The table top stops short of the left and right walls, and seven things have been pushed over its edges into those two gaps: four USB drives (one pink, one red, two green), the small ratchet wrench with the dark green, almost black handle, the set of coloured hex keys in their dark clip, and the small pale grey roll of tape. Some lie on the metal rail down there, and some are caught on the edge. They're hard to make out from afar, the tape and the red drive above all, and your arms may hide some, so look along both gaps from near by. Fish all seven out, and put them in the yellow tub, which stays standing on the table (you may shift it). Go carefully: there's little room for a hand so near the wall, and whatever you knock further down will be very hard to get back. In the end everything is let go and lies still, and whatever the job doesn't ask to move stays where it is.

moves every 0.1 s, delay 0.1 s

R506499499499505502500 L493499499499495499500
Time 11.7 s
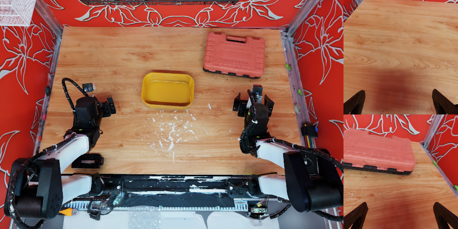C571 R578700336524539589597482482094 L421706335486559580599500517095

R512499498498511505500 L486497499498489498500
R525496497496522510490 L471494498496478496489
R535491497496532513490 L457488498496468494489
R543490495495539516487 L447485497495461493487
R548496489493543517492 L443487493493457492492
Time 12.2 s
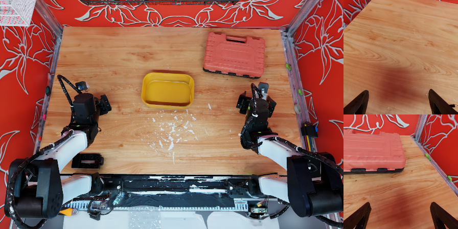C571 R584699337535545582593489466083 L414705335475562574594496534082

R550502484490545518488 L442492488491455492488
R549504480489545518491 L442497485489455492492
R548507478488545519487 L443499481488454492488
R546510475487545519491 L443498479488454492491
R544509473486545518488 L445496478488454492488
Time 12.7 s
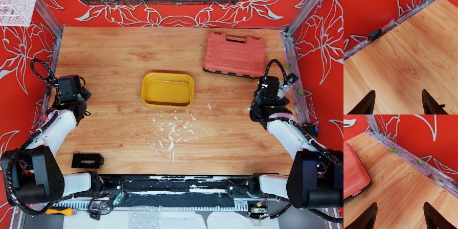C571 R604695337560563549560506420062 L391699337449573546559491580061

R542507473486544518492 L447495476488455492492
R537506472487541516490 L453497474487459493490
R532505471487537515493 L460498473487463493494
R520506473489529513494 L471499473488470495494
R512506477490522511500 L479499475489477496500
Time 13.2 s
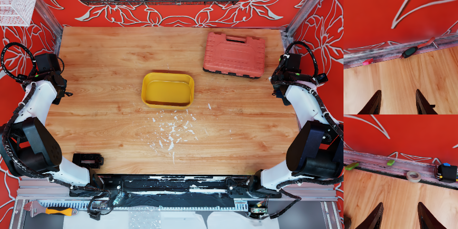C571 R621695334561579512513505401047 L372696335444582513513493599047

R504506480492514507500 L489500477491485498500
R500504485493508505500 L494500481492491500500
R498503488495504503500 L496500484493494501500
R499501492496503501500 L496499488494496502500
R500501494497502500500 L495499490495497503500
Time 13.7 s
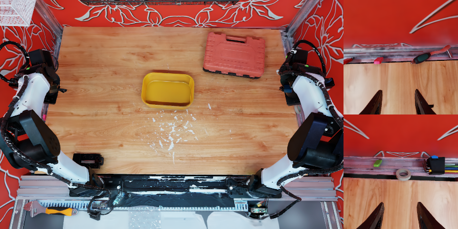C571 R622696331556583503503501400046 L370696332446584505503496600046

R501501494497502500500 L495498491495497503500
R501500496497501500500 L495498493496498502500
R502500497 L496499495497499502500
R501500499 L498499497
hold
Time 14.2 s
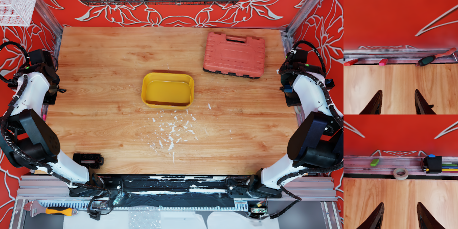C571 R621696330556583500502499400046 L369696330444583500500500600046

hold
hold
hold
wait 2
R509511500500500498510 L502502499497505498500
R518522501500500498510 L504503497495511498500
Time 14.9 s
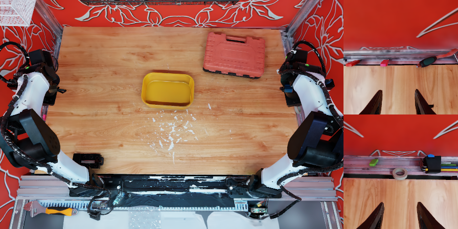C571 R622696329556583499501498400050 L369696330443582499501501600046

R531540500500500497520 L508505494490521496500
R540553500499499497515 L512507491486530494500
R537547502500498498508 L513504490484537492500
R532533507502497498500 L511500492485541491500
R518514510504496498500 L507499493486540491500
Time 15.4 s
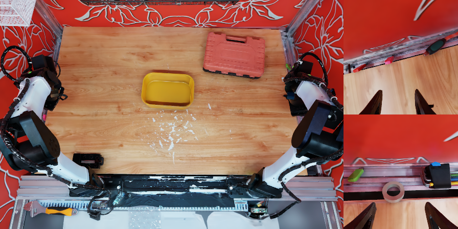C571 R634712326557582494497495400070 L371700326447585499527518594046

R508506509504496498500 L505501495486539491500
R500504506502496500500 L503502496485541491494
R497505503501496500500 L501502496484543490494
R497505501500497501500 L498502495484544490492
R496506500 L496501494483545489495
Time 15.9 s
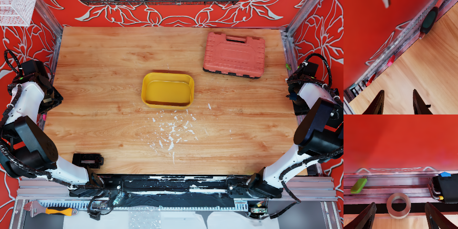C571 R638713329559581498499498400070 L370701322457590501567532567039

R497504500 L495501496483545489493
R497503501 L494502498483546489495
R497501501 L496505500485541490495
R498500502 L499507500487536490500
R498500501 L497512500491526492500
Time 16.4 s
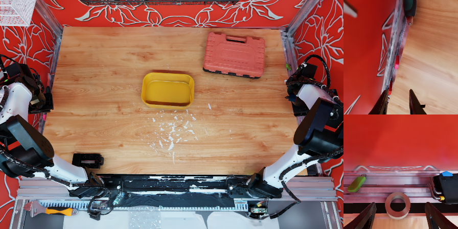C571 R638715328558581498500498400070 L365702319466594498592534520030

L491516501496518494500
L488520502499511495500
L487523505502507496500
L493517507503505497500
L499511507504504497500
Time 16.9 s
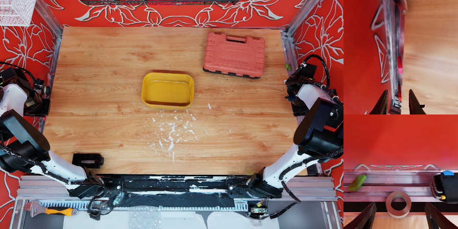C571 R637715329558582499501498400070 L360709317469595495595531501029

L503506506504503497500
L505505505503502497500
L505505504503502496500
L505505503503502496500
L505505502502501497500
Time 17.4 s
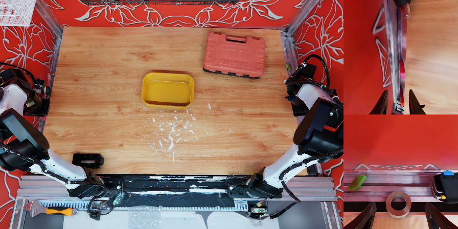C571 R637715329558582499501498400070 L359709318469595497595531500029

L503503502
L502501502
L500500501
hold
hold
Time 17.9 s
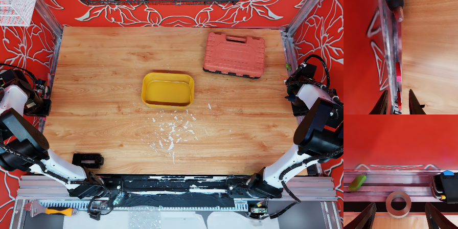C571 R637715329558582499501498400070 L360710319471596498596529500029

hold
R500506502
R500511503
R500512503
R501516503
R501518501
R501519501
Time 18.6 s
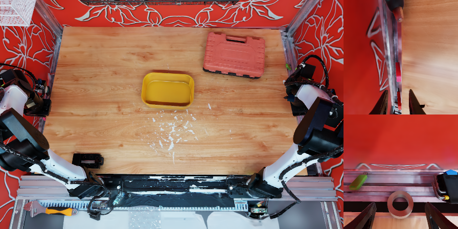C571 R637716329558581500501499400070 L360710319471596498596529500029

R501517500
R502516501
R502516501
R502517501
R502515500
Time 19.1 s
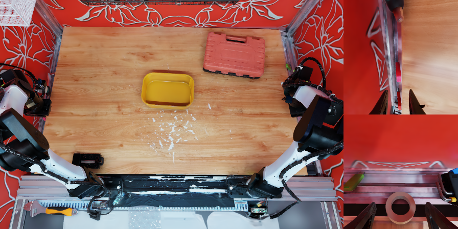C571 R637720330558581500501499400070 L360710319471596498596529500029

R502512500
R501509500
R501508500
R501508499
R501509499
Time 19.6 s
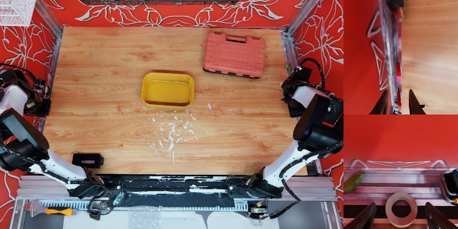C571 R637721330558581500501499400070 L360710319471596498596529500029

R501507499
R501504499
R500504498
R500503498
R500503498
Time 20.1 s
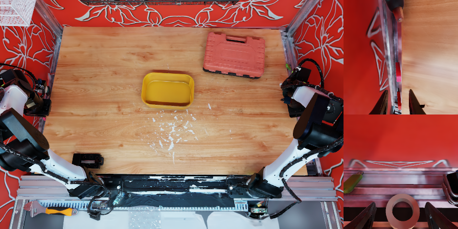C571 R638722330559581500501499400070 L360710319471596498596529500029

R499503498
R499502498
R499502498
R499502498
R499501499
R499501499
R499501499
R499501499
R499501499
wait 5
R499501499499500500460 L497507500
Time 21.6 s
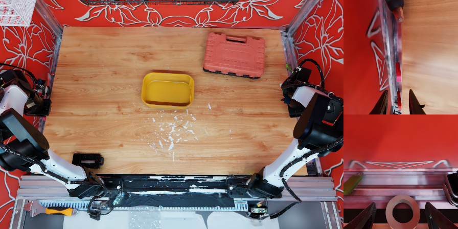C571 R638723330559581500500500400070 L360710319471596498596529500029

R499501499499500500460 L494513500
R499501499499500500460 L493519500
R499501498499500500460 L492523501
R499501498499500500460 L493521502
R499501499499500500460 L492517503
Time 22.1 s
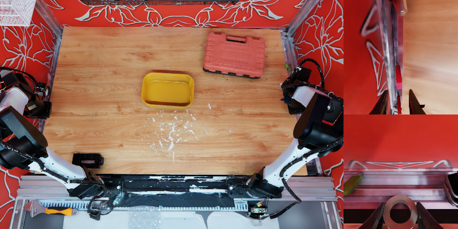C571 R638723330559581500500500400044 L358716317472596497596528500029

R495492499 L493510504
R492483498 L495505504
R488474499 L498503503
R485465502 L499502503
R481454505504499500490 L500502502
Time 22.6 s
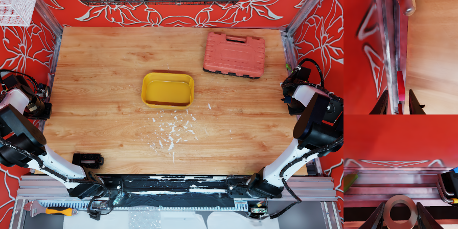C571 R637721328558581496500494400044 L357718318471596498596529500029

R479447508506500499490 L500502501
R462448514507495499490 L500502501
R448451518508491498490
R432458522509487498490
R425465523509486498490
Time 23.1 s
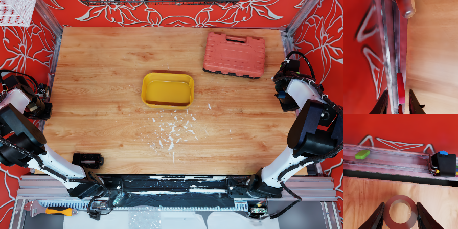C571 R617710331555584499515490402044 L356719318471596498596529500029

R423469522509486499490
R423471521509486500490
R423468523511487501490
R422467526512487502490
R421468526511487503490
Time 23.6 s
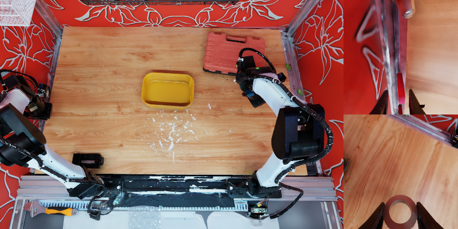C571 R585706336552585511539489409044 L356719318471596498596529500029

R421473524509487503490
R421478522506486503490
R420481521506486503490
R418481521506486503490
R418482521506485504490
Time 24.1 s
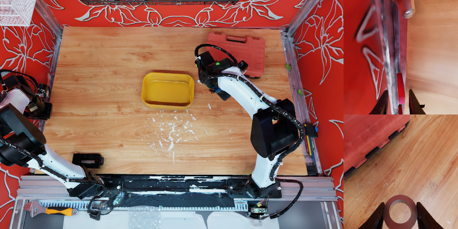C571 R550700344544586525562492422044 L356719318471596498596529500029

R418484521505485504490
R418486520505485504490
R424489519505485504490
R431491516504485503490
R451504512503489503490
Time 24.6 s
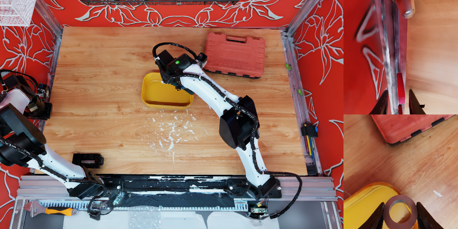C571 R515700350533588535578495438044 L356719318471596498596529500029

R467516511504493502490
R485528508504497502490
R490533511506499503490
R491529513507500504490
R488520517510500506490
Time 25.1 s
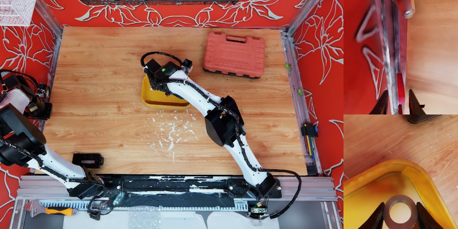C571 R508715349533589532583489446044 L356719318471596498596529500029

R487505518511501507490
R488503516509501507490
R488502515507501507490
R488503513506501507490
R488503512506501508490
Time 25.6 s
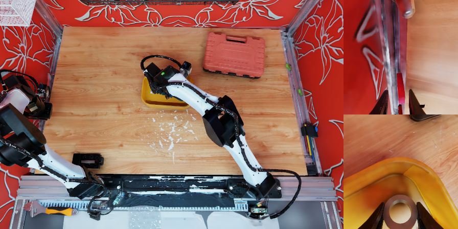C571 R507715350534587536584490446044 L356719318471596498596529500029

R489503512505501508490
R489503512505501508490
R489503511505501507490
R489502511505501507490
R494501505503500504522 L500500500500500500471
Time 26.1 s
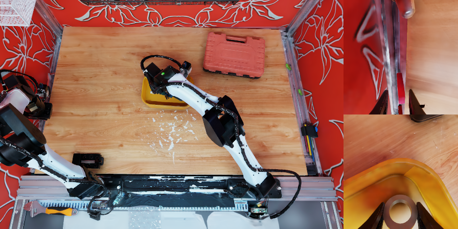C571 R507715350534587537584490446044 L356719318471596498596529500029

R500499500500500500522 L500499500500500500471
R500499500500500500520 L500500500500500500490
R501493504 L500500500500500500494
R494478512507501504500 L500500501501500500494
R488466519510502508500 L500500500501500500494
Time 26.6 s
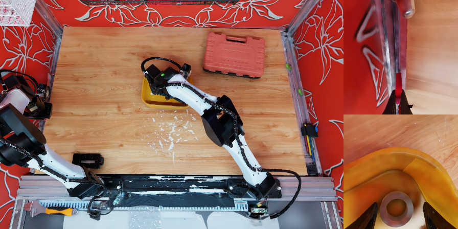C571 R507718348533588533584488447064 L356719318471596498596529500007

R492450519510502508500 L502490500
R499437517509502506500 L504481500
R523444511504499501500 L505471501
R544452508499497497500 L506462501
R569462507495495494500 L509454500
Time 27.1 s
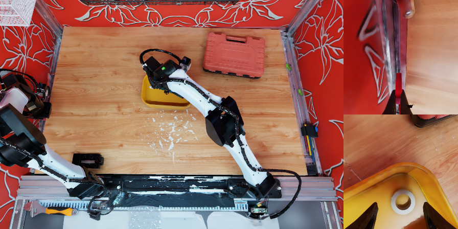C571 R507709351530589534585491447064 L357716318472596497596528500007

R581465509494493494500 L514451500
R586469509494491493500 L538458503501501494494
R584471511495489494500 L559465505500503487494
R580473513496487494500 L580474506499504481494
R578474513496486494500 L591478505499504477494
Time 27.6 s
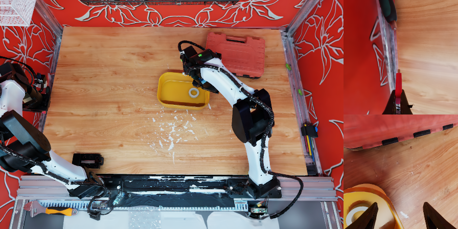C571 R542706349539591516585471456064 L367703322477597500597523496007

R580475514496486493500 L595480504499503476494
R583475514496486492500 L596479504500502475494
R584475514496486490500 L596478505500501475494
R586475514496485489500 L595477506500501475494
R588474514496485487485 L595477507500501474494
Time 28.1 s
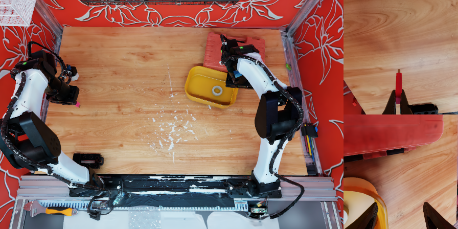C571 R576707348543590503587459473064 L402698327505600500599495486007

R590473514496485486485 L595478506500501474494
R592473513495485485478 L595480506499501474494
R593474513494485484485 L595482506498501473494
R589484515495486485483 L595484508497501473494
R585495517496487485490 L594489509496501473494
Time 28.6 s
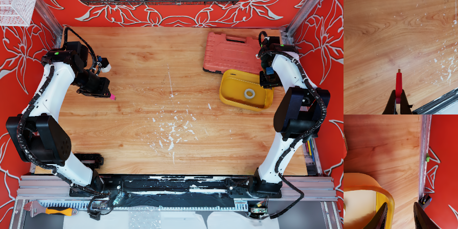C571 R610706347550586494586449493034 L439691331533594500592467478007

R570513518499490487494 L595492512497502473494
R559524518503493490500 L595492513498502473494
R543522518506495491500 L594492515499502473494
R533516517507497492500 L594491517499502473494
R521511516507498494500 L583496516499502474494
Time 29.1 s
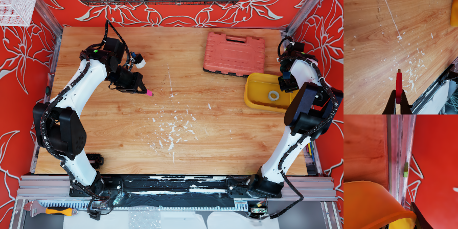C571 R633714347557582493582443507028 L478691335561579493575440474007

R517511513507501495500 L573499515499502475494
R515511511507502496500 L551516512499501482494
R513511510507503497500 L536531510500500488494
R513511509507504497500 L520543505500499493494
R512511509507504497500 L512549501500499495494
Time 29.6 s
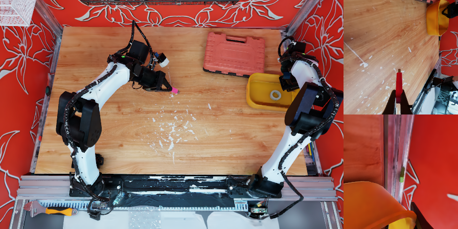C571 R634714348558581495581442509028 L497697339574567492563427473007

R512511509507504497500 L508541501500500496494
R512511509507504497500 L507530502502501496494
R512511508507504497500 L507515502502501496494
R512511508507504497500 L506506499501501496494
R512511508507504497500 L505503497500501497494
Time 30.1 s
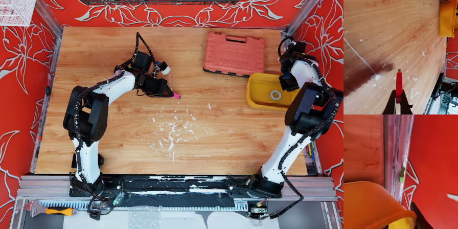C571 R634714348558581495581442509028 L498711340575566493562426473007

R512511508507504497500 L504503495
R512511508507504497500 L503504494
R512511508507504497500 L503504494498501498494
R512511508507504497500 L503504494
R512511508507505497500 L503502496
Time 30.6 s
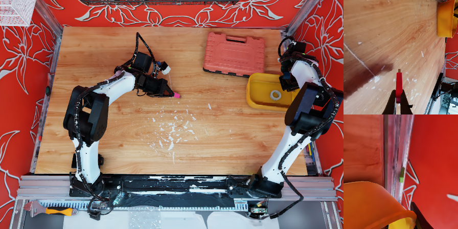C571 R634714348558581495581442509028 L499711340576564493561425473007

R512511508507505497500 L502501498
R512511508507505497500
R512511508507505497500
R512511508507505497500
R512511508507505497500
R505503503506504504500 L497487496
R499496498505503512500 L495474492
R499494497509506524500 L492455487
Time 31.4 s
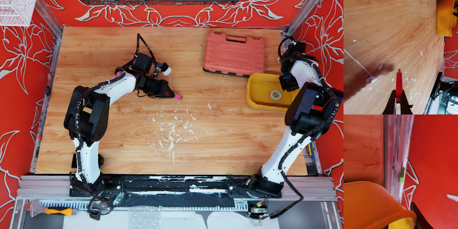C571 R634714348557582496582444509028 L499712338576564491560425474007

R499493496514509534500 L489435483
R498489497516510537500 L489431485503500499493
R496484503518510535500 L490439487
R493481509517508528500 L493460492
R493481511515506522500 L495476495
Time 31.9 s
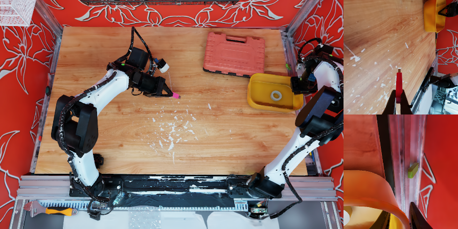C571 R635715344520598500598480494027 L497696333576564491560424474007

R494484511511504513500 L496483498
R496486512509503506500 L497482500503501499493
R500488512507502501490 L498482502504501499494
R504488511506502499490 L498482503505500499493
R505488511506502498494 L499483504505500499493
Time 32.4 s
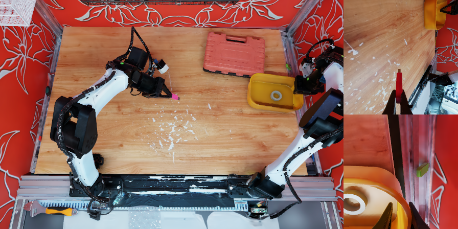C571 R632714344504600506599497490020 L496694332576564489561424476007

R506488510506502497500 L498486503504500499493
R506488510505502497500 L499492503
R506489509505501497500 L498498502
R505490507504501498484 L499501500
R503493504503500498484 L499502500
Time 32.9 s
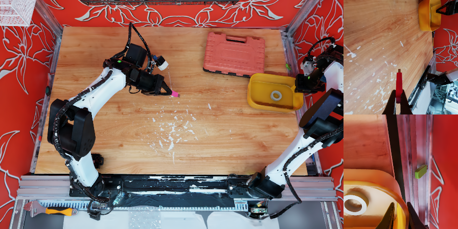C571 R633712345504600508599497488012 L496690333576564491560425473007

R502495502502500499494
R505496501501501497494
R505496501501501497494
R505496501501500497494
R505496501501500497495
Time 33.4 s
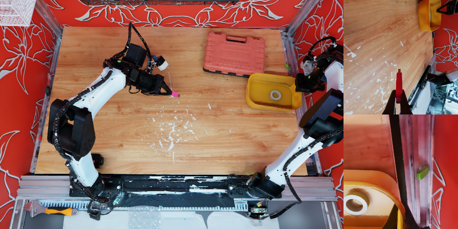C571 R632712346502599510599499488006 L496690333576564491560425473007

R505497501501500497495
R504498501
R504499501
R503501501
R503501501
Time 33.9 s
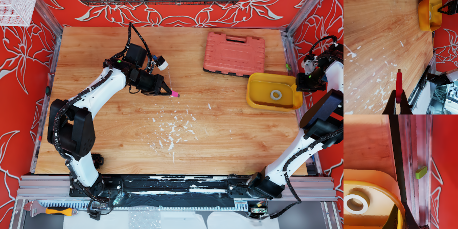C571 R632710346503599511599498488006 L496690333576564491560425473007

R503502501
R503502501
R503502501
R503502501
R503502501
R503502501
R503502501
R503502501
R503502501
R503502501
R497500499
R491498496
R481497494
R471498492
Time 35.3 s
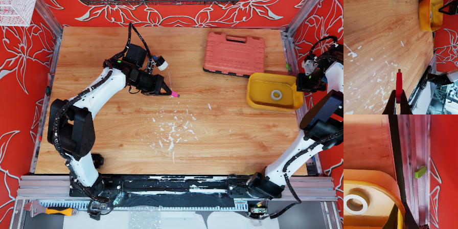C571 R632710345505599512599497488006 L496690333576564491560425473007

R457501492
R447505490496500503495
R455507490495500504495
R456508487494500504495
R455509483494501504495
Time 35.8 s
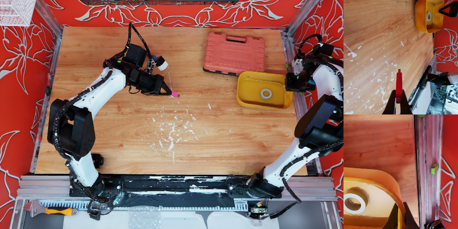C571 R619707346509598517599493488006 L496690333576564491560425473007

R460509481493501505495
R455508481492500504495
R453509480492499504495
R459510478491500504495
R456509477491499504495
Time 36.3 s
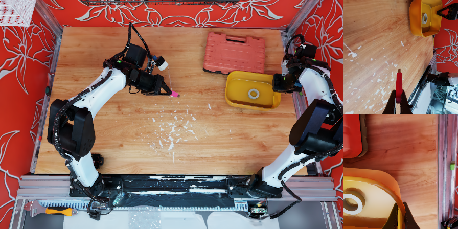C571 R607707345509598519599494486006 L496690333576564491560425473007

R454509475490500504495
R461510474489500504495
R457509473489499504495
R455510472489500504495
R461510471489500504495
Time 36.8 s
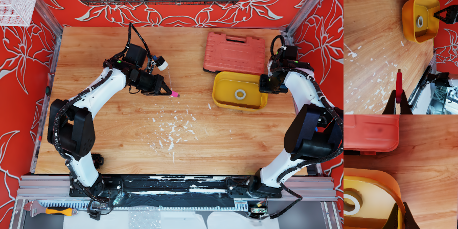C571 R594706344509597520599494486006 L496690333576564491560425473007

R457509471488499504495
R456509469488500503495
R463510469487500503495
R459510468487500503495
R458510467487500503495
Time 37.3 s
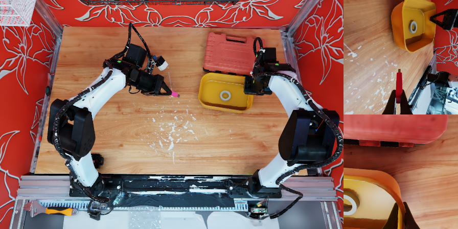C571 R578706343508597522599495487006 L496690333576564491560425473007

R465510466487500503495
R462509465487500502495
R461509465486500502495
R468509466486500501496
R464510464486500501496
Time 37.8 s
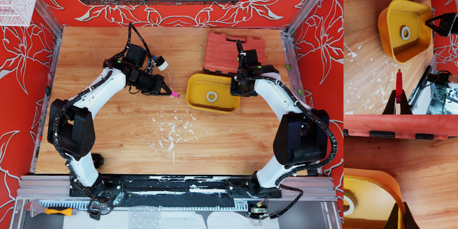C571 R565707342507597523599496487006 L496690333576564491560425473007

R465510464485501501496
R470510464485500501496
R472510465484500500496
R476511466484500500496
R477511467484500500496
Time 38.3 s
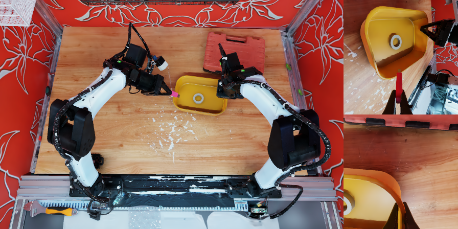C571 R552706340507597525599497487005 L496690333576564491560425473007

R479512467484500500496
R484512468483500500496
R488512468483500500496
R489512468483499500496
R489512468483499500496
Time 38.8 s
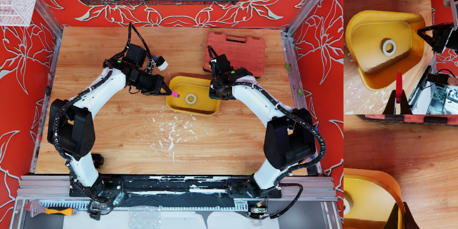C571 R546706339507597525599497486005 L496690333576564491560425473007

R489512468483499499496
R489512468483498499496
R490512468483498499496
R494512469482498500496
R497512469482499500496
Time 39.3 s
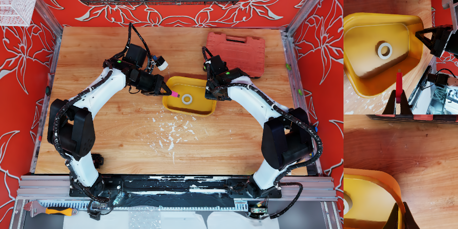C571 R542706339507596526599497486005 L496690333576564491560425473007

R499512469482499500496
R499512469482499500496
R499512469483498500496
R499512469483498500496
R499511470484498500496
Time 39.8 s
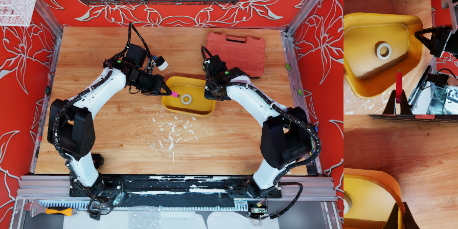C571 R541707339506597524599497485005 L496690333576564491560425473007

R500509472485498499496
R502507474487498498496
R504505477489498497496
R506503481491498497496
R507503483492499497496
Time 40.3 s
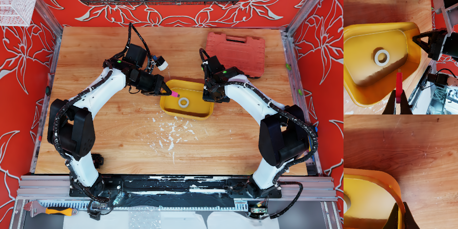C571 R539708336504598518599499486005 L496690333576564491560425473007

R507503485493499497496
R507503487494499496496
R507503489496499496496
R507503491496500496496
R507503492497500497496
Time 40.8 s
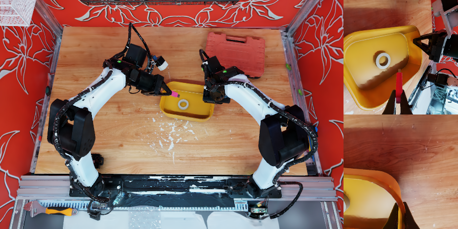C571 R539708334503599514599498487005 L496690333576564491560425473007

R506503493497500497496
R506503494498500497496
R506503494498500497496
R506503495498500497496
R503501498499500499522
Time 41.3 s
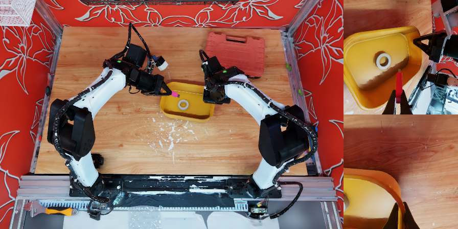C571 R540708333504599513599498487005 L496690333576564491560425473007

R499499502501500500522
R496497507503501502516
R487492522510502507500
R488480523511502507500
R490468521510502506500
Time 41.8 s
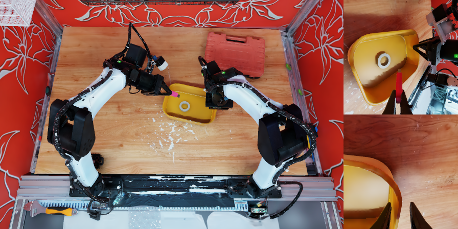C571 R544710326512599502599488490026 L496690333576564491560425473007

R490449523511503507500
R488433528513503509500
R500437531514503507500
R515446530513503504500
R541463532510502499500
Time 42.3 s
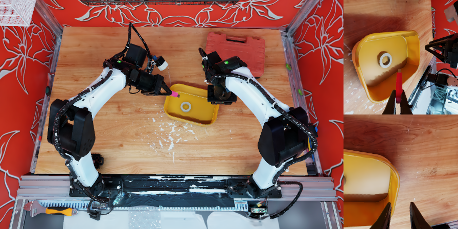C571 R545697326516599500599484493026 L496690333576564491560425473007

R561474537510501495500
R574483543510500492500 L512501500
R578489545510498489500 L523502500500498500494
R578496549511496487500 L540503501500497500494
R580501551511495486500 L554506501501496500494
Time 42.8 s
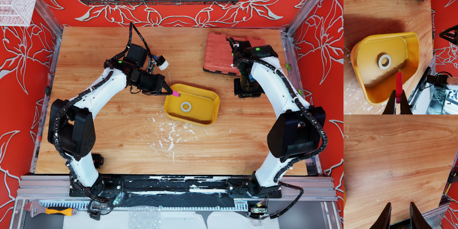C571 R574693330530595491595469495026 L498690333576564492560425474007

R582504553512495485500 L555513502500496500494
R584505557514495485500 L551517508501494500494
R586506559516495483500 L534528512501494500494
R588506560517495482500 L522537513502495499494
R581510559518496484500 L512541511503496499494
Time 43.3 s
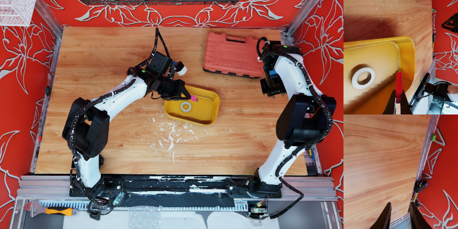C571 R607701334548586483588452507026 L516696331576564493561425477007

R574513558519496485500 L508544507
R562520555521497489500 L506537505
R554525554522499492500 L507528506503500499494
R543522550523500495500 L506517504503500499494
R535518546522501496500 L506511503
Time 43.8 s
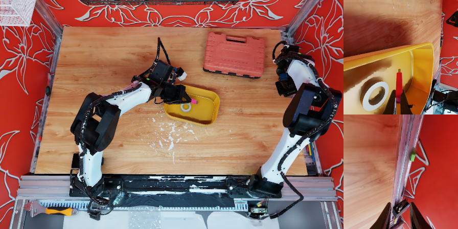C571 R631716340557580483582444514026 L517710333577564496562425478007

R526503543523501496500 L505509501
R519493541523502496500 L504509500
R515491538523502497500 L503509499
R513491536522503497500 L503510498
R513491534522503497500 L503509498
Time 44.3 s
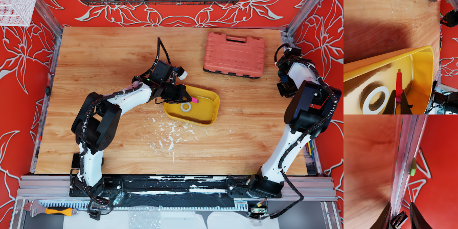C571 R634719342559580485581443516026 L517710334577563497561424477007

R513492533521503498500 L502508498
R511492531520503498500 L500505499
R509492528517503498500 L499502500
R507491525515502498500
R505492521512501498500
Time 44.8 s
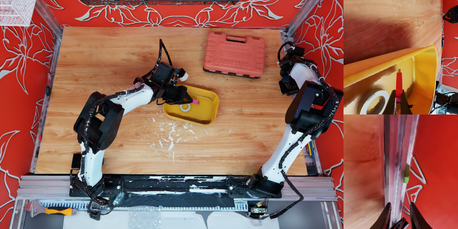C571 R636719346559580491581442509026 L518712333577564497562425477007

R504494516509500498500
R503495511506500498500
R502495507504500498500
R501496503
R501497501
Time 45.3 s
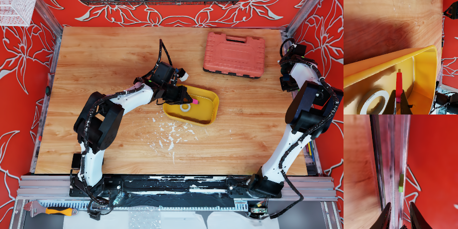C571 R637718350560580498580440503026 L518712333577564497562425477007

R500497499
R500497499
R500497498
R500498498
R500498498
R500498498
R500498498
R500498498
R500498498
R500498498
R505503499 L500500500500501500522
R510508499 L500500500500501500522
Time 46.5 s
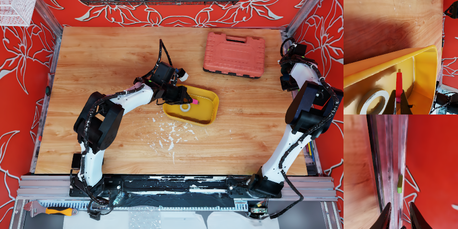C571 R637718351560580498580440502026 L518712333577564497562425477010

R509509499 L500500500500501500517
R510513500
R508516500
R506519501 L502498501
R505522500 L502498501
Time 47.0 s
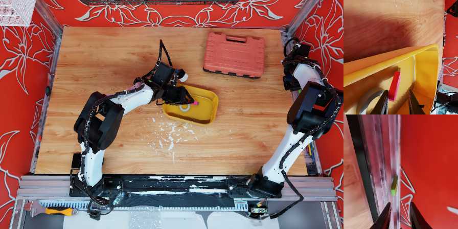C571 R640717351561579499579439501026 L518712332576565496562425477028

R505524500497499502500 L502497501
R505527499497499502500 L502496502
R505529499496499502500 L502496502
R503527499497499502500 L502496502
R501525499497499502500 L501496501
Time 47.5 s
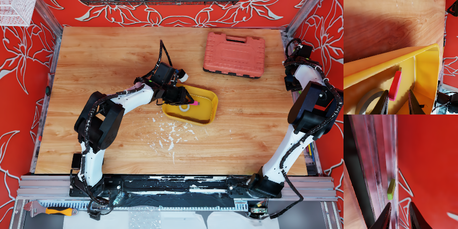C571 R642718351562579500579438500026 L518713333576565496562425477028

R500522499497499502500 L501497501
R499522499497499502500 L501498500
R499522498496499502500 L501498500
R499522498496499502500 L501498500
R499520498496499502500 L501498501
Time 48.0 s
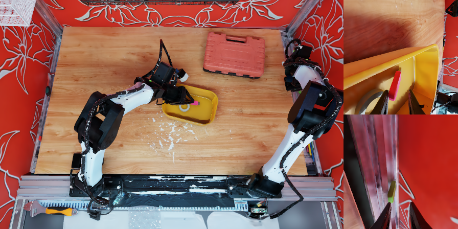C571 R643720351562579500579438501026 L518712333576565496562425477028

R499512499 L501498500
R500504500 L501498500
L500498500
hold
hold
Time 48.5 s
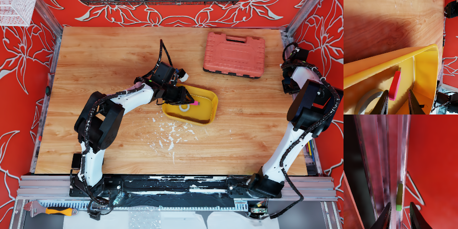C571 R643725350561579497579439503026 L518712333576565495562425477028

hold
hold
R500500500501500501495 L494490500
R501502500501500501495 L488482500
R502503499500500500493 L488465500
R504503499 L489447501
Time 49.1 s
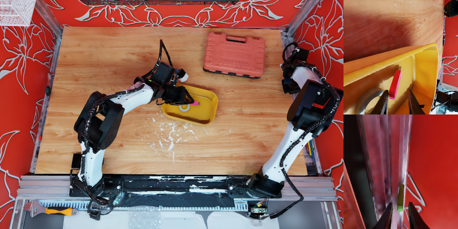C571 R642725351560580498580440503021 L517712332576565495562425477028

R504503499500501499494 L491434501
R505502499 L491431498
R505502499 L475449491499499505500
R505502499 L459469486497497510500
R505502499 L435488480496495517500
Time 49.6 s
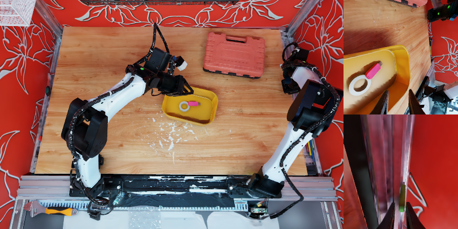C571 R642725351559581498581441504015 L514690333577564497561425474028

R505502499 L419497477497494522500
R505502499 L407505473496494525500
R505502499 L403508471496495527500
R504502499 L402512471496496528500
R504502499 L402514471496497528500
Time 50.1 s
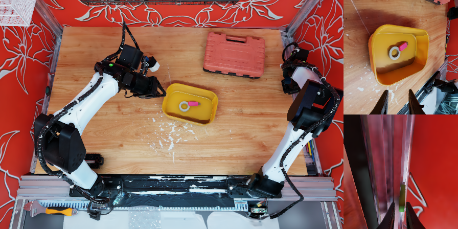C571 R642725351559581498581441504015 L482687328560580502579441482028

R504501499 L402516473495498528500
R505502499 L402516475495498528500
R505502499 L402517476495498528500
R504502499 L403518476495499528500
R504501499 L404516473495499528500
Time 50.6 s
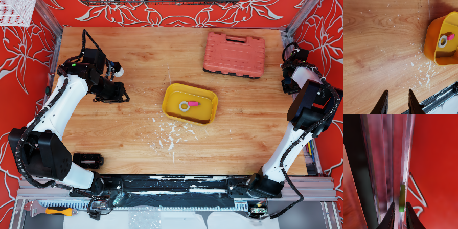C571 R642725351559581498581441504015 L445692325534594506594466489028

R505502499 L405515472494499528500
R504502499 L407513466494499528500
R505501499 L408511463494499528500
R505502499 L410509457494499527500
R505502499 L412507456495499527500
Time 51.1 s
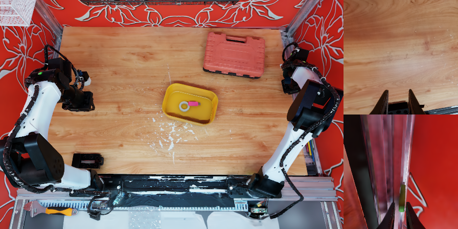C571 R642725351559581498581441504015 L413697318509600504600491496028

R504502499 L413506454495499527500
R504502499 L415505453495500527500
R505501499 L420507457495500526500
R505501499 L425509461495500524500
R504502499 L435518470496501518500
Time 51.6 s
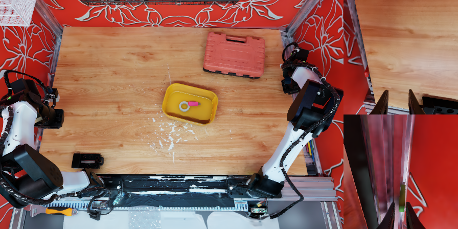C571 R642725351559581498581441504015 L381701303481598502598519502028

R504502499 L443524477496502512500
R505501499 L456524485497503508500
R505502499 L468525489496503505500
R504502499 L483517491496503503500
R504502499 L491510493496502502500
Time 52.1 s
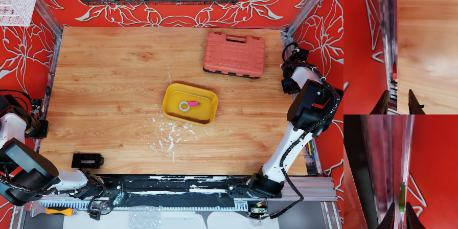C571 R642725351559581498581441504015 L363708297470595502595530501028

R505501499 L497506492497500501500
R504502499 L500506491496499500500
R504502499 L501507489496498500500
R505502499 L502507489495498499500
R505502499 L502506489496498499500
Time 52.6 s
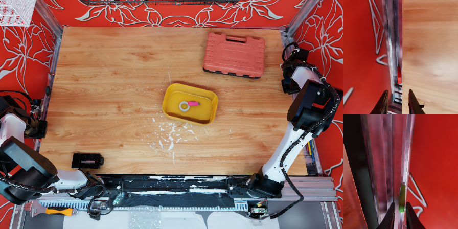C571 R642725351559581498581441504015 L361709297468595502595532499028

R505502499 L501504492497499500500
R504502499 L502502494
R504502499 L501501497
R504502499
R505502499
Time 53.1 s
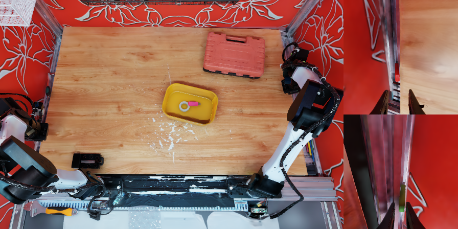C571 R642725351559581498581441504015 L361711295468595499595532500028

R505502499
R504501499
R504501499
R505502499
R504501499
R504502499
R505502499
R505502499
R503498499 L497505500
R502495498 L494511500
R502495498 L494511499
R502496498 L494515499
R503496498 L494515501
R504496498 L494516502
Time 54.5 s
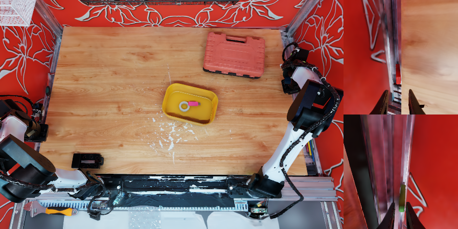C571 R642725351559581498581441504015 L360713294468595499595532499028

R504496498 L495513502
R504497498 L495512502
R504497498 L494511502
R505498498 L494512501
R504498498 L496511501
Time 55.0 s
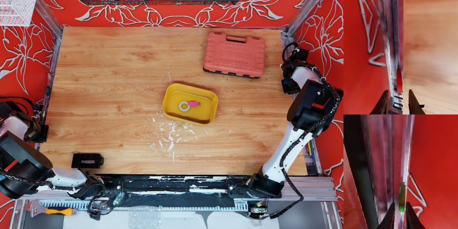C571 R642725351559581498581441504015 L358717294468595499595532499028

R504499498 L498508501
R504499498 L499506502
R504499498 L499505501
R504499498 L500505501
R504500498501501499486 L500505501
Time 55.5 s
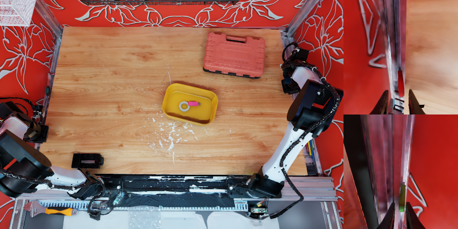C571 R642725351559581498581441504015 L357717295467594499594533499028

R503500498500501498486 L500505500
R501501498500501499493 L500503500
R501501498500501499493
R501501498500501500493
R501501498
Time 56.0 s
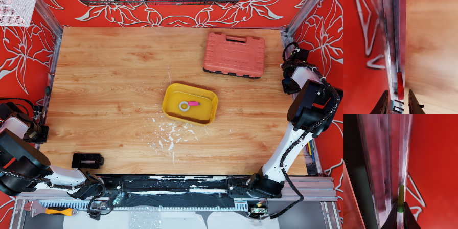C571 R642725351560580498580440503008 L357719294468595499595532499028

R501501498
R501501498
R501501498
R501501498
R501501498
R501501498
R496493498 L500500500499499499492
R491485498 L500500500499499499492
R487475498 L500501500500500500491
R482464497 L498500501500500501495
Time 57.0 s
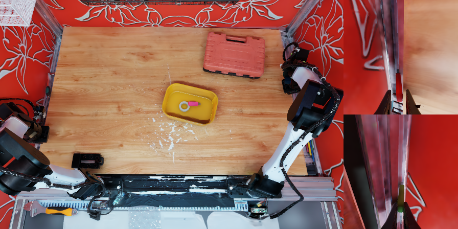C571 R642725351560580498580440502008 L357719294469595499595531499020

R477442497 L498499501
R473420501 L498499501
R457413502503496499493 L498499501
R444418497503494499493 L498499501
R424437486500491499493 L498499501
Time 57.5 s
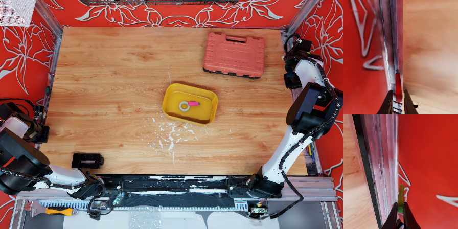C571 R634706351561579500579439501008 L357719294469595498595531499017

R413455478498490500493 L498499501
R407468473497490500493 L498499501
R407470472498490500493 L499499501
R410470472499491500493
R412470471500492500493
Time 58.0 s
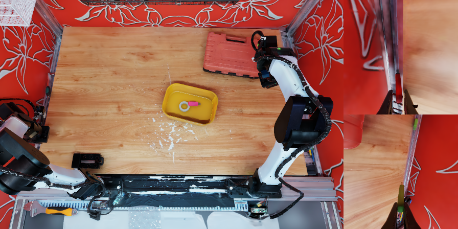C571 R602696347561579508578438514008 L357720294469595499595531499017

R414473469500493499493
R414477466499493499493
R415479466500493499493
R416479469501493499493
R418485470500494498493
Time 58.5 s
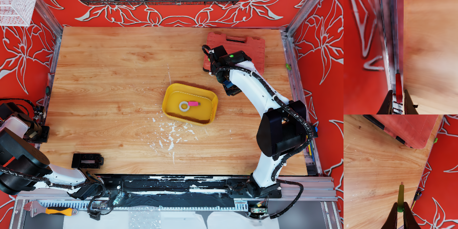C571 R565691340559578519574438525008 L357720294469595499595531499017

R420493470498494497493
R432501470496495497493
R444503471496495497493
R465516475496498498493
R480529480496500498493
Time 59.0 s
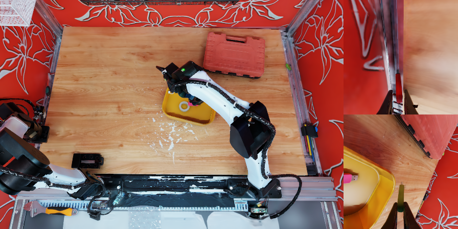C571 R533694333558577528570436532008 L357720294469595499595531499017

R492536484496501499493
R495540488497501499493
R495532491
R494524493
R494512493
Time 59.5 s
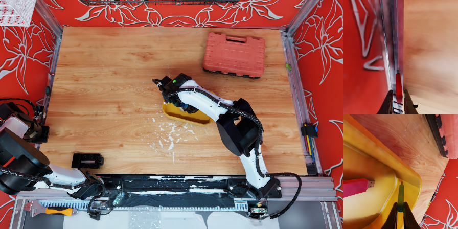C571 R532708331560576525569435532008 L357720294469595499595531499017

R494503493
R495499492
R497497490497499500493
R497497490496499499493
R498497489496499499493
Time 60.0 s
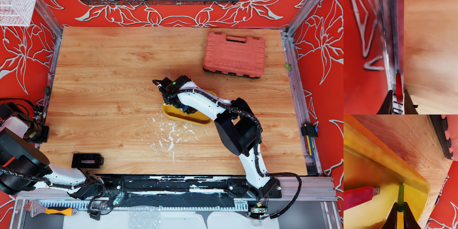C571 R531711332558577527570436530008 L357719295469595499595531499017

R498496489496499499493
R499496491497499499493
R500496494
R501497497
R501497499
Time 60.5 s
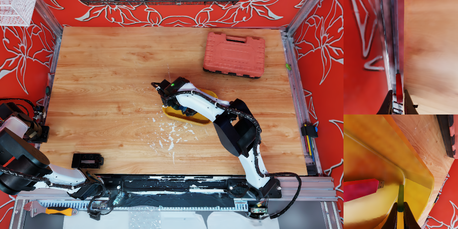C571 R531711329559577525569436534008 L357719295469595499595531499017

R500497501
R500497501
R499497501
R499497501
R499497501
R499498501
R499498501
R499498501
R499498501
R500498501
R500498501
R499498501
hold
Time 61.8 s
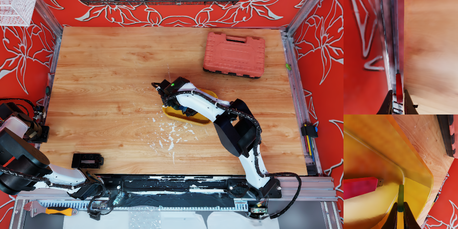C571 R531710329559577525569436533008 L357719295469595499595531499017

hold
hold
R500500501500500500522 L500500500500500500483
R500500501500500500522 L500500500500500500483
R500500501500500500517 L500500500500500500493
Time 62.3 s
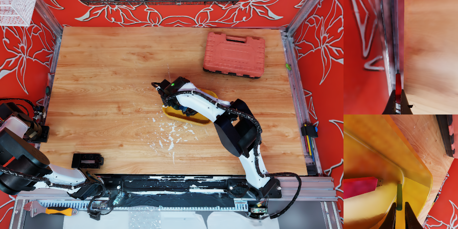C571 R531710329559577525569436533020 L357719295468595499595532499007

L500500500500500500494
L500500500500500500494
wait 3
R495491499 L502491500
R491483496 L503482500
R492467495 L504473500
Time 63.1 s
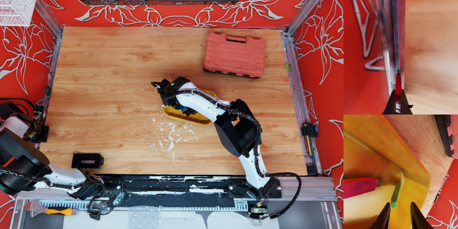C571 R530709330558577525570436533028 L357719295468595499595532499007

R496458493 L506467499
R507454495497501498500 L510463498
R515454497497501498500 L514461497
R532467505498503498500 L530466503498500493494
R546480513498504497500 L544472509497501489493
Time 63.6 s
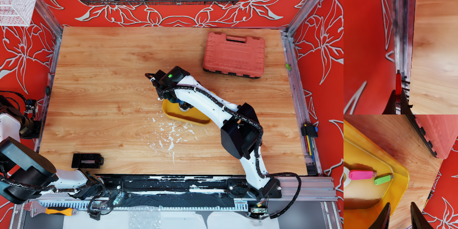C571 R527693331556578528571437531028 L357704297466594502594534499007

R564492526499506497500 L565484518496503484494
R573500533500506497500 L578492523495504480493
R574504540502504498500 L586496524495504478493
R571504544504503499500 L587497524494503477493
R568505546505502500500 L587499520493502476494
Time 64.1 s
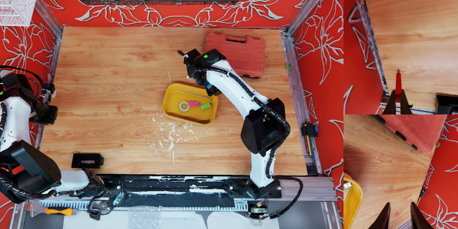C571 R554689341560578519575437522028 L381695309481598504597520488007

R567506546505501500500 L589500516492501475494
R568508546505501500500 L591498509492501475494
R569509547505501499500 L592495504492501476493
R568513548505502499500 L592493496491502476494
R567518551504502500500 L592491491491502476494
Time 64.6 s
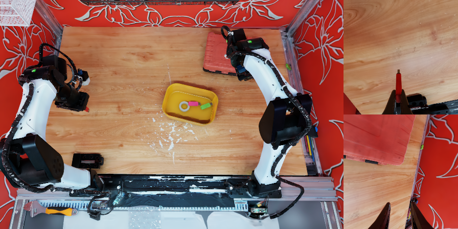C571 R585689355560578518577437512028 L415692319507600502597494477007

R566524552504502500500 L591490486491502477494
R565528550503502501500 L590489484491502477494
R558533545 L590489485491502477494
R550537541502500502500 L590489487491502477494
R539546534 L591491493492502478494
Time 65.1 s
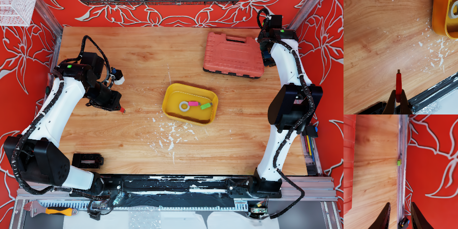C571 R613694371562576517577437501028 L451688316532595495589468467007

R532552530500497502500 L592495498492503478494
R523549524500496501500 L592498504492503478494
R517542521500496501500 L591500508493503478494
R510527518502497501500 L591501512493503478494
R505517515503498501500 L591502513494504477494
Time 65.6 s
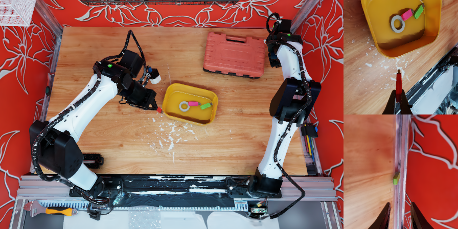C571 R624708378561577515578437503028 L486686315553584486575446462007

R503513511503498501500 L587502514494504478494
R503514509 L583503513495504479494
R503515508 L566511511495503483494
R503515506 L551519508496503486494
R502515504 L531537504496501490494
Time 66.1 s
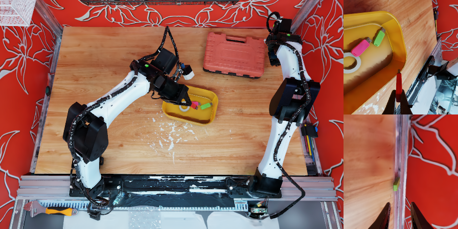C571 R625708380561577519578437502028 L516689320569570479559430460007

R501514502 L518551503497501493494
R500510500 L510554499497501496494
R500506499 L507553498497501497494
R500503499 L506542498498501497494
R500501498 L506533497499501497494
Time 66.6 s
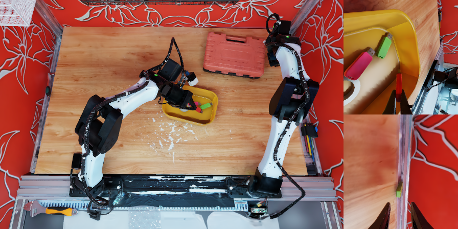C571 R625711381560577519578438502028 L521705322572566478556427461007

L505522497499501497494
L504516495498501498494
L503513494497501499494
L502513492496501500494
L501514491495502500494
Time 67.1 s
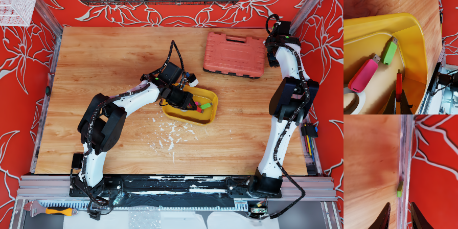C571 R625712381560577519579438503028 L522708323574565480554426459007

L500514491495502500494
L500513491495501501494
L499508494497501500494
L500502497
hold
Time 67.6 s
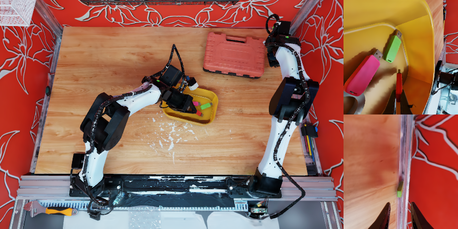C571 R625712381560577519579438503028 L522712321573564476554425462007

hold
hold
hold
hold
R505504499 L499500500500500501522
R510507498 L500500501500500501522
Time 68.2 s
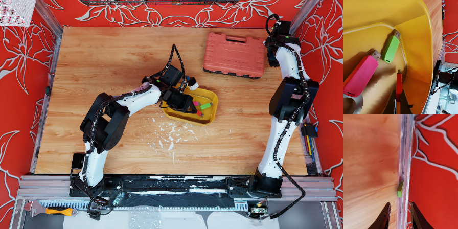C571 R625712381560578519579438503028 L522712321573564476553424462009

R510506499 L500499501500500501517
R509506502
R506506505
R504507506
R503507506 L501499502
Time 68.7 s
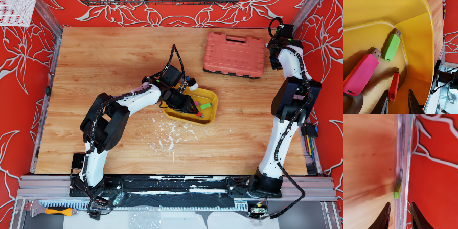C571 R629715379561578517579438503028 L522712320573564476554424463028

R504508507 L501499502
R505509506
R505510505
R503510505
R501508505
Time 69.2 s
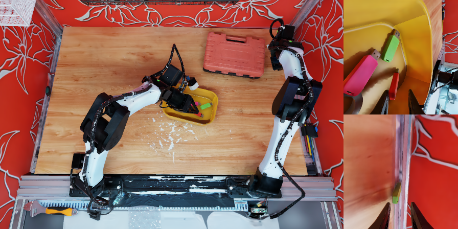C571 R631716379561577517578438502028 L522712321573564476554424462028

R499506505
R499505505
R499504505
R499504505
R499504504
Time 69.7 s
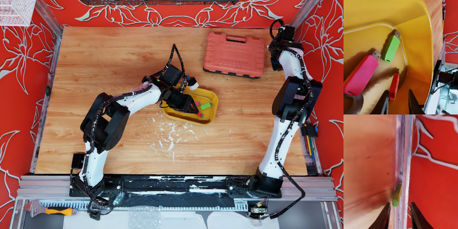C571 R631717380561577518578438503028 L522712321573564476554425462028

R499503503
R499500502
R499499502
R499498501
hold
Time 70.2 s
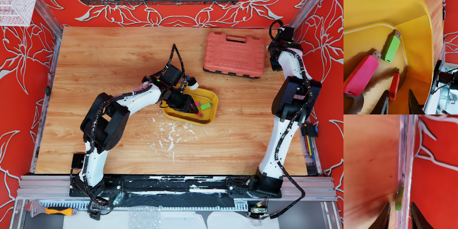C571 R631719380560578519579438503028 L522712321573564476554425462028

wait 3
R500500500500500500491 L494492502
R501501501500500500491 L489484504
R501502501500500500490 L489466503
R502503502500500500494 L491449503
R502503502500500500494 L491435503
R502503503 L491426502502499497500
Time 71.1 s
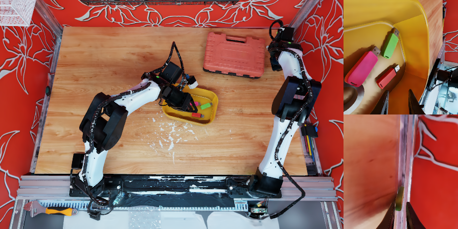C571 R631719380560578518579438503015 L521707321571565474555425463028

R501501503 L477438503502497501500
R502499504 L463454504501495506500
R501498503 L439474508500492513500
R501498503 L423485512501490518500
R501499502500500500488 L412489513502489520500
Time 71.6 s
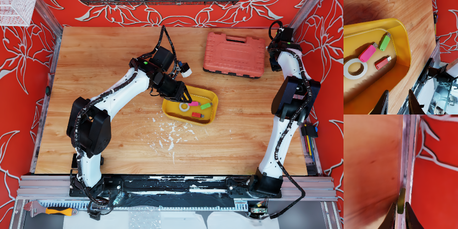C571 R631720381560578518579438503013 L511691325569570480561429464028

R501500501500500500488 L408489512503489522500
R501501500500500500493 L407493509503489522500
R500501498499500500493 L408497507502490523500
R500501498499500500493 L408501506502490524500
R500501498 L408505506501490524500
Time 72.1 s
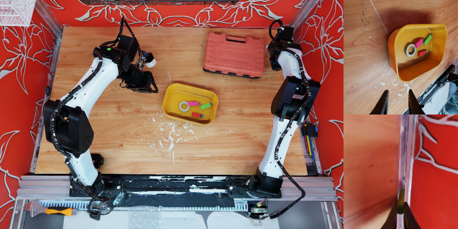C571 R631719382560577519579438503008 L473691336549587494584451475028

R500501498 L409506506502490524500
R500501498 L409506506502490524500
R500501498 L409507507502490524500
R500501498 L410508507502490524500
R500501498 L410510508501489524500
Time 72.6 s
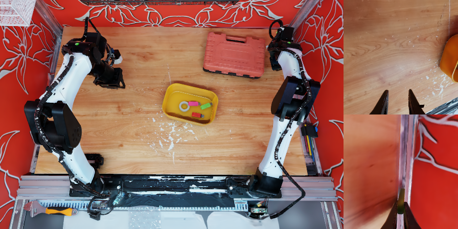C571 R631719382560577519579438503008 L442695343526596502596474487028

R500501498 L410511510501489525500
L410512513501489525500
L409512516501489525500
L409509517502489524500
L408506517502489525500
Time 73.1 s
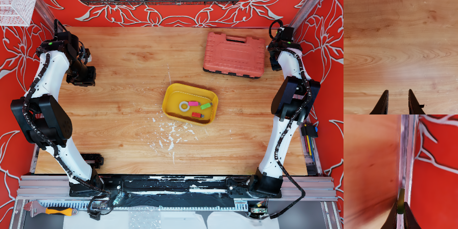C571 R631719381560578519579438503008 L405701349496600506600504503028

L408504517502489525500
L408504517502488525500
L415508514502489523496
L421512512501490521500
L434519509500493515500
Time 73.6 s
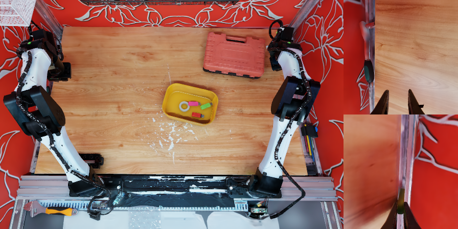C571 R631719381560577519579438503008 L373706356470595506594529517025

L443525509501496510500
L456523506501498506500
L466519505501499504500
L478508505501499504500
L487500504501499503500
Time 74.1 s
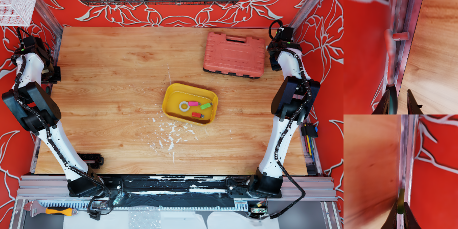C571 R631719381561577519578438503008 L358716359464593505592534519025

L492496501501499503500
L493496499
L494497497
L494498497
L495498496
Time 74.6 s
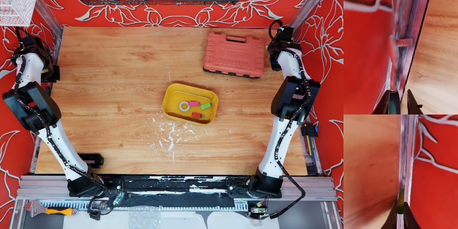C571 R631719381561577519578438503008 L357716360463593506592536519025

L495498497
L497499497
L498499498
hold
hold
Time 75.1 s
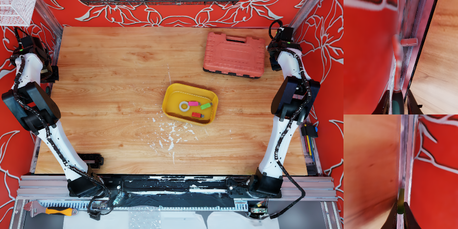C571 R631719381561577519578438503008 L356716360461592505591537520025

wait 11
R497493499 L497504501500501500500
R493484498 L494510502500502500500
R490474497 L492515503
R488463497 L490521503
R488442495 L492524503
R486421496504500501493 L494528502498503498500
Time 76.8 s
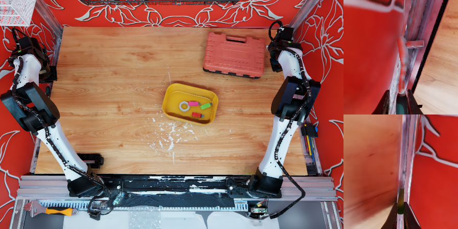C571 R631718377560579513579439507008 L352716360460591507590538522025

R479407496507500501493 L497525502498503498500
R473402493509500501493 L499521502498503498500
R455423483509501510493 L501516502499502498500
R441447475508502519493 L502515502499502498500
R426469467507503527493 L502515501498502498500
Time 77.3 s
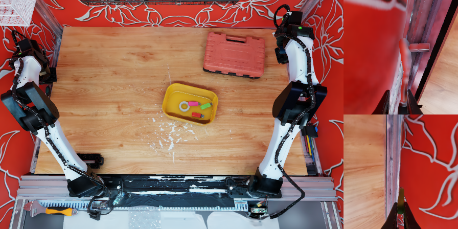C571 R623694374557581516581442504008 L351719360460591507590538521025

R417483463506503532493 L502515501498502498500
R411487463507504534493 L502514501498502498500
R409485465509505536493 L502509502
R408483467510506536493 L501503502
R408481469510506537493 L503501501
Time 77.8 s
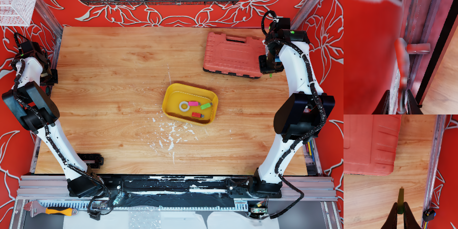C571 R593692356525596513597475501008 L351722360461592506591538519025

R408482472511506537493 L503501501
R407483474511506538493 L502501501
R407484474511506538493
R406482476511506539493
R407482478511506539493
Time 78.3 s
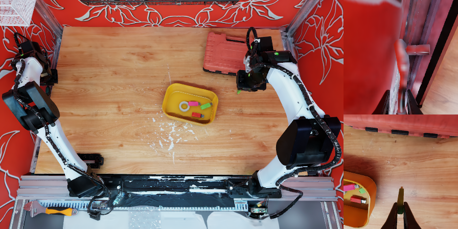C571 R558693336482597516598519493008 L351723360461592506591538519025

R408481480512507539493
R419484486511506536493
R429486492511506534493
R448499504511505526493
R463513510510504518493
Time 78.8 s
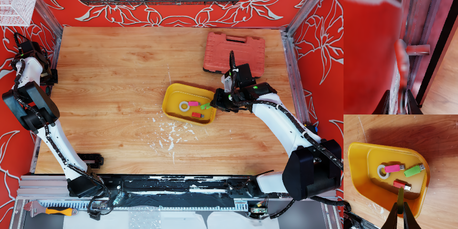C571 R534697324454586520586549487008 L351723360461592506591538519025

R475516517511502512493
R481517520511501509493
R484512520510500507493
R485508518509499506493
R488504512507498504493
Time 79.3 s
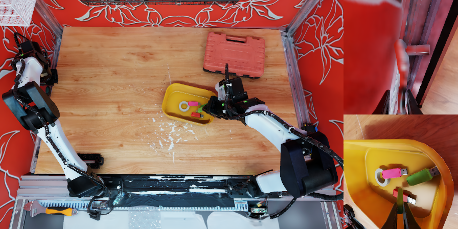C571 R529709324446580526580558486008 L351723360461592506591538519025

R489497511506498504494
R492496507504499502493
R493497506503499501493
R493497506503499501493
R493497506503499501493
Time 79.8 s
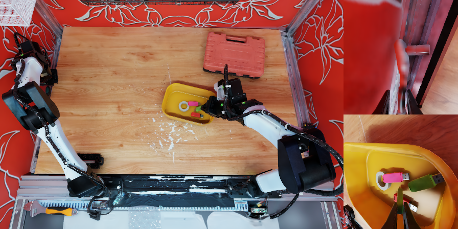C571 R528710326445578528579560488008 L351723360461592506591538519025

R494497505
R496497504
R498497503
R499497502
R499497502
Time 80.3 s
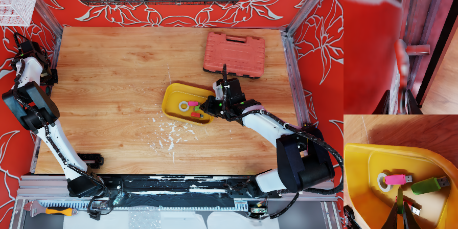C571 R526709326444578529579561490008 L351723360461592506591537519025

R499497502
R499497502
R499497502
R499497502
R499497502
R500498501
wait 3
R500499500500500500522 L502500500500500500493
R500499500500500500522 L503501500500500500493
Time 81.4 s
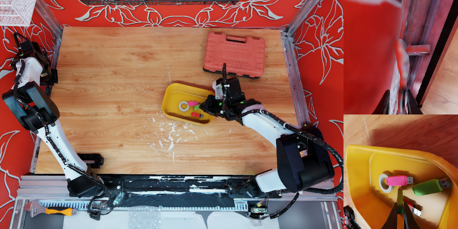C571 R526709327444577530579561490010 L351723360461592506591537519023

R500499499500500500517 L501500500500500501479
L500500500500500501482
L498500500500500502490
L498499500500500502490
L498499500500500502490
R504491497
R509482495 L498499500
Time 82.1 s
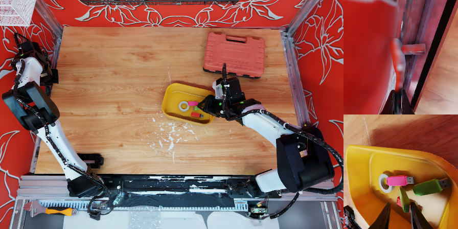C571 R526709327444577529579561490028 L352723360463593506592535519011

R509464495 L498499500
R506448498 L498499500
R509446499 L499490500
R515453495499499498500 L500481499
R535474486494498492500 L501471499
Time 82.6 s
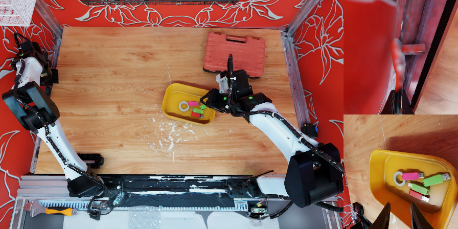C571 R528693327444576532578562491028 L352723360463593506592535519011

R551489481492497486500 L502461500
R570500476490495481500 L503450501502500504490
R581504474490493477500 L503441503504500505490
R587506474490492475500 L510441503505502505491
R587509475490490474500 L517441502505504504491
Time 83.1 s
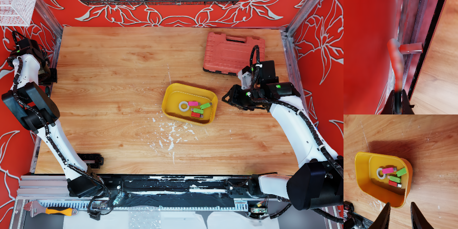C571 R554687324461588526589544486028 L354718357467594501593533518010

R587513476488489473500 L538445499505513501491
R587516478487489473500 L557452495504521498491
R587518475487489473500 L573460490503527496491
R586518472487489473500 L577463492505530495491
R583518464487489473500 L578465494507532494491
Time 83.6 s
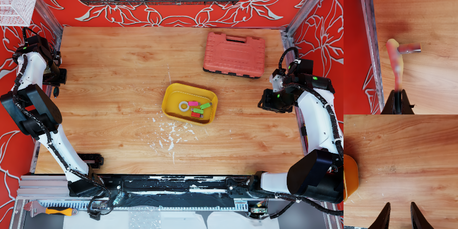C571 R585691319487598515598515487028 L375710352475597502597525499010

R581518459487489473500 L579467495507532493491
R577522450487489474500 L580468494507533493491
R574522445488490474500 L581469492507533492491
R566522454491490477505 L583469490506533491491
R560524465494491480505 L583469488506532490491
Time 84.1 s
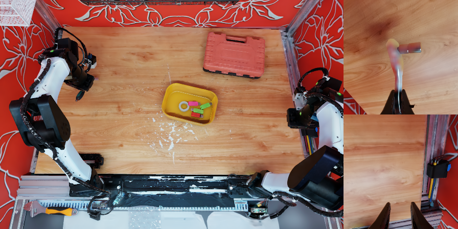C571 R615699301515599500599485493029 L409705346491599508591511461010

R552532478497492486500 L583469485505532490491
R545539485498493491500 L584470482504532489491
R536536492499495495500 L584471480503532488491
R528532497500495497500 L584471480502531488491
R517519500500496497500 L584471481503531487491
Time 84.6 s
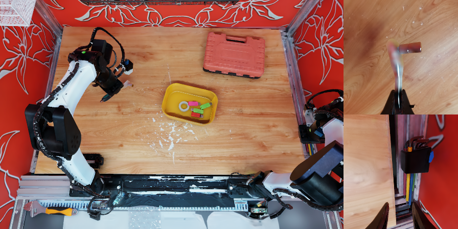C571 R632711292527596497596473499033 L443700339509599505569498427010

R509511500500497498500 L586471484504531486491
R503507499 L587477484503531486491
R500508496 L587485482501532486491
R498508495 L587492481500532486491
R498508494 L586494481499532486491
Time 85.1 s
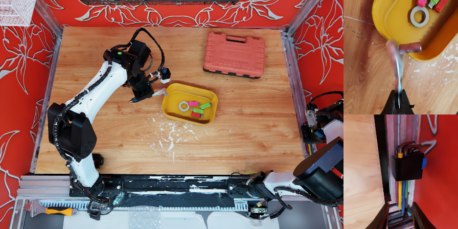C571 R636713293530595500595470501033 L478695331525597497534488407010

R497508494 L585492481500531486491
R498505496 L585490482500531485491
R500502497 L571495482500527486491
R501500499 L557500484499524487491
L533518488499516491491
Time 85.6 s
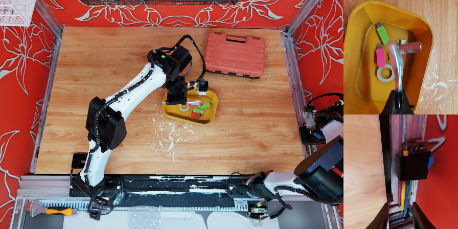C571 R635715292529596498596471502033 L511698324534592482495483402010

L520532493501510493491
L510536498502505495491
L509535503504504494491
L511524508506503493491
L511517508506503492491
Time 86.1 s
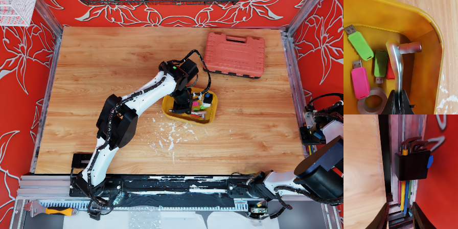C571 R635715292529596498596471502033 L515715320533591474487478403010

L511506507506503493491
L509499506505503494491
L506498505504502496491
L504497503504502497491
L504497503503502497491
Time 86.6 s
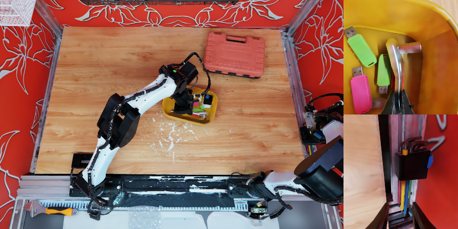C571 R635715291529596498596471502033 L517717321537590476486480403010

L503497502503502497491
L502497502503502498491
L502497501502502498491
L500496501
L500496501
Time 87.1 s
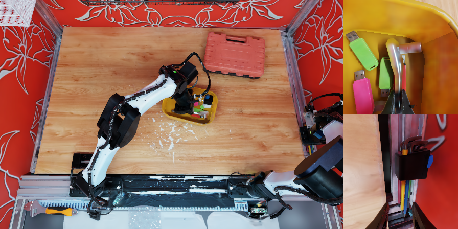C571 R635715291529596498596471502033 L518717322539589477483482403010

L499496501
L499496501
L499496500
L500496500
L499496500
L499496501
L499496501
L500496500
L500496500
L500497500
L500497501
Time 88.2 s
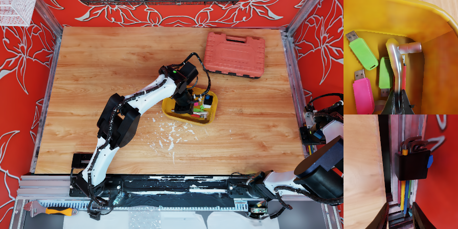C571 R635715291529596498596471502033 L518717322538590477483483403010

L501497500
L501497500
L502498500
hold
hold
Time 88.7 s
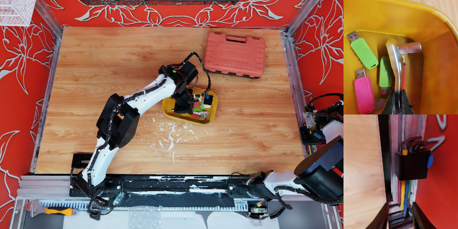C571 R635715291529596498596471502033 L518717322538590478483483403010

hold
R503507502500501500500 L501500501500500500522
R506512504 L501500500500500500522
R507512504 L501500500500500500517
R509510505
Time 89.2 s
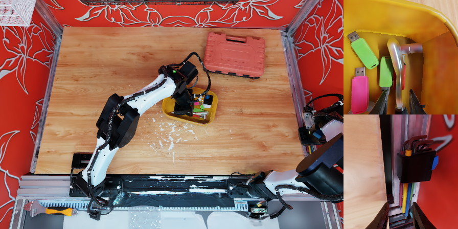C571 R635718291527596496596473502033 L518716322538590478483483403030

R510507504503502498500
R509508504503501498500
R508509503502501498500
R506509503
R506509502
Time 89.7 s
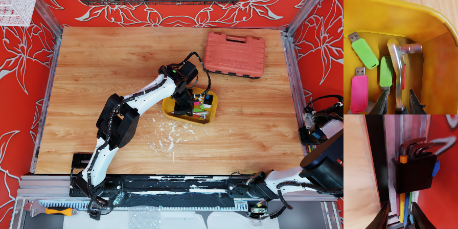C571 R638722292528596497596472501033 L518716322538590478483483403031

R505510501
R504508500
R502506500
R501504500
R500503499 L500502500
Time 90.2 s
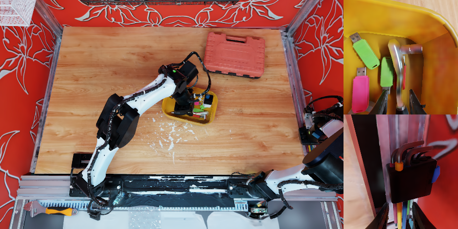C571 R639723293529596497596471500033 L518716322539590478483484403031

R499503498 L500502500
R499504498 L499502500
R499503499 L499503499
L499504499
L499503499
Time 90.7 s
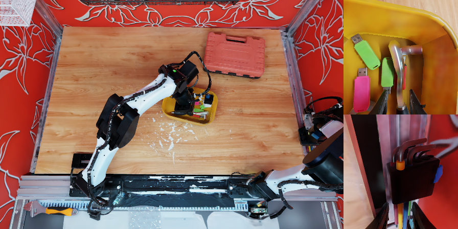C571 R639724292529596497596471500033 L518715322539590478483484403031

L499504499
L499503499
L499503499
L499503499
L499503499
L499503499
L499503499
L499503499
L499503499
L499503499
L499503499
L499503499
L499503499
L499503499
L499502500
hold
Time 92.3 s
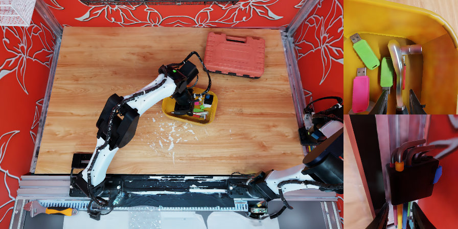C571 R639724292529596497596471500033 L518716322539590478483484403031

hold
hold
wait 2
R500501500500500500494 L498490501
R501501500500500500494 L497480502
R501502500500500500493 L497462503
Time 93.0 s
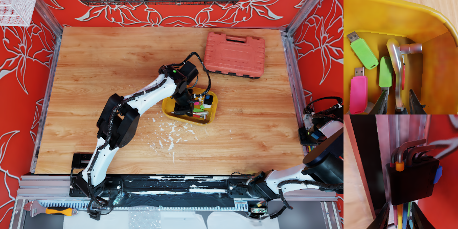C571 R639724292529596497596471500029 L518716321538590477483482403031

R502502500 L499446505
R502501500 L500435504502500498500
R502500501 L497432500
R502500501 L487441498500497500500
R502499501 L478452496499495501500
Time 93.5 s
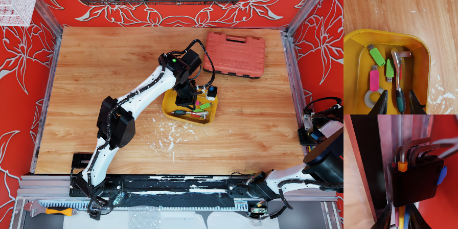C571 R639725292529596497596471500025 L519699323539589479483484403031

R502500501501500500476 L455469496498486503500
R502499501501500500476 L439472501501478502500
R502499501501500500482 L424473506504471501500
R502499501500500500482 L423473516509467500500
R501499501500500500482 L424478520511465500500
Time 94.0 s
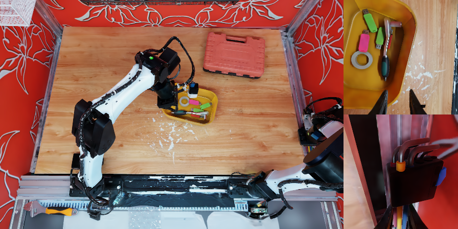C571 R639725292529596497596471500019 L498693319537591479505475403031

R501499501 L423484520510465501500
R501499501 L422487519509465502500
L420487518509465503500
L419487516509465504500
L418487514508466505500
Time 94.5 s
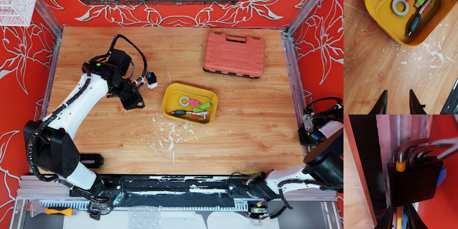C571 R639725292529596497596471500019 L462691323537593501553480418031

L425488512508469505500
L431490510507472505500
L448491507506479505500
L460491507506484504500
L477490506506491503500
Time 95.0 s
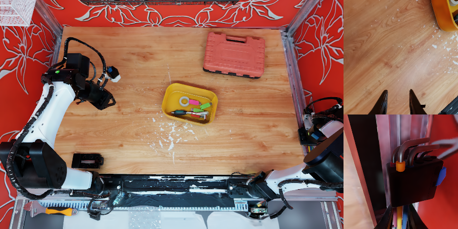C571 R639725292529596497596471500019 L438690325531594514578483439031

L487490504506495503500
L492490504506498503500
L494490504506498503500
L494490504506498503500
L494490504506498502500
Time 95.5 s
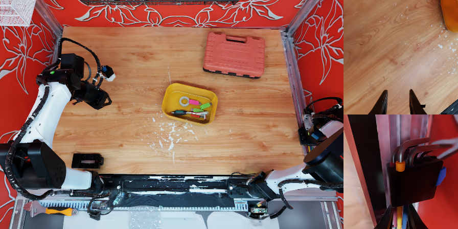C571 R639725292529596497596471500019 L435691325529594515581484443031

L495491503505499502500
L496494502503499501500
L497499501
hold
hold
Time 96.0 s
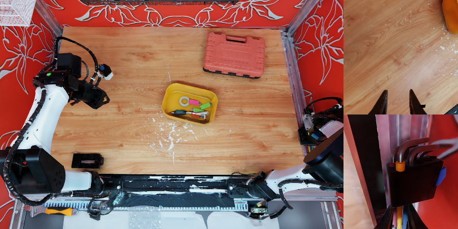C571 R639725292529596497596471500019 L434688326527594520582488443031

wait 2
R500491500
R499482500
R498473500
R497465500
R496456500
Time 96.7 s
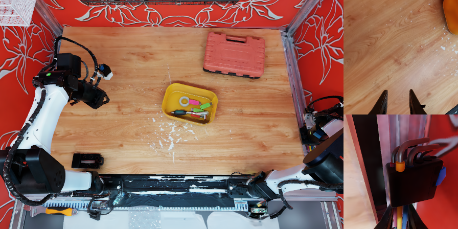C571 R639722292527596496596473501019 L433688326527594520582489443031

R494452500
R481455506501496499490
R468460512500492500490
R446469523499485501490
R435475531499480501490
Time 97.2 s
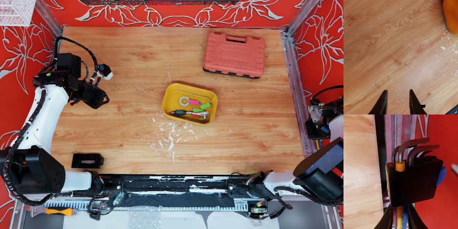C571 R634706296529596500595471506019 L433688326527594520582489444031

R427480534499478501490
R427481533499478500490
R427481528500479500490
R427481524501479499490
R425482517501479499490
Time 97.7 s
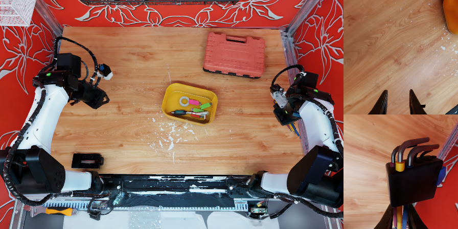C571 R601700313525597509586474545019 L433688326527594520582489444031

R424483512502479499490
R423485508502480499490
R423487506502480500490
R423489508502480500490
R423493510501480500490
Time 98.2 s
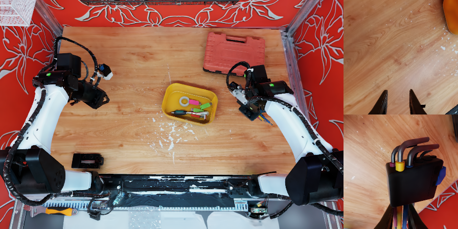C571 R570696318520597517566474570019 L433688326527594520582489444031

R424499513500479499490
R424501516500479499490
R425501519500479499490
R424502522500478500490
R433504520500479500490
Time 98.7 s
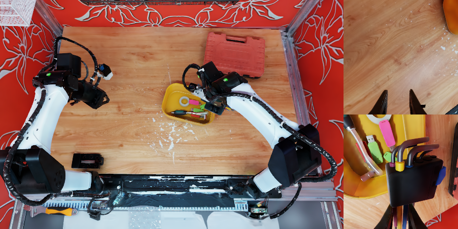C571 R537696325513597522541474588019 L433688326527594520582489444031

R441507516500479500490
R461520509499485500490
R474530505500490500490
R487536502500495500490
R492539501501497500490
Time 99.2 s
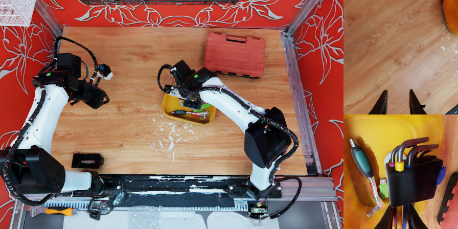C571 R519703331509597523522475594019 L433688326527594520582489444031

R494534500
R494530500
R494524499
R494520498
R494515497499499503490
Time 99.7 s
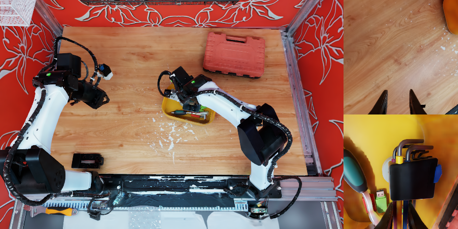C571 R519711332511596526520472594019 L433688326527594520582488444031

R494513496498499503490
R494512495498499502490
R494512495498499502490
R495511495498499502490
R497508495
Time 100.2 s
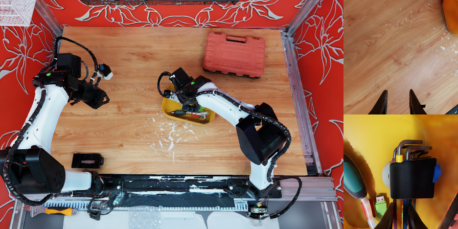C571 R517713333507596526520473594019 L433688326528594520582488443031

R502504495
R505503495498501497490
R506502495498501497490
R506502496498501497490
R505502497499500497490
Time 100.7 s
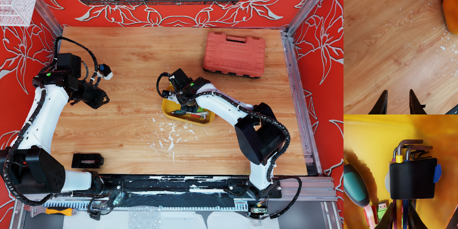C571 R516714333505596527521473594018 L433688326528594520582488443031

R505502497
R504502496
R504502496
R504502496
R504502497
R504502497
R504502497
R504502497
R504502497
R504502497498500499519
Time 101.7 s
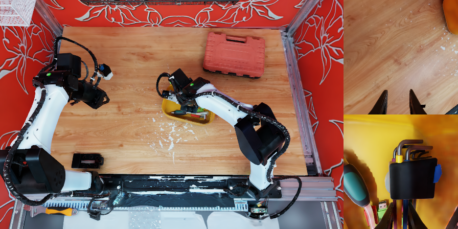C571 R516714332506596527520473594018 L433688326528594520582488444031

R504502497498500499519
R503501498499500499516
R493492509504500504500
R490489513506500505500
R490489512506500505500
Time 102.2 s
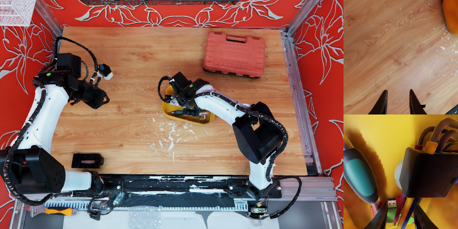C571 R519717328511597520519478596036 L433688326528594520582488444031

R489488514506500506500
R488487514507500506500
R489478512506500506500
R490469508505500505500
R491452507505500504500
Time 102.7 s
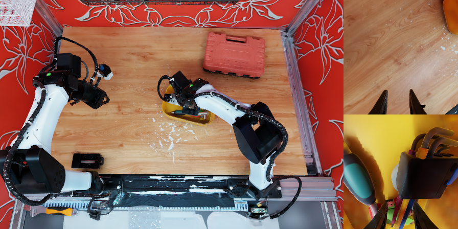C571 R518716330510597522519476595036 L433688326528594520582488444031

R494440504504500504500
R499432501503500503500
R505430497502500502500
R526446492
R546462488
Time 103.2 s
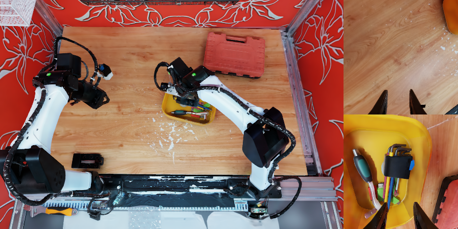C571 R516697333506596527520473594036 L433688326528594520582488444031

R564476486
R570484487
R554489490
R537491493501496503500
R516493497502496503500
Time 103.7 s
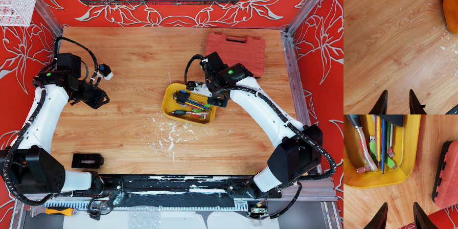C571 R542689328510597524523474594036 L433688326528594520582488444031

R502495499502496504500
R496494501503497504500
R495494502503498504500
R496494502503499503500
R496494502503499503500
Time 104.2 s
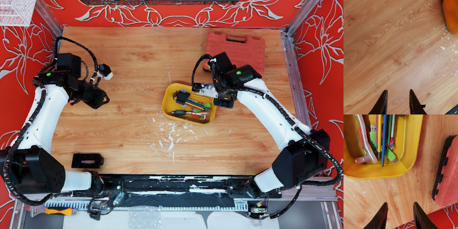C571 R545689327509597523520475595036 L433688326528594520582488444031

R497494501503500503500
R497496501502500502500
R498498500
hold
hold
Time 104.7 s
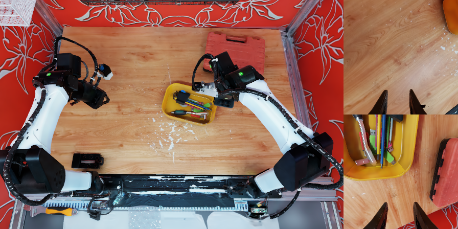C571 R544687328507596526520473594036 L433688326528594520582488444031

hold
hold
hold
hold
hold
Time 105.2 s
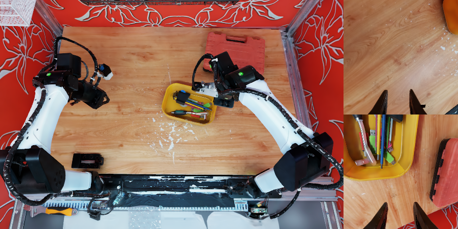C571 R544687328506596526520473594036 L433688326528594520582488444031

hold
hold
hold
hold
hold
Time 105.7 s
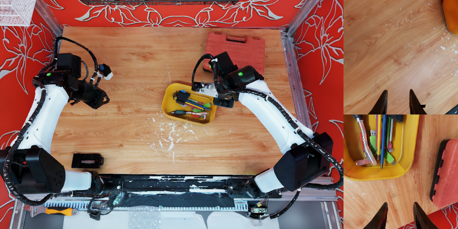C571 R544687328506596526520473594036 L433688326528594520582488444031

hold
hold
hold
hold
hold
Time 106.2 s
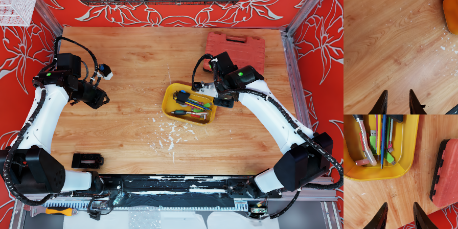C571 R544687328506596526520473594036 L433688326528594520582488444031

done
